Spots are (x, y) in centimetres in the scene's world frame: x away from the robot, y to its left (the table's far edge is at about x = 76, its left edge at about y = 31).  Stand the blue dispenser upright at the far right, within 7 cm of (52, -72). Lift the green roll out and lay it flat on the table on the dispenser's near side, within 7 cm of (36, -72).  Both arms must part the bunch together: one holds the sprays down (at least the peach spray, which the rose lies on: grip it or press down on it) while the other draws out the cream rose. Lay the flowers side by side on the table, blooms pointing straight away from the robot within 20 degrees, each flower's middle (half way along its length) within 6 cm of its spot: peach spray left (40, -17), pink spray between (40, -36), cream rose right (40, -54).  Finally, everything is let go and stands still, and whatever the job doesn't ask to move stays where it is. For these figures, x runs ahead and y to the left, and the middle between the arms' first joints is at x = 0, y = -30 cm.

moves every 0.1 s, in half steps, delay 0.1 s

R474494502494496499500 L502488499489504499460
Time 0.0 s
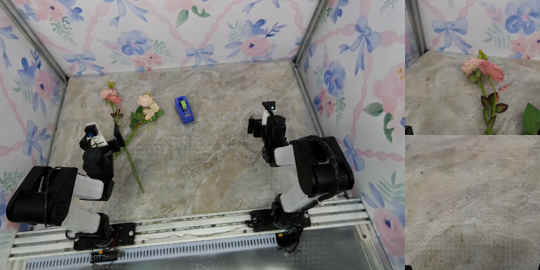C561 R563704384500543590600498501093 L407688364473511596596500527093

R446486506486492498500 L502474496479506499460
R399470513475486497500 L505446494459512496460
R368452519468484495500 L508444491438518495477
R356454513459484494500 L515472481412524495487
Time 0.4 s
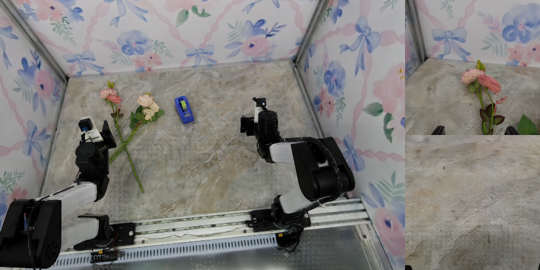C561 R548699388491550586599497512093 L407672364476512596597500524033

R360474500450486488500 L521504466391528494500
R370496492442488484500 L526512449380530492500
R371510487437488481500 L528494432381530491500
R374508484437486481500 L533482419383532490500
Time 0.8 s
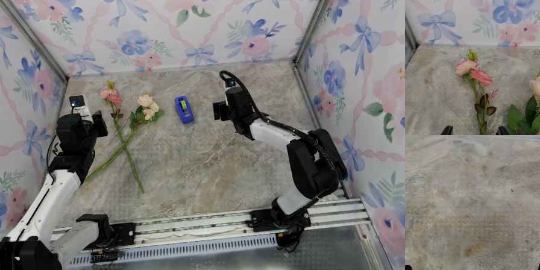C561 R519689393482565574597499525093 L409662365486546588599505514031

R374500481440486481500 L536488406383532490500
R380496479442484481500 L539500397387530492500
R384498474442484481500 L536504391395528493500
R419510467451486482500 L530516398415520492500
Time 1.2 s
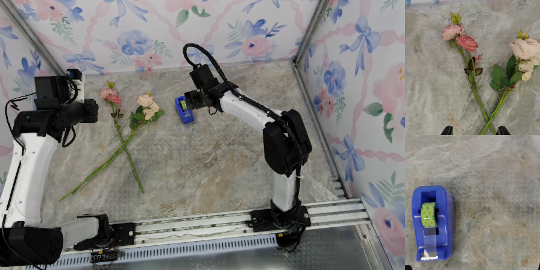C561 R494683397478580556593500536093 L413652360497580561600505499031

R454518460459490484500 L524516410434516493500
R496526455468496485500 L518518428455510494500
R510520467477500487500 L512512450472508496500
R510516474485500491500 L510508467483506498500
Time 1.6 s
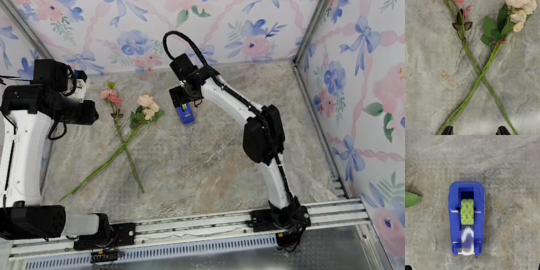C561 R488684395480588544592501539093 L415654352501592539600501493031

R505510484491500495500 L508504481490504497500
R500508490493500498500 L507500489494504499500
R498506491 L507498492
R498506494 L506498495
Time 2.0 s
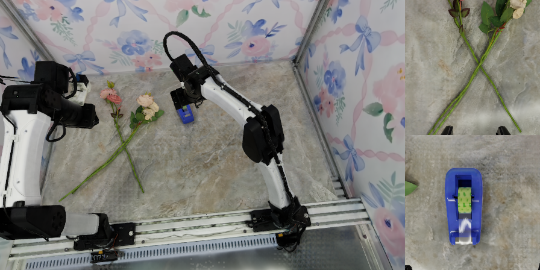C561 R488685393482590541592501539093 L415654349502593536600501492031

R498504497 L503500498
hold
hold
hold
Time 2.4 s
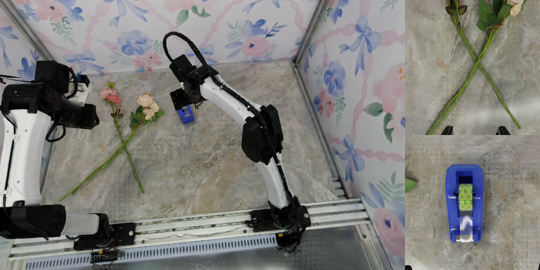C561 R488686392482590540592501539093 L416654349503594535600501491031

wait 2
R490522510500500500491
R480546520500500500491
R465592540502500499495
R455626556
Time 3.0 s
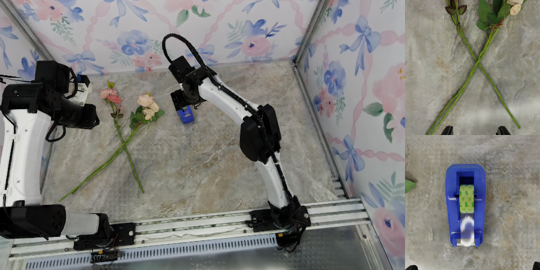C561 R486692394483591538592500539085 L416654349503594535600501491031

R458628563
R463610567506500505500
R473564556511500507500
R476528551512500509500
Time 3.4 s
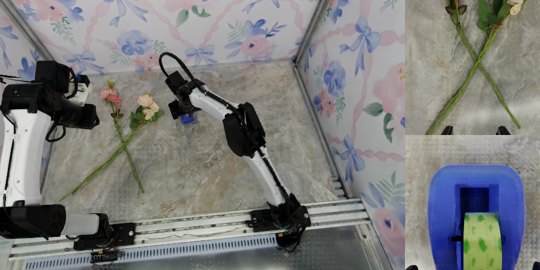C561 R481716400486592535592499540085 L416654349503594535600501491031

R485502537512500509500
R492492529511500507500
R499494518505500504500
R503496513
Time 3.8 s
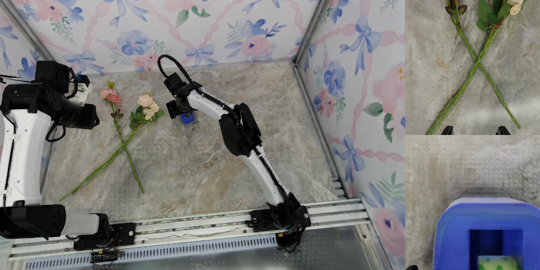C561 R479716403483591538592501540085 L416654349503594535600501491031

R504496512
R507500509
R507502509
R506502508
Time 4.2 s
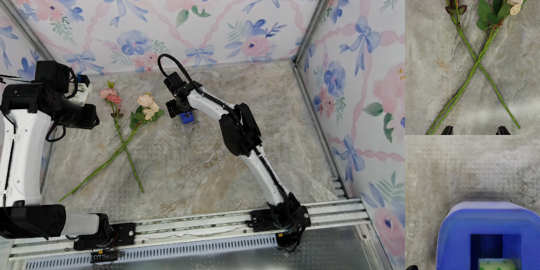C561 R479716404482590539592501539085 L416654349503594535600501491031

R502502506
hold
hold
hold
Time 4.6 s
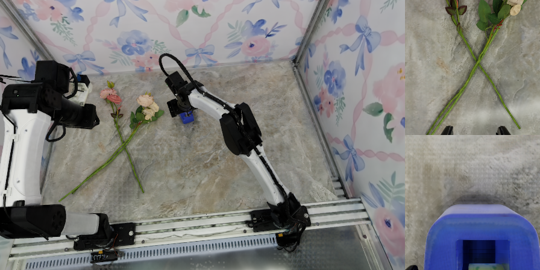C561 R479716404483590539592501539085 L416654349503593535600501491031

R497496500
R497496500
R497496500
R499496498
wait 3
R502498499500500500460
R502498499501500502460
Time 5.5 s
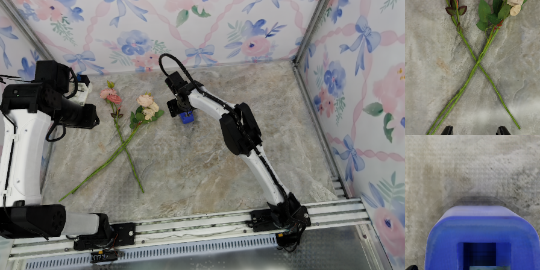C561 R479716405483590539592501539065 L416654349503593536600501491031

R500498500500500500460
R499498498500500500460
R499498498501500502460
R499498498501500502460
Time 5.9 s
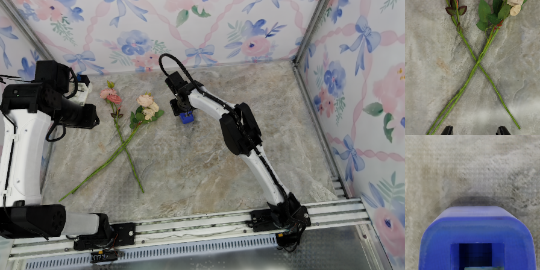C561 R480716405483590540592500539060 L416654349503593536600501491031

hold
hold
hold
hold
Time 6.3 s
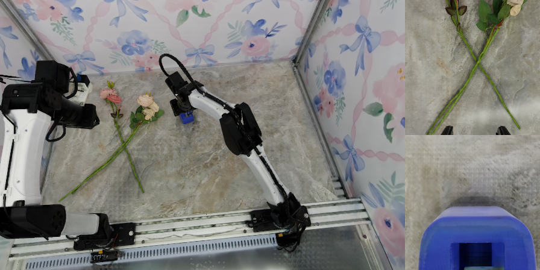C561 R480716405483590540592500539060 L416654349503593536600501491031

R506470498
R512440496
R546400497500502500490
R577360498500504500490
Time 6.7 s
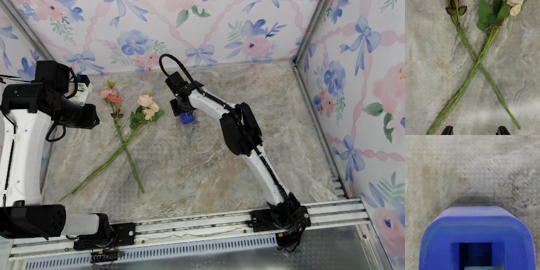C561 R480716404483591538592501540060 L416654349503593536600501491031

R627362513503512500490
R659382531510518503490
R678422534510522503490
R675454539510520503490
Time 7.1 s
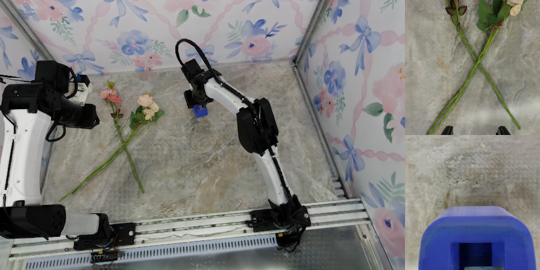C561 R504703405488592537595501530060 L416654349503593536600501491031

R660466543511518504490
R650460546514514505490
R648450550519514505490
R649442551521512504490
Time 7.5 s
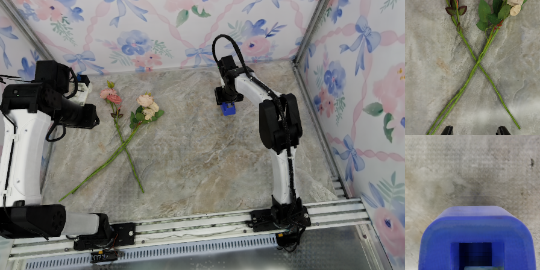C561 R534706409493594534599501517060 L416654349503593536600501491031

R652442552521514504490
R655446552520514502490
R654454548517512502490
R650458543516512501490
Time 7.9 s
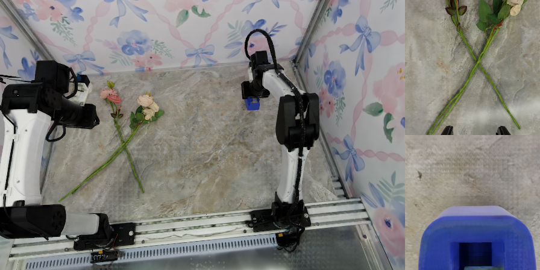C561 R562705414497593538600501505060 L416654349503593536600501491031

R624472543514506499490
R603484544514500499490
R572498543512494499490
R549508538510492500490
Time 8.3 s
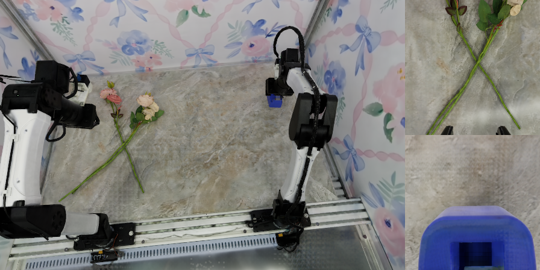C561 R583706416501592540600501497060 L416654349503593536600501491031

R521498534510490500490
R507482532513492500490
R500472533513494500490
R500470533513496500490
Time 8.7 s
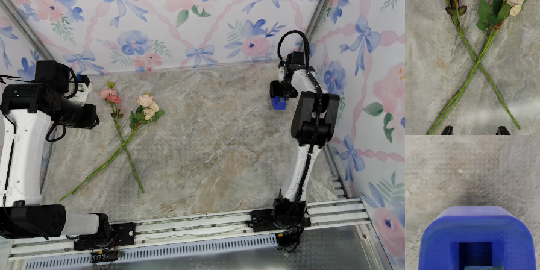C561 R585709417499592539600501500060 L416654349503593536600501491031

R501488530513496500490
R501504530512496499490
R500524526510498500490
R499542518506498501490
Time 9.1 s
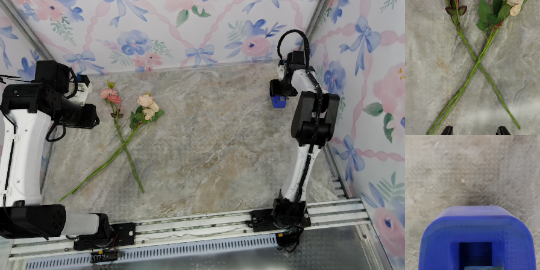C561 R585709419499590543600501501060 L416654349503593536600501491031

R500548510
R499542508
R499522508
R500506513
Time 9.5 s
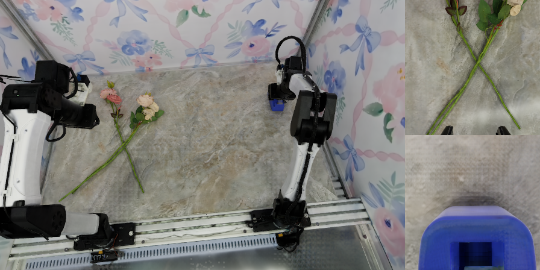C561 R585716419498591541600501501060 L416654349503593536600501491031

R500500513
R500500513507500499490
R500500513507500499490
R500500513
R501500512
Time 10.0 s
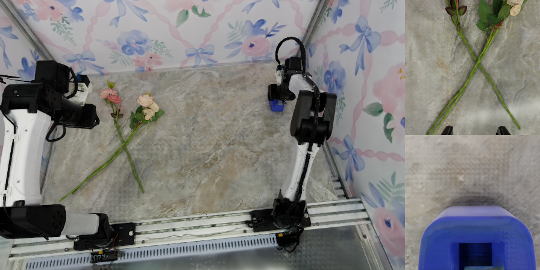C561 R585716419498591542600501501060 L416654349503593536600501491031

R500500510
R501500504
hold
R499504496
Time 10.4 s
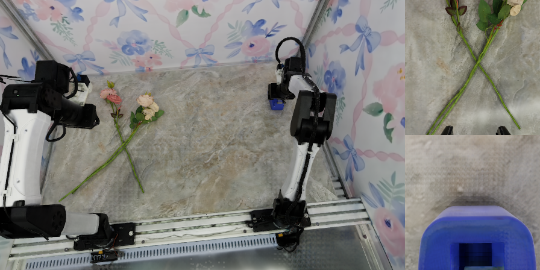C561 R585715421499589545600501501060 L416654349503593536600501491031

R499504496
R499504496
R499502496
R499502496
hold
R500502497
R499502496
R499502498498500501514
R500500500500500500513
R500500500500500500512
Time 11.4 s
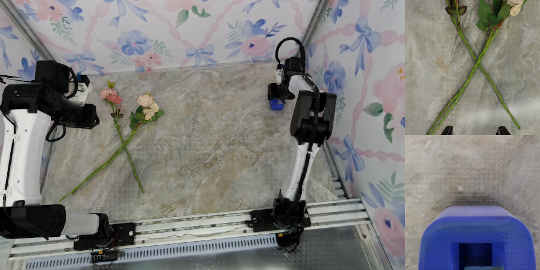C561 R585716421498589545600501502071 L416654349503593536600501491031

hold
R501478494496500501500
R501452489492502499500
R502436486490502500500
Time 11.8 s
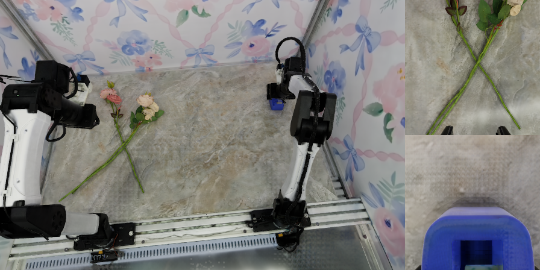C561 R585714421498590544600501502071 L416654349503593536600501491031

R502432483489502499500
R503454478489502499500
R502472476492502499500
R503484478493502498500
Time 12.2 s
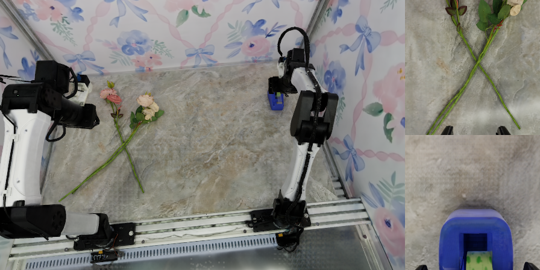C561 R585708421498591542600502502071 L416654349503593536600501491031

R502482483
R503482485
R505480486
R504482489
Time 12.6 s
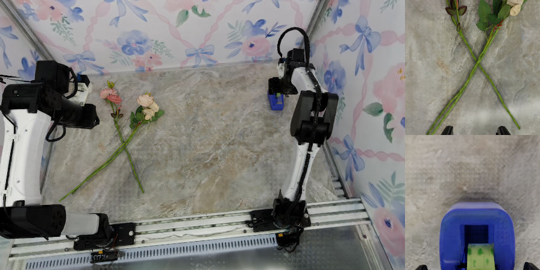C561 R585707420497591541600502502071 L416654349503593536600501491031

R502486493
R502496496
R500504497
R500508497
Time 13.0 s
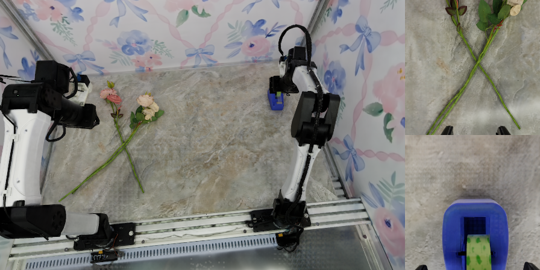C561 R585704419498591541600501501071 L416654349503593536600501491031

R500506500
R500506500
R500506500
R500506500
R500506500
R500506500
R500506500
R498504501498500501460
R498504501498500501460
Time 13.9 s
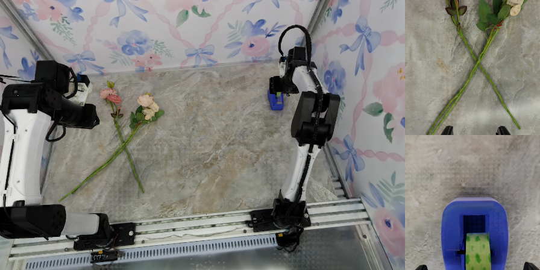C561 R585705419499591541600501501053 L416654349503593536600501491031

R498502501500500500460
R500502500500500500467
R501502502500500500477
R501502502500500500484
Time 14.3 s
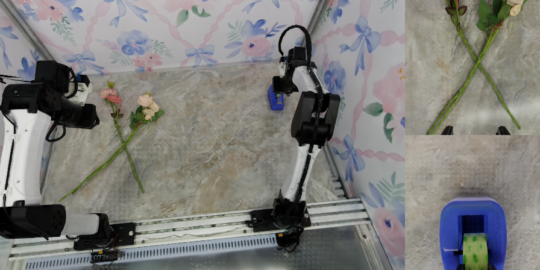C561 R586705419499591541600501501017 L416654349503593536600501491031

R498502501500500500484
R498502501500500500484
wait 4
R500482500
R500462500
R501432502
R501410502
R499420476495498486490
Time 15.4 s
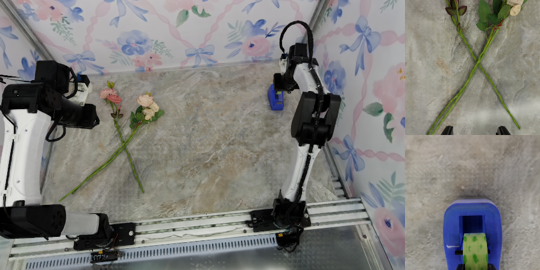C561 R586697421499591542600500500017 L416654349503593536600501491031

R497442447488496474490
R496484407479494450490
R493494387478490433490
R495500380481488421490
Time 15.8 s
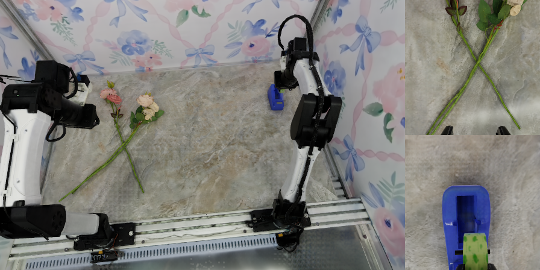C561 R584696409514594532599484504016 L416654349503593536600501491031

R507496395488486413490
R520496406491488411490
R526494409494488408490
R525496418495490412490
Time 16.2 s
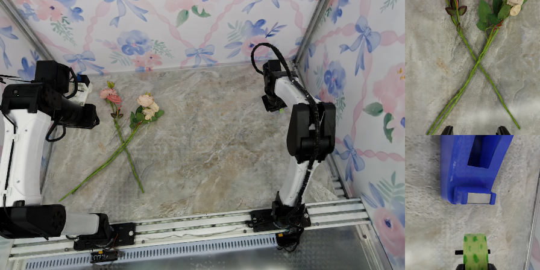C561 R581701390547585524584449518016 L416654349503593536600501491031

R524496423496490414490
R522514457503496439490
R521534478508500461490
R518530501514502479490
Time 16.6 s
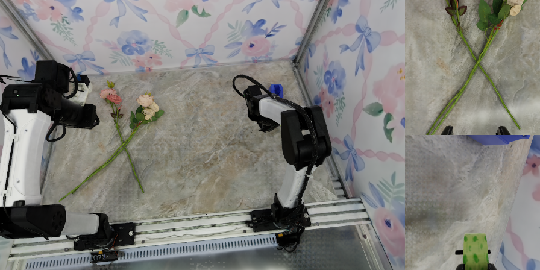C561 R582707378569568524563427527016 L416654349503593536600501491031

R513534507512502486490
R511516507507502489490
R508502507505502491490
R506500501504502495490
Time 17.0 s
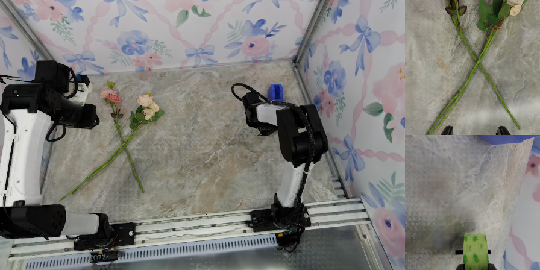C561 R583712379572565526560424523016 L416654349503593536600501491031

R506500498
R508500497
R506500495498502494490
R508500494498500494490
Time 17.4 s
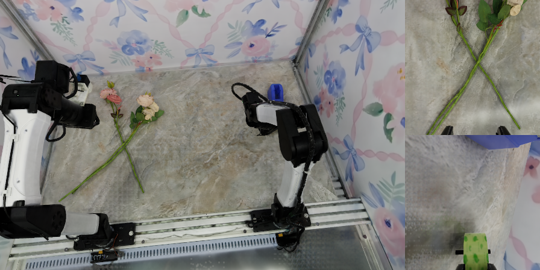C561 R583712380572564526560423522016 L416654349503593536600501491031

R506498495
R504498495
hold
hold
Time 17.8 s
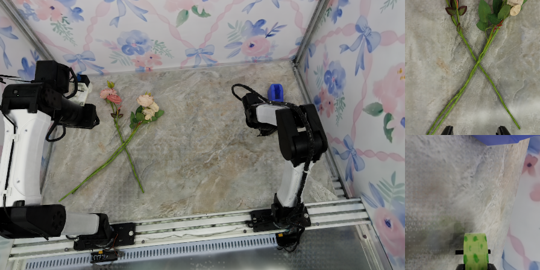C561 R584712379573563526559422522016 L416654349503593536600501491031

hold
R502498499500500500514
R500498500500500500514
R500498500500500500512
hold
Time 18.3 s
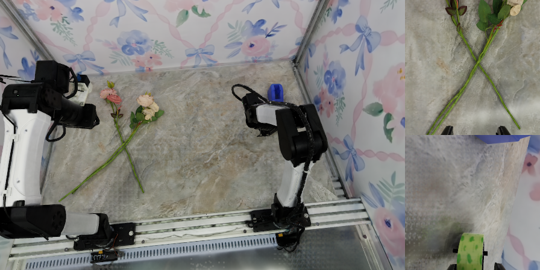C561 R584712379573563526559422523029 L416654349503593536600501491031

hold
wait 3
R484486495
R469472489
R453432486
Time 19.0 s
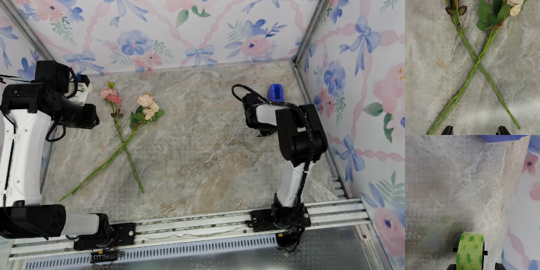C561 R583712378574563525558422524029 L416654349503593536600501491031

R447392491
R437364494509494518500
R429356487509484531500
R389402485504476545500
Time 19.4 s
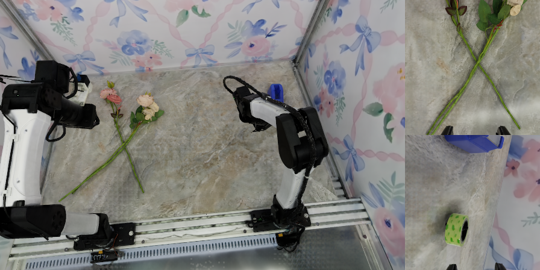C561 R573694379569565531561424523029 L416654349503593536600501491031

R350450490499468551500
R319490499495464555500
R312504499495466559500
R310502506498468562500 L494524499496510498500
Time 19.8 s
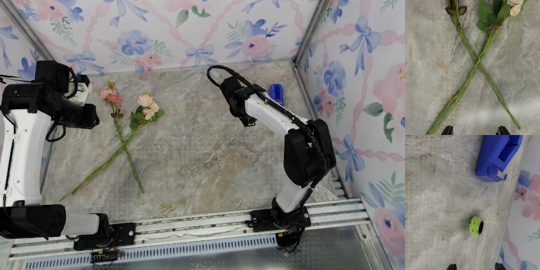C561 R550685378545578544571439535029 L416654349503593536600501491031

R307502509498470562500 L488550501492520496500
R302500512499468564500 L478600502481542492500
R294496516502468564500 L468634502476558488500
R293492517503468566500 L468648505475568487500
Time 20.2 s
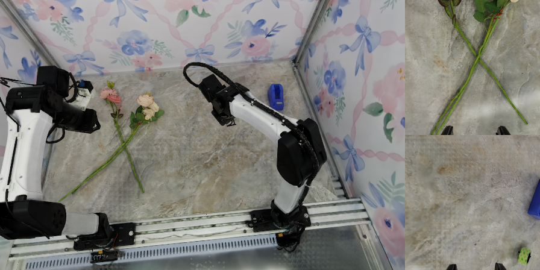C561 R523685378516586548577458548029 L412666348508596526598497479031

R288486521504466568500 L475648507477572487500
R287484519506466569500 L486608508487562487500
R285478520506464569500 L492574506494548489500
R287474519506464569500 L500538503498532491500
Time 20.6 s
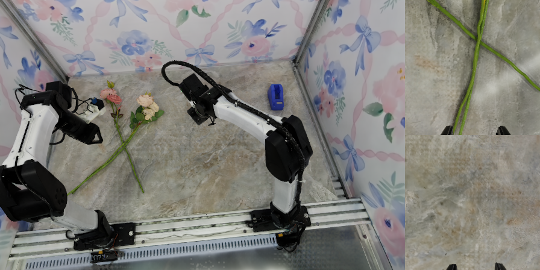C561 R495686380486586549576478561029 L407686349518598510587489453031

R291468518506464569500 L503520498499518493500
R330468516504472558500 L507514492497510492500
R365468512504478548500 L505512491497504492500
R411468509504486535500 L506512488494502492500
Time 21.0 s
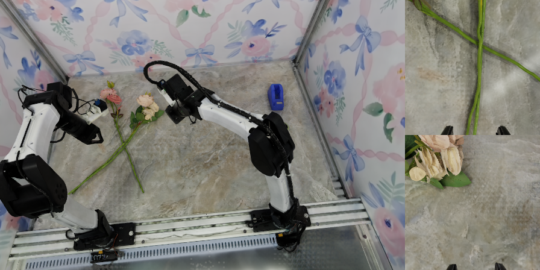C561 R472686382461579546571494570029 L407687351519598511584490446031

R439470507504490528500 L506512488494502492500
R455474504503492520500 L506512488494500492500
R460476504502494519500 L504510489494500495500
R464478503502494516500 L504506492
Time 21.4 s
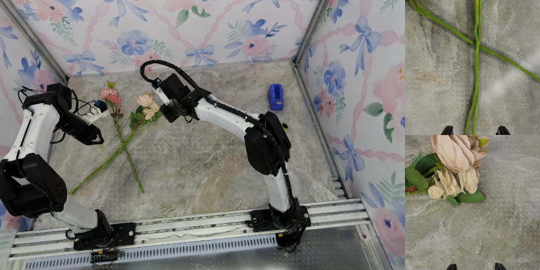C561 R469685382456577546570496572029 L408688350522597510583487446031

R465478504502494516500 L502502496
R470482503503496513500
R478490502502496509500
R489498499
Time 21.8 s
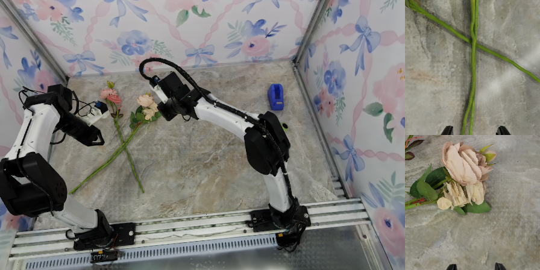C561 R465682383451574546568500573029 L408688349522597508583486446031

R497502500
R500502500
hold
R503502500
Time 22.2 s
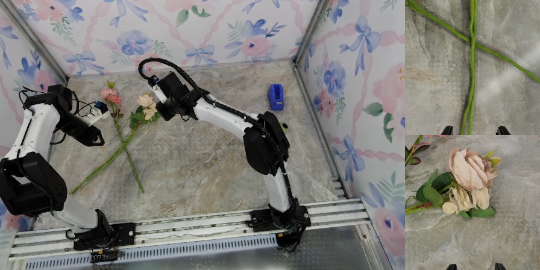C561 R464682383449573546568501573029 L408688349523597508583485446031

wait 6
R492522509502494503540 L503520500
R482542516506488508540 L506544498
R463582534514474517540 L514592499500498500500
R449616542518462524524 L521624504
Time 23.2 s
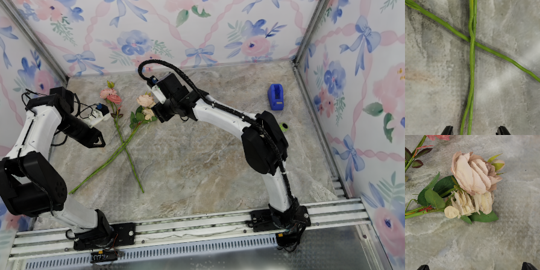C561 R461686384445570545564502576078 L409695347523597506583483446031

R436614552517466522514 L521622517507496502500
R430588557518474519500 L519608531511498504500
R427538546516482518500 L511574540516496505500
R432498546516490518500 L507552538516496505500
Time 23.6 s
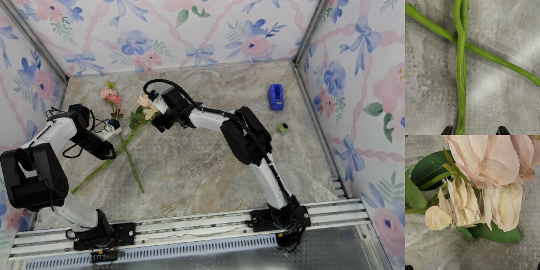C561 R453711391437567539555503584091 L413713346524597503583481447031

R446478535514494515500 L502526529514498505500
R458488525510494510500 L502512522508498504500
R475500510506494505500 L500506513505498504500
R487506500 L502506506
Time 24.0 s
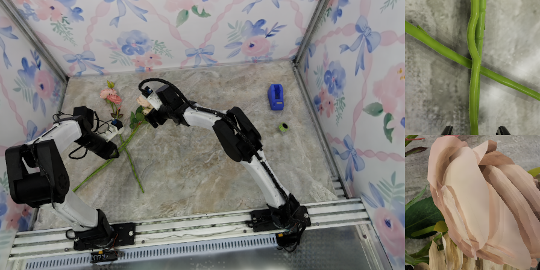C561 R446709397433561542554502584091 L413716349523597508583485447031

R494504495 L501504504
R492498496 L501504502
R495498496 L500504500
R495498496 L500504497
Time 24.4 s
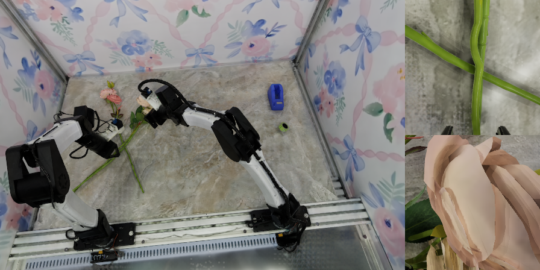C561 R446709397433561541553502585091 L413716350522597509584486447031

R495498496
R498500497
R499504496
R500504497
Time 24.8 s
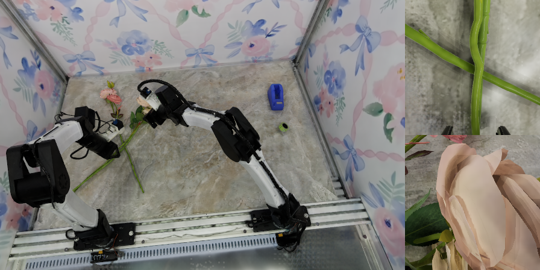C561 R445708396431560541552501586091 L413717350522597509584486447031

R502506499
R503506498
R504506499
R504506499499502498476 L500500500500500500469
R503504500499502498476 L501498502500500500469
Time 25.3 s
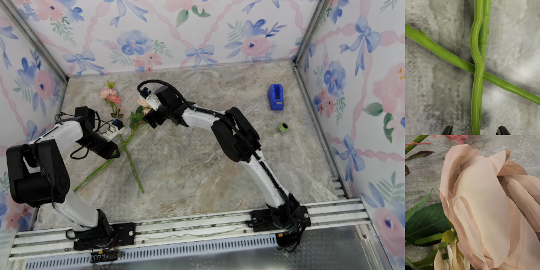C561 R445709396431560541552501586081 L413717349522597509584486447011

R503502500499502498487 L500498500500500500489
hold
hold
hold
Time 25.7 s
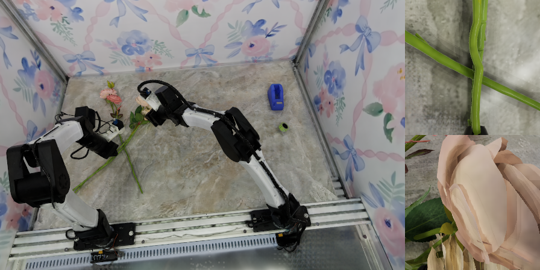C561 R445709396431560541552501586069 L413717350522597509584486447001

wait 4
R502502499497500500483
R500502500498500501483
R500502500498500501486
R500502500500500500486
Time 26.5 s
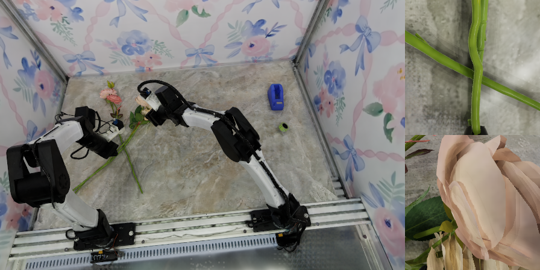C561 R445709396431560541552501586066 L413717350522597509584486447001

R500502500500500500486
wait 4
L494486499
L489472499
L469450499500498500500
L450434501502494499500
L441418503506490498500
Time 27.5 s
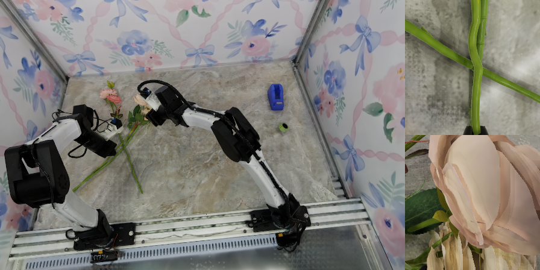C561 R445709396431560541552501586066 L410712349522597508585485450002

L447410501508488497500
L473396498512480493500
L494382499517470489500
L510398500517472489500
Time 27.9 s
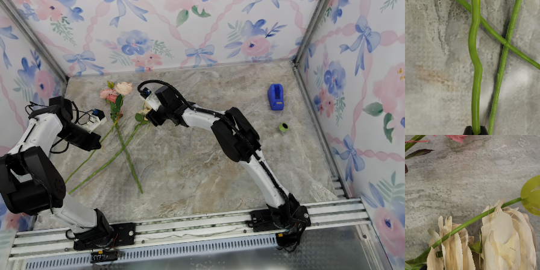C561 R445709396431560541552501586066 L402697350520597515590488459002

L512418503514474489500
L510456503507484489500
L506482505504490492500
L503490508505496494500
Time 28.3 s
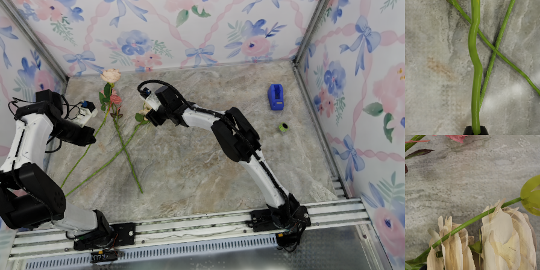C561 R445709396431560541552501585066 L403688349520596520594487468002

L503490510506498495500
L501490512506500495500
L501490514509500495500
L500490513508500497500
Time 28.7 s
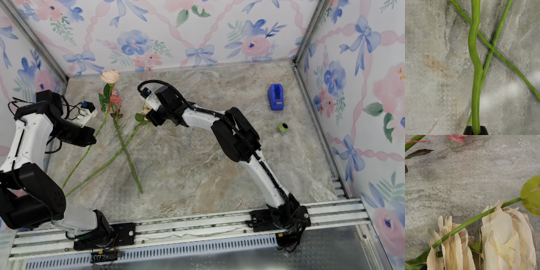C561 R445709396431560541552501585066 L403688349522595521594485469002

L500494510506500498500
L499494508
L498496507
L496498505
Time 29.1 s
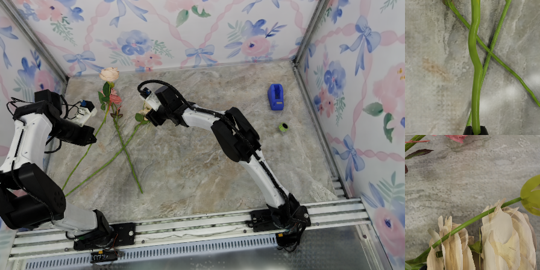C561 R445709396431560541552501585054 L404687350523595522594485469002

L498498504
R500496500
R500490500
R498490501
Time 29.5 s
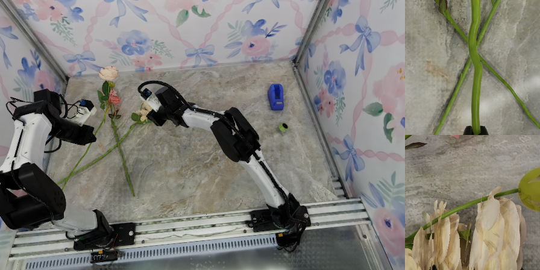C561 R446710396432561541552501585052 L403687350523595523594485469002

R498490501
R498490501
R498490501500500500508
R498490501500500500508
R498490501500500500505
R498488501
R497486502
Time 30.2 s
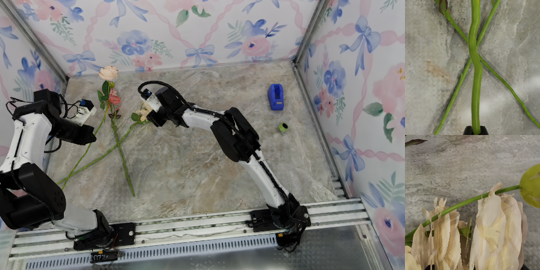C561 R446711396432562540552502585059 L403687350523595523594485469002

R497486502
R509470495
R523456487
R549422469
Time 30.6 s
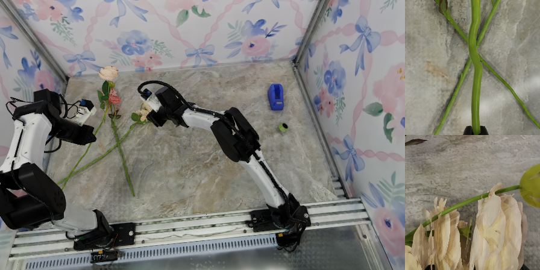C561 R447710395433562540552502585059 L403687350523595523594485469002

R571386458
R578376424502514503500 L521500511500494500499
R579386396501526502500 L543496522500486500499
R582428368496542495500 L586494545501474502499
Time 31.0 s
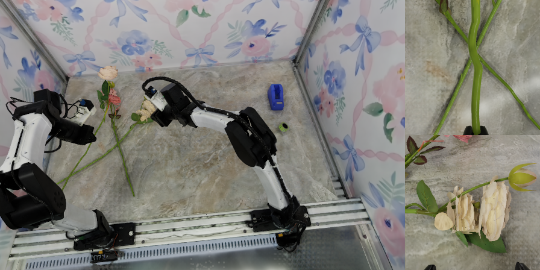C561 R458693384435562544556500583059 L405687352523595523594485471002

R570458349493552491500 L616492562501462502499
R572478345489558489500 L631492571501450502499
R584484354490566487500 L628494573501440502499
R598484363490574487500 L625506570501434502499
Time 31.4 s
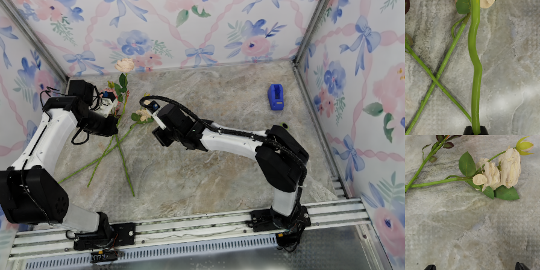C561 R464684356446566552569500572059 L429683360520594528597486481002

R605484365491576485500 L626518564498432501499
R609488370491576485500 L629524555500430503499
R614492376494576482500 L629522552501430504499
R599488413497566487500 L621522545501434504499
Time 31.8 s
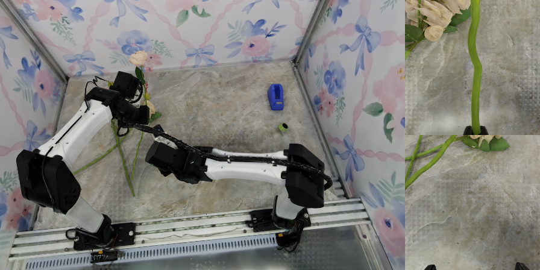C561 R473681329466572560586498551059 L454684368513594530599485504002

R587486445501556489500 L612524540502436506499
R569498484504542489500 L574526526499446508499
R553504507504530489500 L542528515497456510499
R538510513505518491500 L505526506496468511499
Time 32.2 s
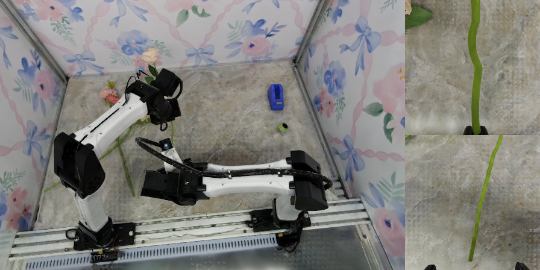C561 R481678321479574564594497534059 L474685372509594534595482524002

R526508510507512492500 L485522504497478512499
R519506511505508494500 L480522503497486512499
R517506509505508494500 L484524502499490511499
R513506507505506494500 L485524504499492511499
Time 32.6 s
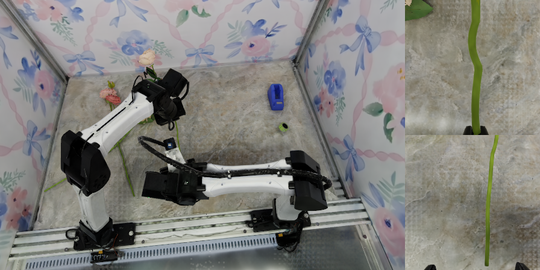C561 R483678322482573566595496531059 L474685373506594534593483531002

R511506507504504495500 L487524503499494511499
R505504504 L488522501497496510499
L492518499498498507499
L494510499
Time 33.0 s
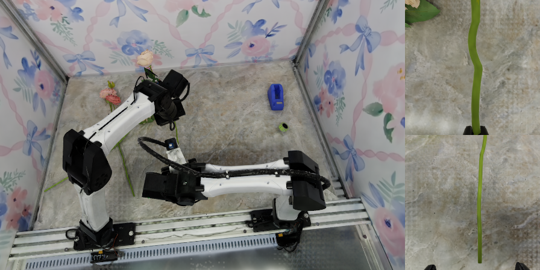C561 R484678322485572567596493529059 L472687373502594534593486534002

L496504498
L498504497
L499504496
L499504496
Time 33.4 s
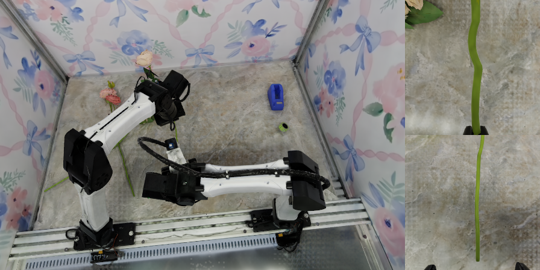C561 R484678322485572567595493529059 L472687373501594534593487534002

L500504497
hold
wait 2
R497520522
R496540546
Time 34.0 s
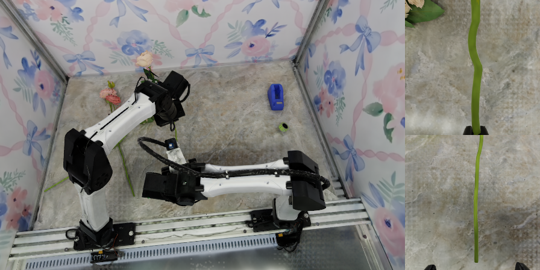C561 R484679322485572567595493529059 L472688373500594534593487534002

R488568570
R475584582
R466570564498492507500
R459548545497490510500
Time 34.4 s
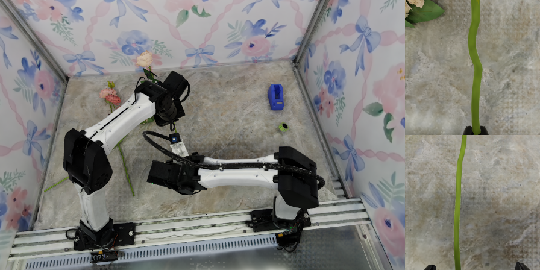C561 R486692335492573568596488525059 L472688373500594534593487534002

R462516519500490513500
R468502507500492513500
R477500500499492508500
R483500498498494507500
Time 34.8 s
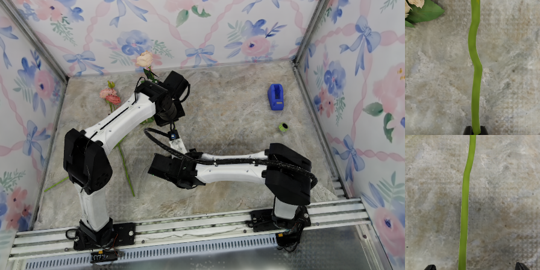C561 R483694338488572568596491527059 L472688373500594534593487534002

R486500495496494505500
R489502496496496505500
R492502496
R495500496
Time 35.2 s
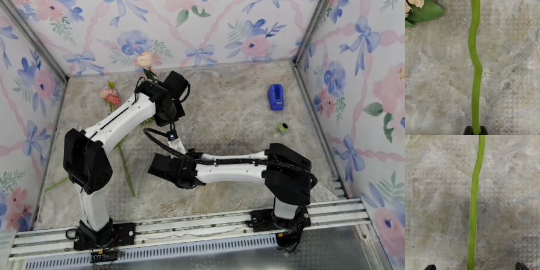C561 R482694338485572567595492529059 L472688373500594534593487534002

R496498498
hold
hold
hold
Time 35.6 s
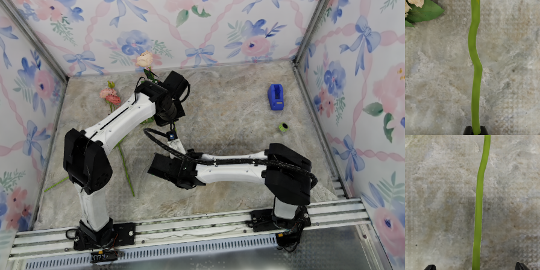C561 R481695338484573567595493529059 L472688373501594534593487534002

hold
R501498502500500500460
R501498502500500500460
R500498500500500500460
R500498500500500500479
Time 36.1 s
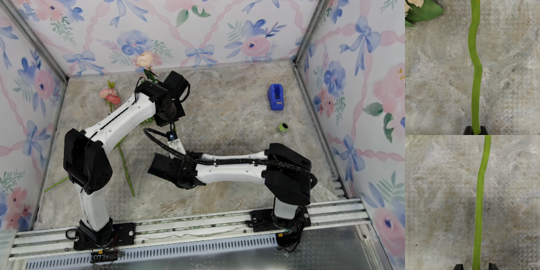C561 R481695338484573567595493530006 L472688373501594534593487534002

R500498500500500500494
hold
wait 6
L500500500500500500529
L500500500500500500529
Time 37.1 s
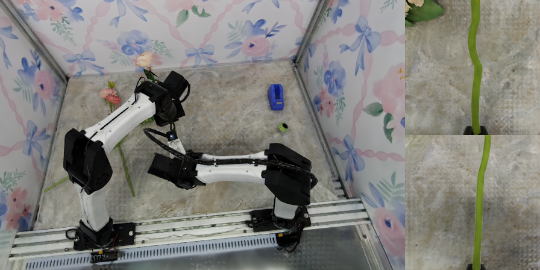C561 R481695338484573567595493530003 L472688373501594534593487534011

L500500500500500500519
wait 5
L498478491
L499456483
L467432470
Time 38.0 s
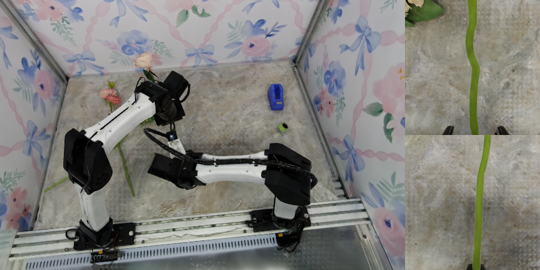C561 R481695338485573566595493530003 L472688372500595533593488534029

L438410462504498499500
R530496502493504511498 L391436461508498501500
R559494505486506521498 L353472465510496503500
R612494504472512542498 L334514475511496504500
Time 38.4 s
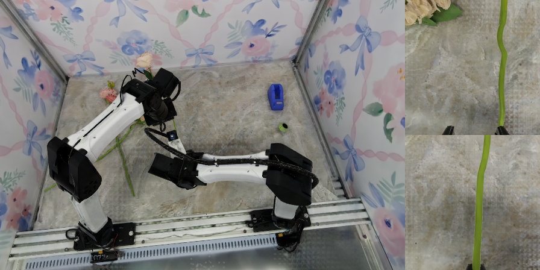C561 R485694338483574565596496529003 L458680366499594534592488536029

R641494505461516558498 L343528490514498505500
R650496500454516568498 L358528499518504501500
R639496496451512574498 L362520506523506500500
R629500491449506575498 L367514508526508500500
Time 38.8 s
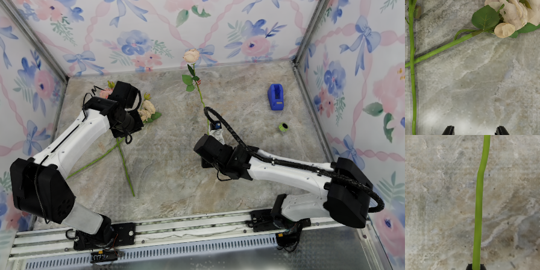C561 R515691342470578555595530509003 L430689361493594534590491542029

R626504483449498575498 L376510510524508502500
R618512472448490573498 L410502514522512503500
R606514461449482575498 L441494518520512502500
R547540453464470561498 L476486518518514501500
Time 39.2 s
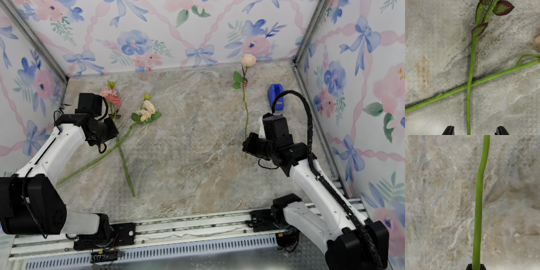C561 R546691346455576547579559481003 L411694359492592539590490543030

R496558455482464549498 L494480518516510501500
R457546465501462534498 L501478514513508500500
R464534480508474524498 L501478512510504500500
R471518489506484518498 L500480510509504498500
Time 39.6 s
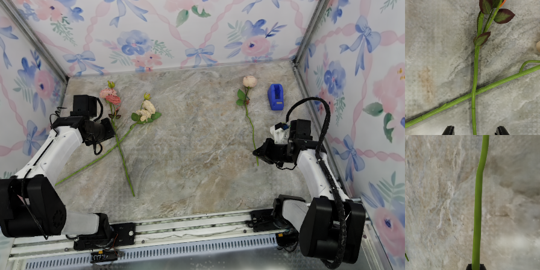C561 R548701341439572534571568481003 L410694360493591542591489539030

R478510492504488515498 L499482508509502498500
R481504492503492513498 L499482508507502499500
R484502492501492512498 L498488507
R484502492501492512498 L498494504
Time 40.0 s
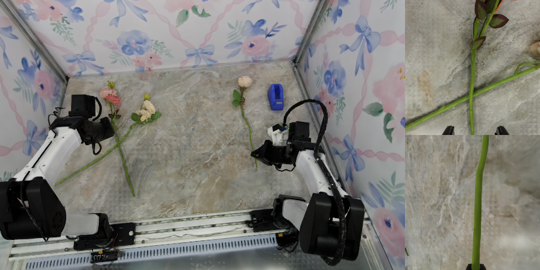C561 R548702341438571533570570483003 L411692361494590544592487538030

R484502492501494512498 L498496504
R488502494502494509498 L500496503
R492500496502496506498 L500496503
R496498498 L500496503
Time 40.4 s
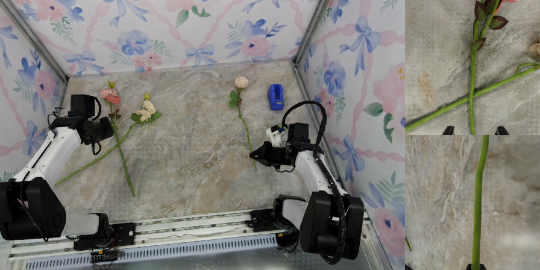C561 R546702340434568532567572486003 L410692361494589544592487538030

hold
L500496503
hold
hold
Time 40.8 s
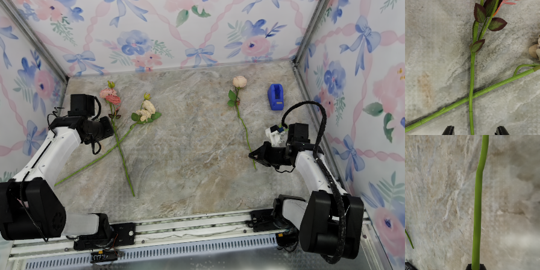C561 R545702340433567532567573486003 L410691361494589545592487538030

hold
hold
R500500500499502498530 L499522511
R500502500499502498530 L496540524
R500502500499502498520 L490584549
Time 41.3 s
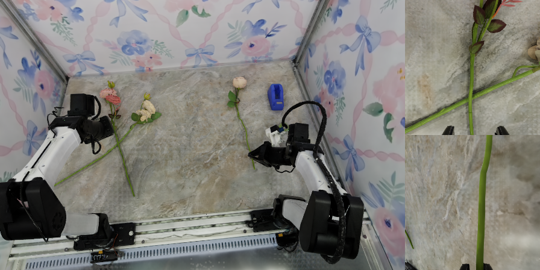C561 R546702340433567532567573487031 L410692363494589546592487538030

L486620567
R514488492 L488630565
R527476486 L491618557
R535442480 L494578545506502501500
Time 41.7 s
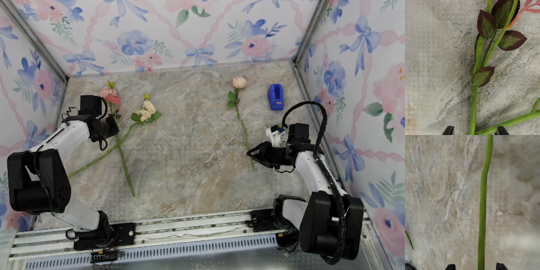C561 R547702340434567533567573485031 L408710372494591542591488539030

R535410480 L496554534507502499500
R530382477497486490500 L498536517
R525374470491478479500 L498528504
R541418504483472462500 L501526494
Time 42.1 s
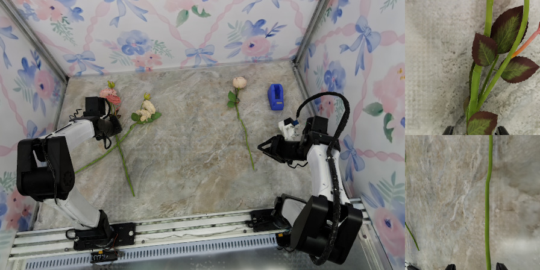C561 R555684342438570537571569489031 L408713378494588547592486538030

R564472536476470450500 L501528489
R584520566473470440500 L502530486493500501500
R593540584474468434500 L501530484493500501500
R602534595483466429500 L501526484493500501500
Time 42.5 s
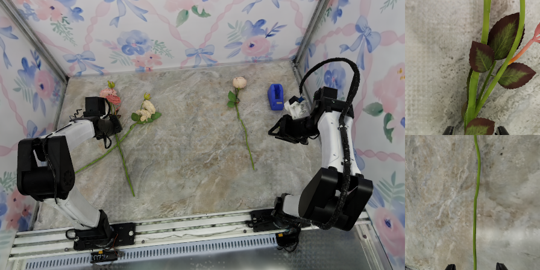C561 R566682354454586521587549494031 L408715377494588547592486538030

R607526605488466429500 L501516489
R605526599487468431500 L500506497
R600528589484470434500
R577522559487476447500
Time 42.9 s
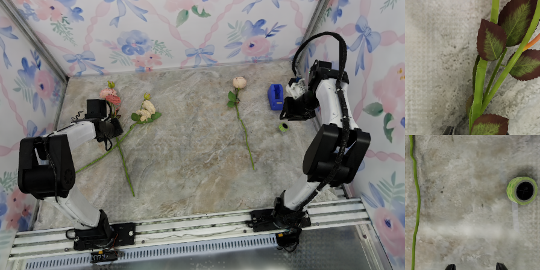C561 R581686374481597514598518507031 L408717376494589545592487538030

R559514537488480459500
R535506509489486473500
R520500502491492485500
R506502495491494492500
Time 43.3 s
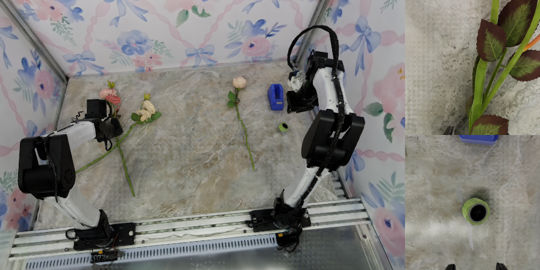C561 R588687379495599511599503513031 L408717376494589545592487538030

R502504493491496495500
R501504494492496496500
R499504496492496496500
R498504497493496498500
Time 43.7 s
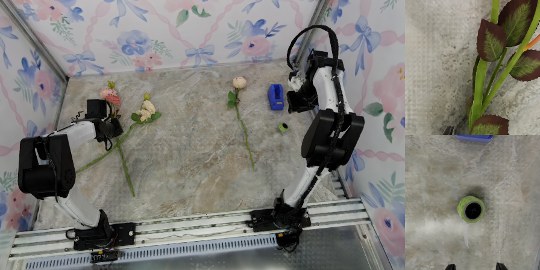C561 R588687379497600509599502514031 L408717376494589545592487538030

R499502496
hold
hold
hold
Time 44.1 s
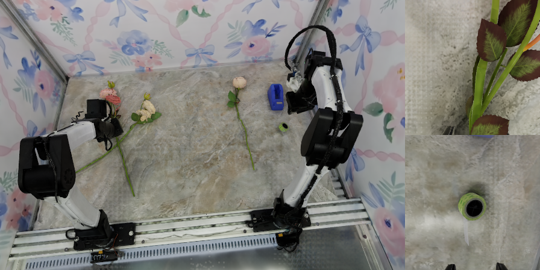C561 R588688378497600507599501515031 L408717376494589545592487538030

hold
hold
hold
L500500500500500500471
L500500500500500500471
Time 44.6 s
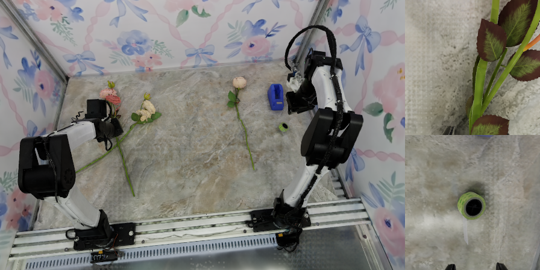C561 R588687378498600507599501516031 L408717376494589545592487538012

L500500500500500500489
hold
hold
hold
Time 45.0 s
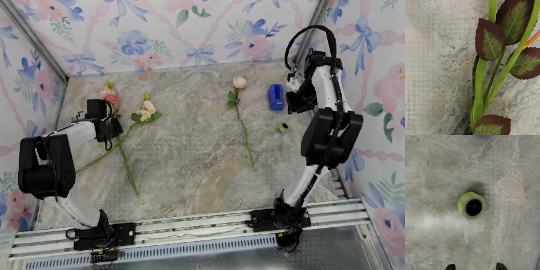C561 R588687378498600507599501516031 L408717376495589545592487537003

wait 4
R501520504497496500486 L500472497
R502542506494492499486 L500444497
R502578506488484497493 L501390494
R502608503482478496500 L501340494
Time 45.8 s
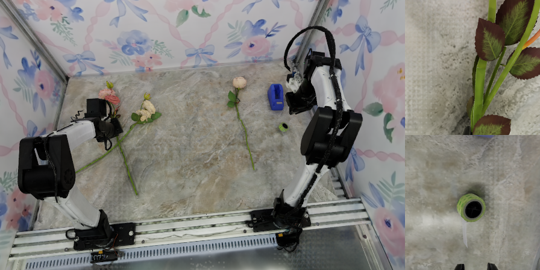C561 R588691379497600505598502518018 L408714375495591542592488538003

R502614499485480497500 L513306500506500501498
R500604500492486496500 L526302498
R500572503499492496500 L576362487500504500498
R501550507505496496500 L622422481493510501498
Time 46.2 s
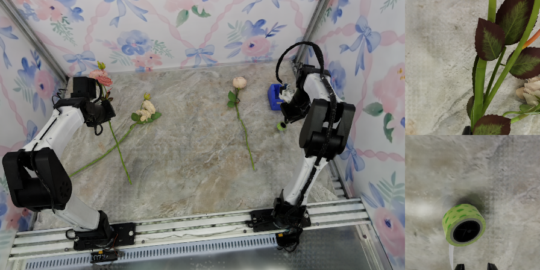C561 R589707378498600497597503525018 L411685380495587549592486536003

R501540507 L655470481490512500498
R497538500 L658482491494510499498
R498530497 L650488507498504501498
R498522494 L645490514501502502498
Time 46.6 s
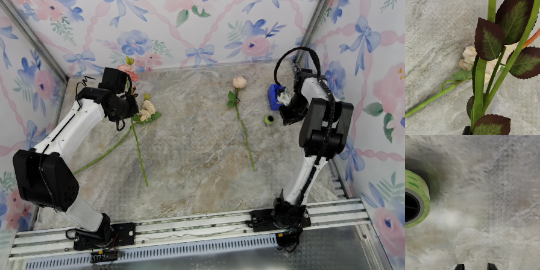C561 R589711380498600500597501525018 L440683377501590544596487524003

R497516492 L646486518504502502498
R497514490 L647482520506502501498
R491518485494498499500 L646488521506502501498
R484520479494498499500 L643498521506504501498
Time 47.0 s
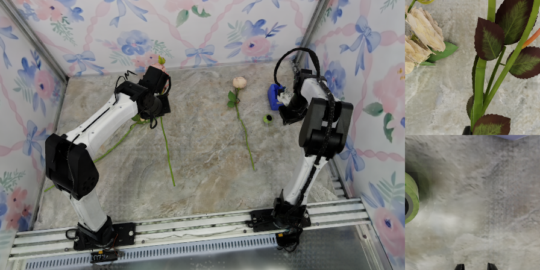C561 R589712380499600501597501525018 L468683380504590544598487517003

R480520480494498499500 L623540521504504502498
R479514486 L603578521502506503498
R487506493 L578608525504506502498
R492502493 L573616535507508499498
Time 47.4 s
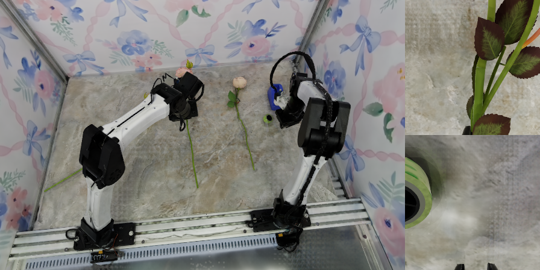C561 R586715378498600498596502528018 L488697380505591540599490509003

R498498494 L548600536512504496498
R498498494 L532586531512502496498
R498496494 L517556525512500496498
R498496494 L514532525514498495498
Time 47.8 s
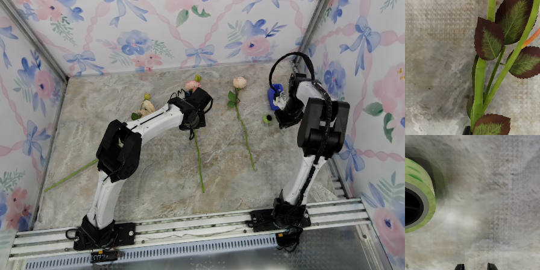C561 R586715378498600498596502527018 L492715383506591540599490508003

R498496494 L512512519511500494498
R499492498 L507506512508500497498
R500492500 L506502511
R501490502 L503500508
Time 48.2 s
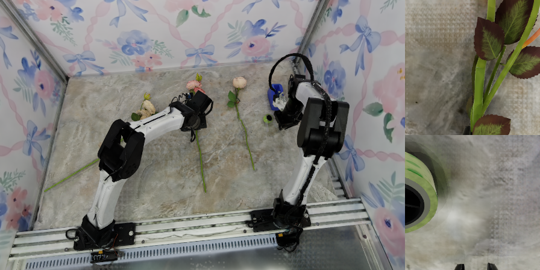C561 R586716377498600498596502526018 L493716384508590543599487508003

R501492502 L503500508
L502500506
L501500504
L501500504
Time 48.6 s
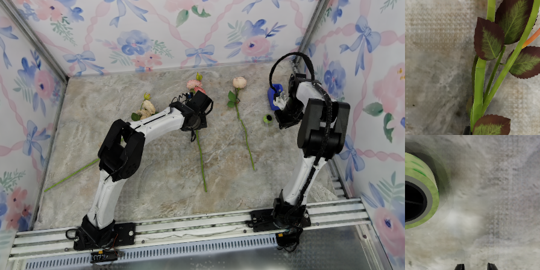C561 R586715378499600499596502526018 L494716385508589544599487508003

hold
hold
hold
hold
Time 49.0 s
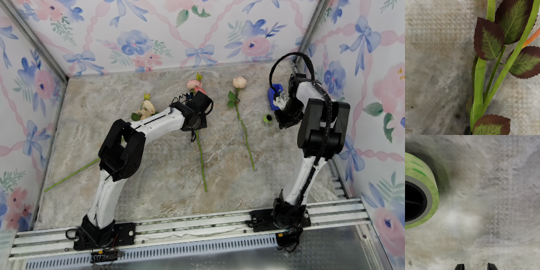C561 R586715378499600499596502526018 L494717385508589544599487508003

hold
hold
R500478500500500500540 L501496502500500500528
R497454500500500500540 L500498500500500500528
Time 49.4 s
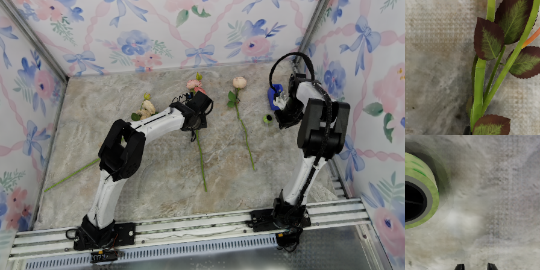C561 R586715378498600499596502526037 L493717385508589545599487508011

R491438505502518499522 L500498500500500500519
R485426514508536497500
R472432516510558497500 L500478490
R467440516509572498500 L497460480
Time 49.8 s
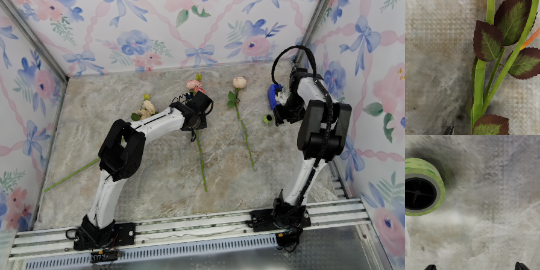C561 R584706379500600502599500515059 L493716385507589545599488508030

R465446517509582498500 L489416473
R468446520510588497500 L481372466
R469444519511590494500 L460332468503502498500
R470442521511592494500 L442316471505504496500
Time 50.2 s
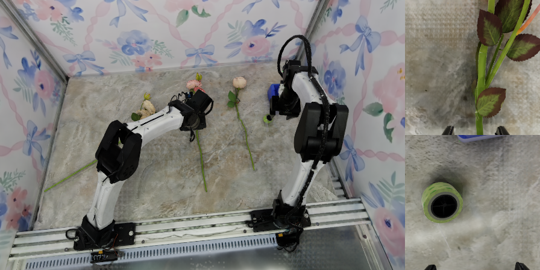C561 R578699382503600505597499477059 L492706382507590544599489507030

R472442522514594495500 L397362469501522502500
R473444521514594495500 L360418467496540508500
R477452516511592494500 L329474466491552512500
R478456514508588494500 L332498466490560513500
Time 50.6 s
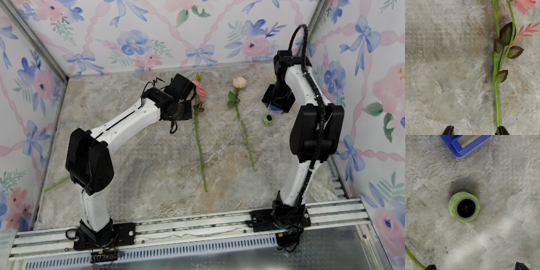C561 R571689385508599511579500439059 L472689379510589544600491496030

R486474511504572495500 L353500467495568509500
R494492505499556496500 L367490469499574506500
R502510499495536496500 L370484469502576503500
R506512498494522495500 L368482471502578503500
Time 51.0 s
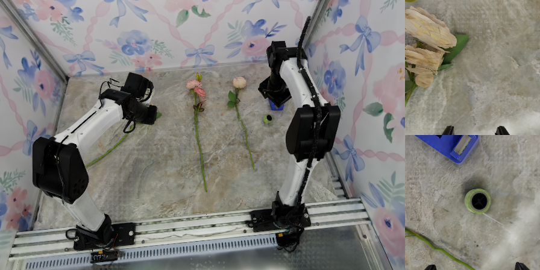C561 R569684387511599511559503419059 L444691376513592536596498471030

R505510504496512495500 L377488466500576503500
R505510506498508494500 L387492462498574501500
R503510508498504494500 L425490462499562498500
R503510508496502495500 L457486470500550497500
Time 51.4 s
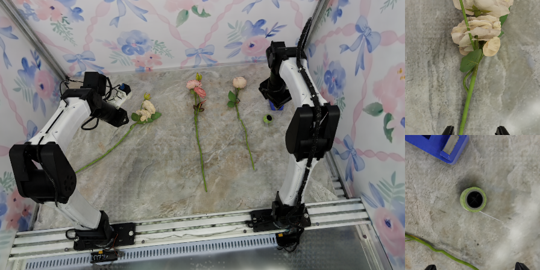C561 R569684386512599510555502416059 L420691373518593531584501446030

R503510508 L494488479501536494500
R504506505 L511492484498524491500
L516494488497514490500
L515494491497508490500
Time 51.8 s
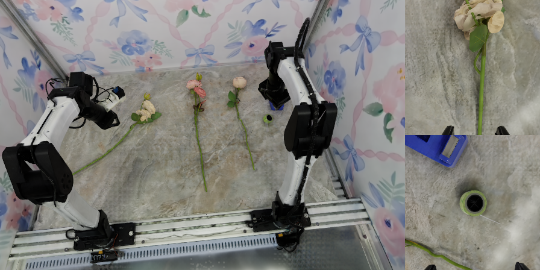C561 R569686387514599508554499416059 L418690371521594528576503435030

L514494492499504488500
L514494492499504488500
L511494494498502491500
L506494495499500493500
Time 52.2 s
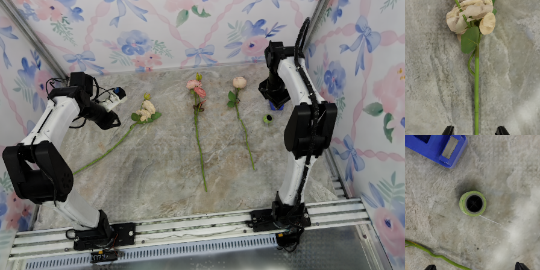C561 R569686387514599508554499416059 L420690371524593527574500433030

L502496499
hold
hold
hold
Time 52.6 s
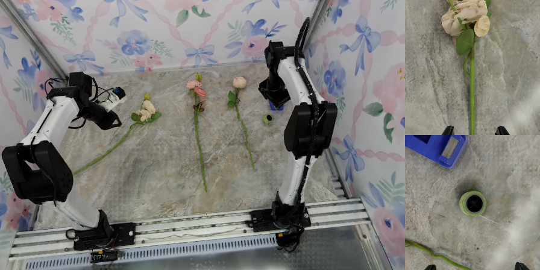C561 R569686387514599508554499416059 L420689370526593527574498433030

hold
R501510502500510503500 L506518508
R502520503501520504500 L514540517
R506540505499540508500 L529584534
R506558508497556512500 L540626545
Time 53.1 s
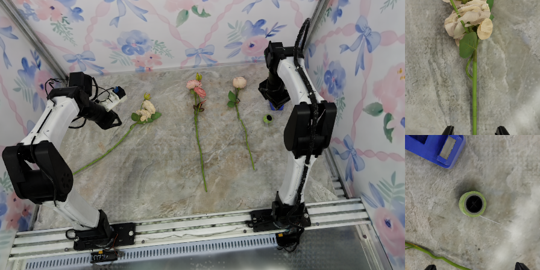C561 R569687387514599507549499413059 L420692372526592528574499433030

R506574508495568516500 L543636545
R508580507496576518500 L536620546
R508588504498570517500 L519578541506494505500
R505594506499562516500 L513552536509494505500
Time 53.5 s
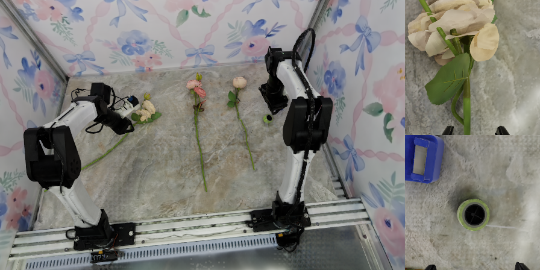C561 R571698388510600500519499402059 L427712377528593524574495433030

R502600506501542512500 L507532522506496505500
R501602507502526509500 L503526510504496505500
R501582507505514506500 L501522502
R500560510506508505500 L500522497498498504500
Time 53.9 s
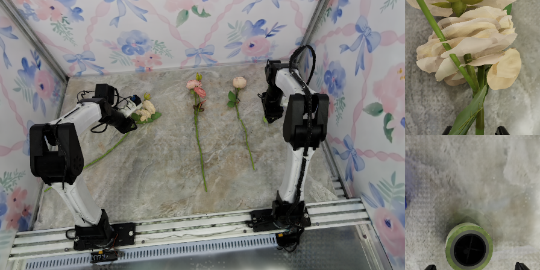C561 R571713387507600497503496400059 L427713381527592529575499433030

R502534509506506505500 L501522494496498505500
R502518506505506504500 L501522494496498505500
R503514500501506504500 L502520493
R501514494 L502514496
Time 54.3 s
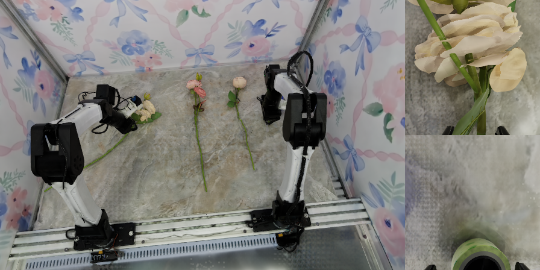C561 R571716390506600501502500400059 L428715380526593528575499434030

R501514492 L500504500
R501512492
R501510492
R501508494
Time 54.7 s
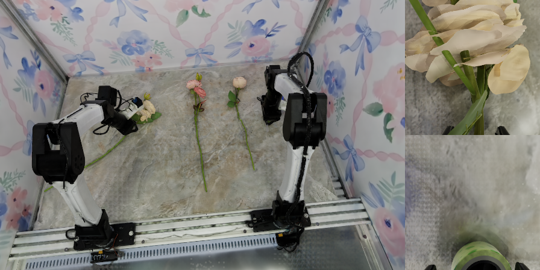C561 R571717389505600500500500400059 L427716380525593528575499434030

R500504497
hold
hold
hold
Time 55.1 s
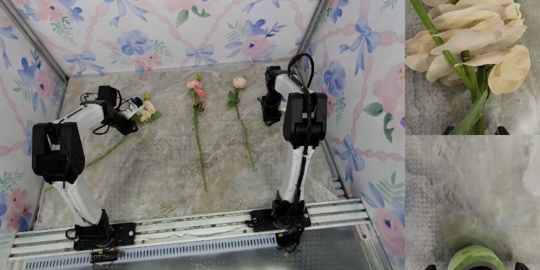C561 R571717389505600499500499400059 L427716380525593528575499434030

hold
R504500499502498499475 L500498500500500500470
R506500498500498500475 L500498500500500500470
R506498501502498499487 L500498500500500500490
R504496502502498499495
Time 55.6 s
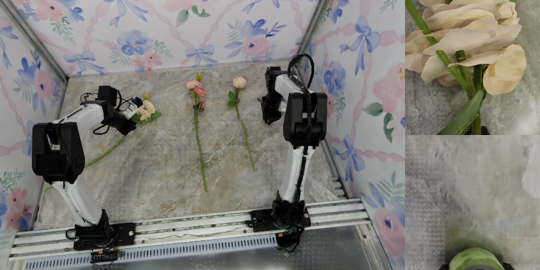C561 R571718388504600499500499400040 L428716380525593528575499434004

R506496501500498497495
R506496501502498499495
R506496501502498499505
R504496502
R504496502
R504496502
R504496502
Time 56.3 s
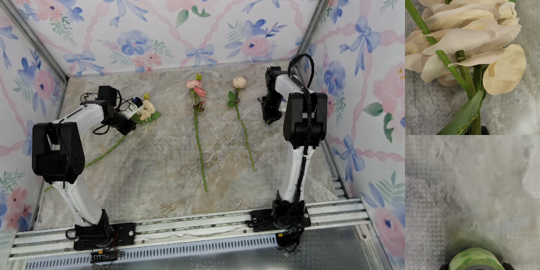C561 R572718388504600499500499400040 L428716380525593527575499434004

R503496500
hold
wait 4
R502480499499494488500 L501472504
R502462499497488480500 L502446509
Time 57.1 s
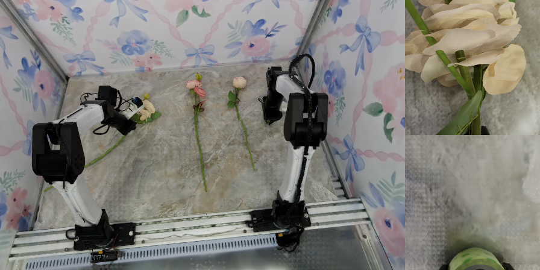C561 R573718388506600499500499400040 L427716380525593527575499434004

R528456484497480464500 L519422531502486499498
R545450473498472456500 L536410546503470500498
R570460456499466447500 L559432560502448499498
R586472451499464443500 L570462567499432498498
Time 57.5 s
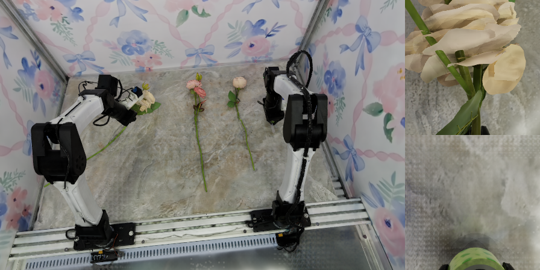C561 R578714383524597498511495401040 L433702388522592533581501442003

R572496469502470453500 L570500570493418498498
R557512491505478464500 L563522575492410499498
R533518513508486478500 L558536574493406501498
R518518519509492488500 L554538572498404501498
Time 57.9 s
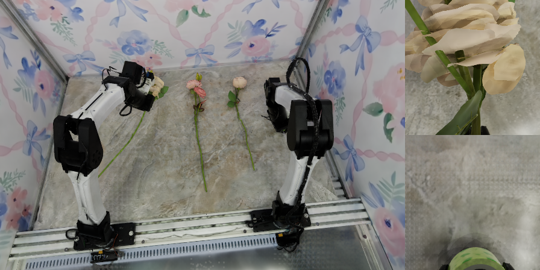C561 R587716375542591499523488403040 L448702400510593536597499474003

R508506524509496493500 L529556551500426503498
R506500521508498497500 L506572528500446503498
R504500512 L486566508498466504498
R502500509 L479552512502478503498
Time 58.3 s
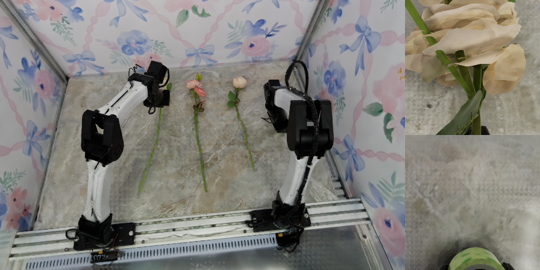C561 R588717378544590504525492403040 L455711405500594535600499501003

R502500506 L483532514505486504498
R502500506 L485522514505492504498
R502500506 L487516513505494504498
R502500506 L487516510504496505498
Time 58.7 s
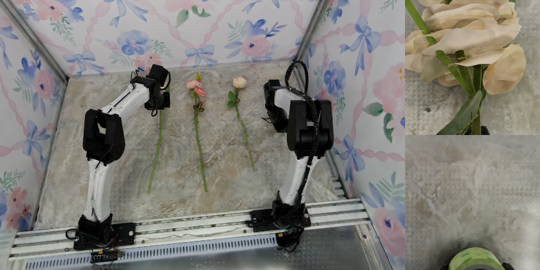C561 R588717378545589504525492403040 L455713406499593536600499505003

R502500503 L486516508502496503498
R501500504 L486516508
R501500504 L488516507
L488512504
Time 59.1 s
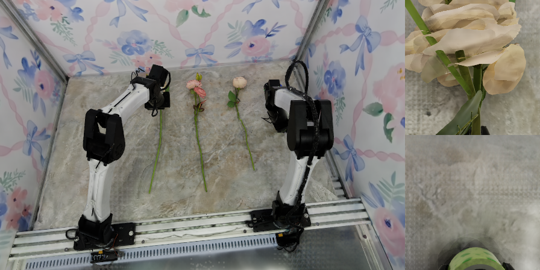C561 R588717378545589504525492403040 L454714406498593537600500506003

L491506502
L496500501
hold
hold
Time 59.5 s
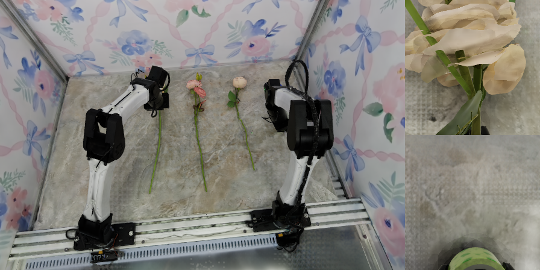C561 R588717378545589504525492403040 L453715407497593537600501507003

hold
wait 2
R500500500500500500517 L502498499500500500540
R499500498500500500517 L502498499500500500540
R499500498500500500511 L502498499500500500527
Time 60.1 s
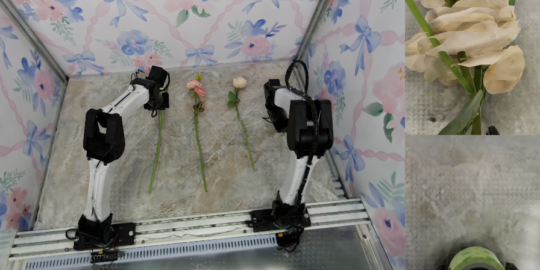C561 R588717379545589504525492403055 L453715407497593537600501507041

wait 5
R499496498
R496494498
R486474498 L501480492
R476454496 L502460483
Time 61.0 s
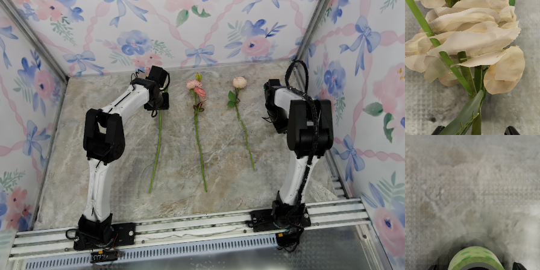C561 R588717378545589504525492403055 L453715407497593537600501507044

R467418487500496500500 L503420475
R456390479502492499500 L501380472
R449370466506470498500 L489344453509508498500
R447366458509448498500 L482324435516516498500
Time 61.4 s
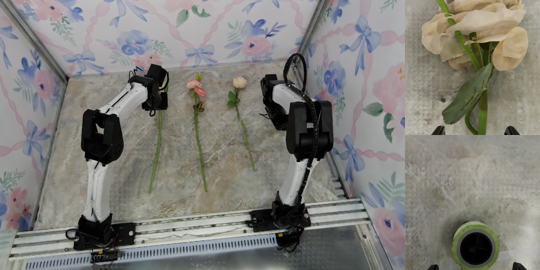C561 R582705378545589508530493405055 L451707403496594535600502508044

R445374446508432497500 L469328405516524498500
R445388442504422495500 L462344393516532498500
R443398446502418493500 L465370393514536499500
R441402450502414493500 L461386398512536499500
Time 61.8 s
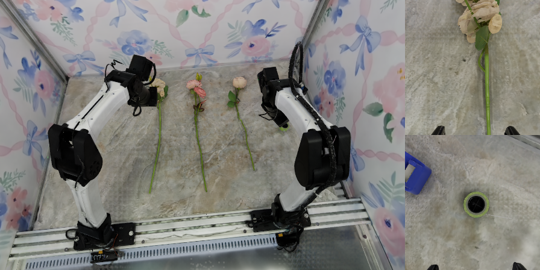C561 R574683371540587530560500420055 L446680387501590544600501497044

R440408453502416496500 L471414424509530498500
R440412455500418497500 L483438442506524498500
R449438464499434498500 L496470465502518499500
R458452475498448501500 L502492480499514498500
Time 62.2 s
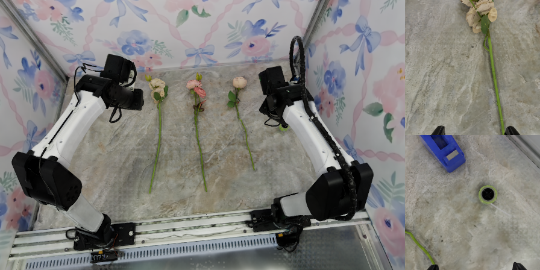C561 R567669365529584546585499448055 L442668377505587549599501487044

R469472486500466503500 L503498490499510498500
R477482493501478504500 L502494493499508498500
R479486496502486506500 L502490496500506497500
R480486498503490508500 L502490496500506497500
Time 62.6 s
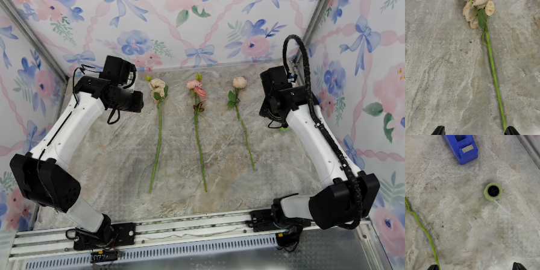C561 R566667364525585546590496458055 L442670376506588547599502485044

R482486499505492506500 L503488498
R482484499506492508500 L503488498
R486486501506494508500 L502488499
R491488502505496506500 L500488500
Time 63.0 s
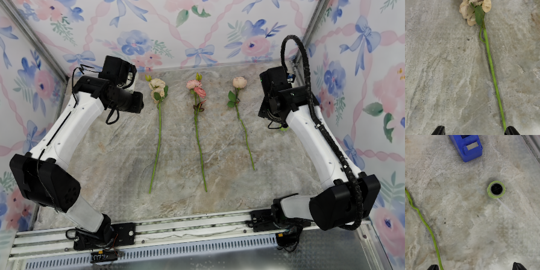C561 R564666363522585548592498460055 L442670376508589546598501483044

R495494504 L501490502
R498498504 L500492503
L500496503
L500496503
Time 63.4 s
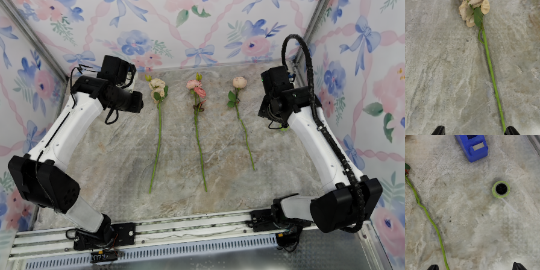C561 R563666363520585549592500462055 L442668376508588547598500483044

hold
hold
hold
hold
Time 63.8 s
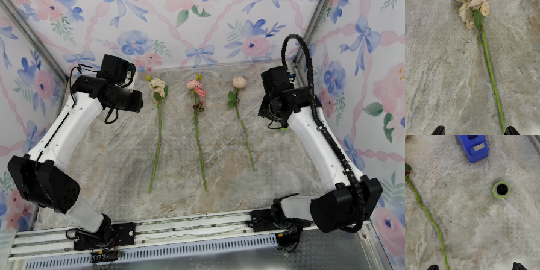C561 R563665363520585549592500462055 L442668376508588547598500483044

hold
hold
hold
hold
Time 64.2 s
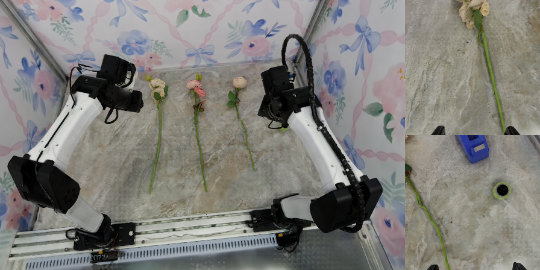C561 R563665364520585549592501462055 L442668376508588547598500483044

hold
hold
hold
hold
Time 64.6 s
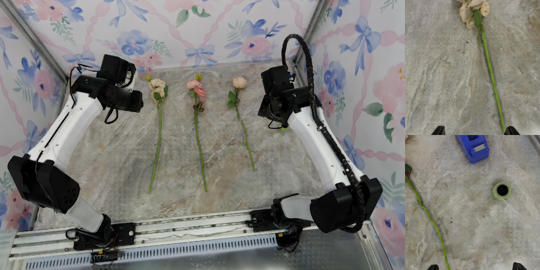C561 R563665364520585549592501462055 L442668376508588547598500483044

hold
hold
hold
hold
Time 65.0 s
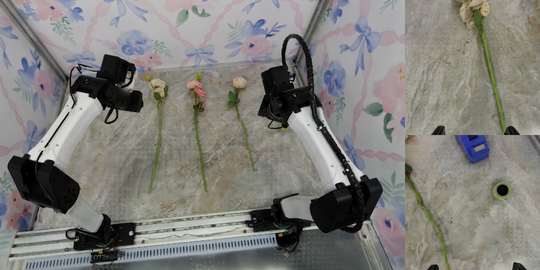C561 R563665364520585549592501462055 L442668376508588547598500483044

done
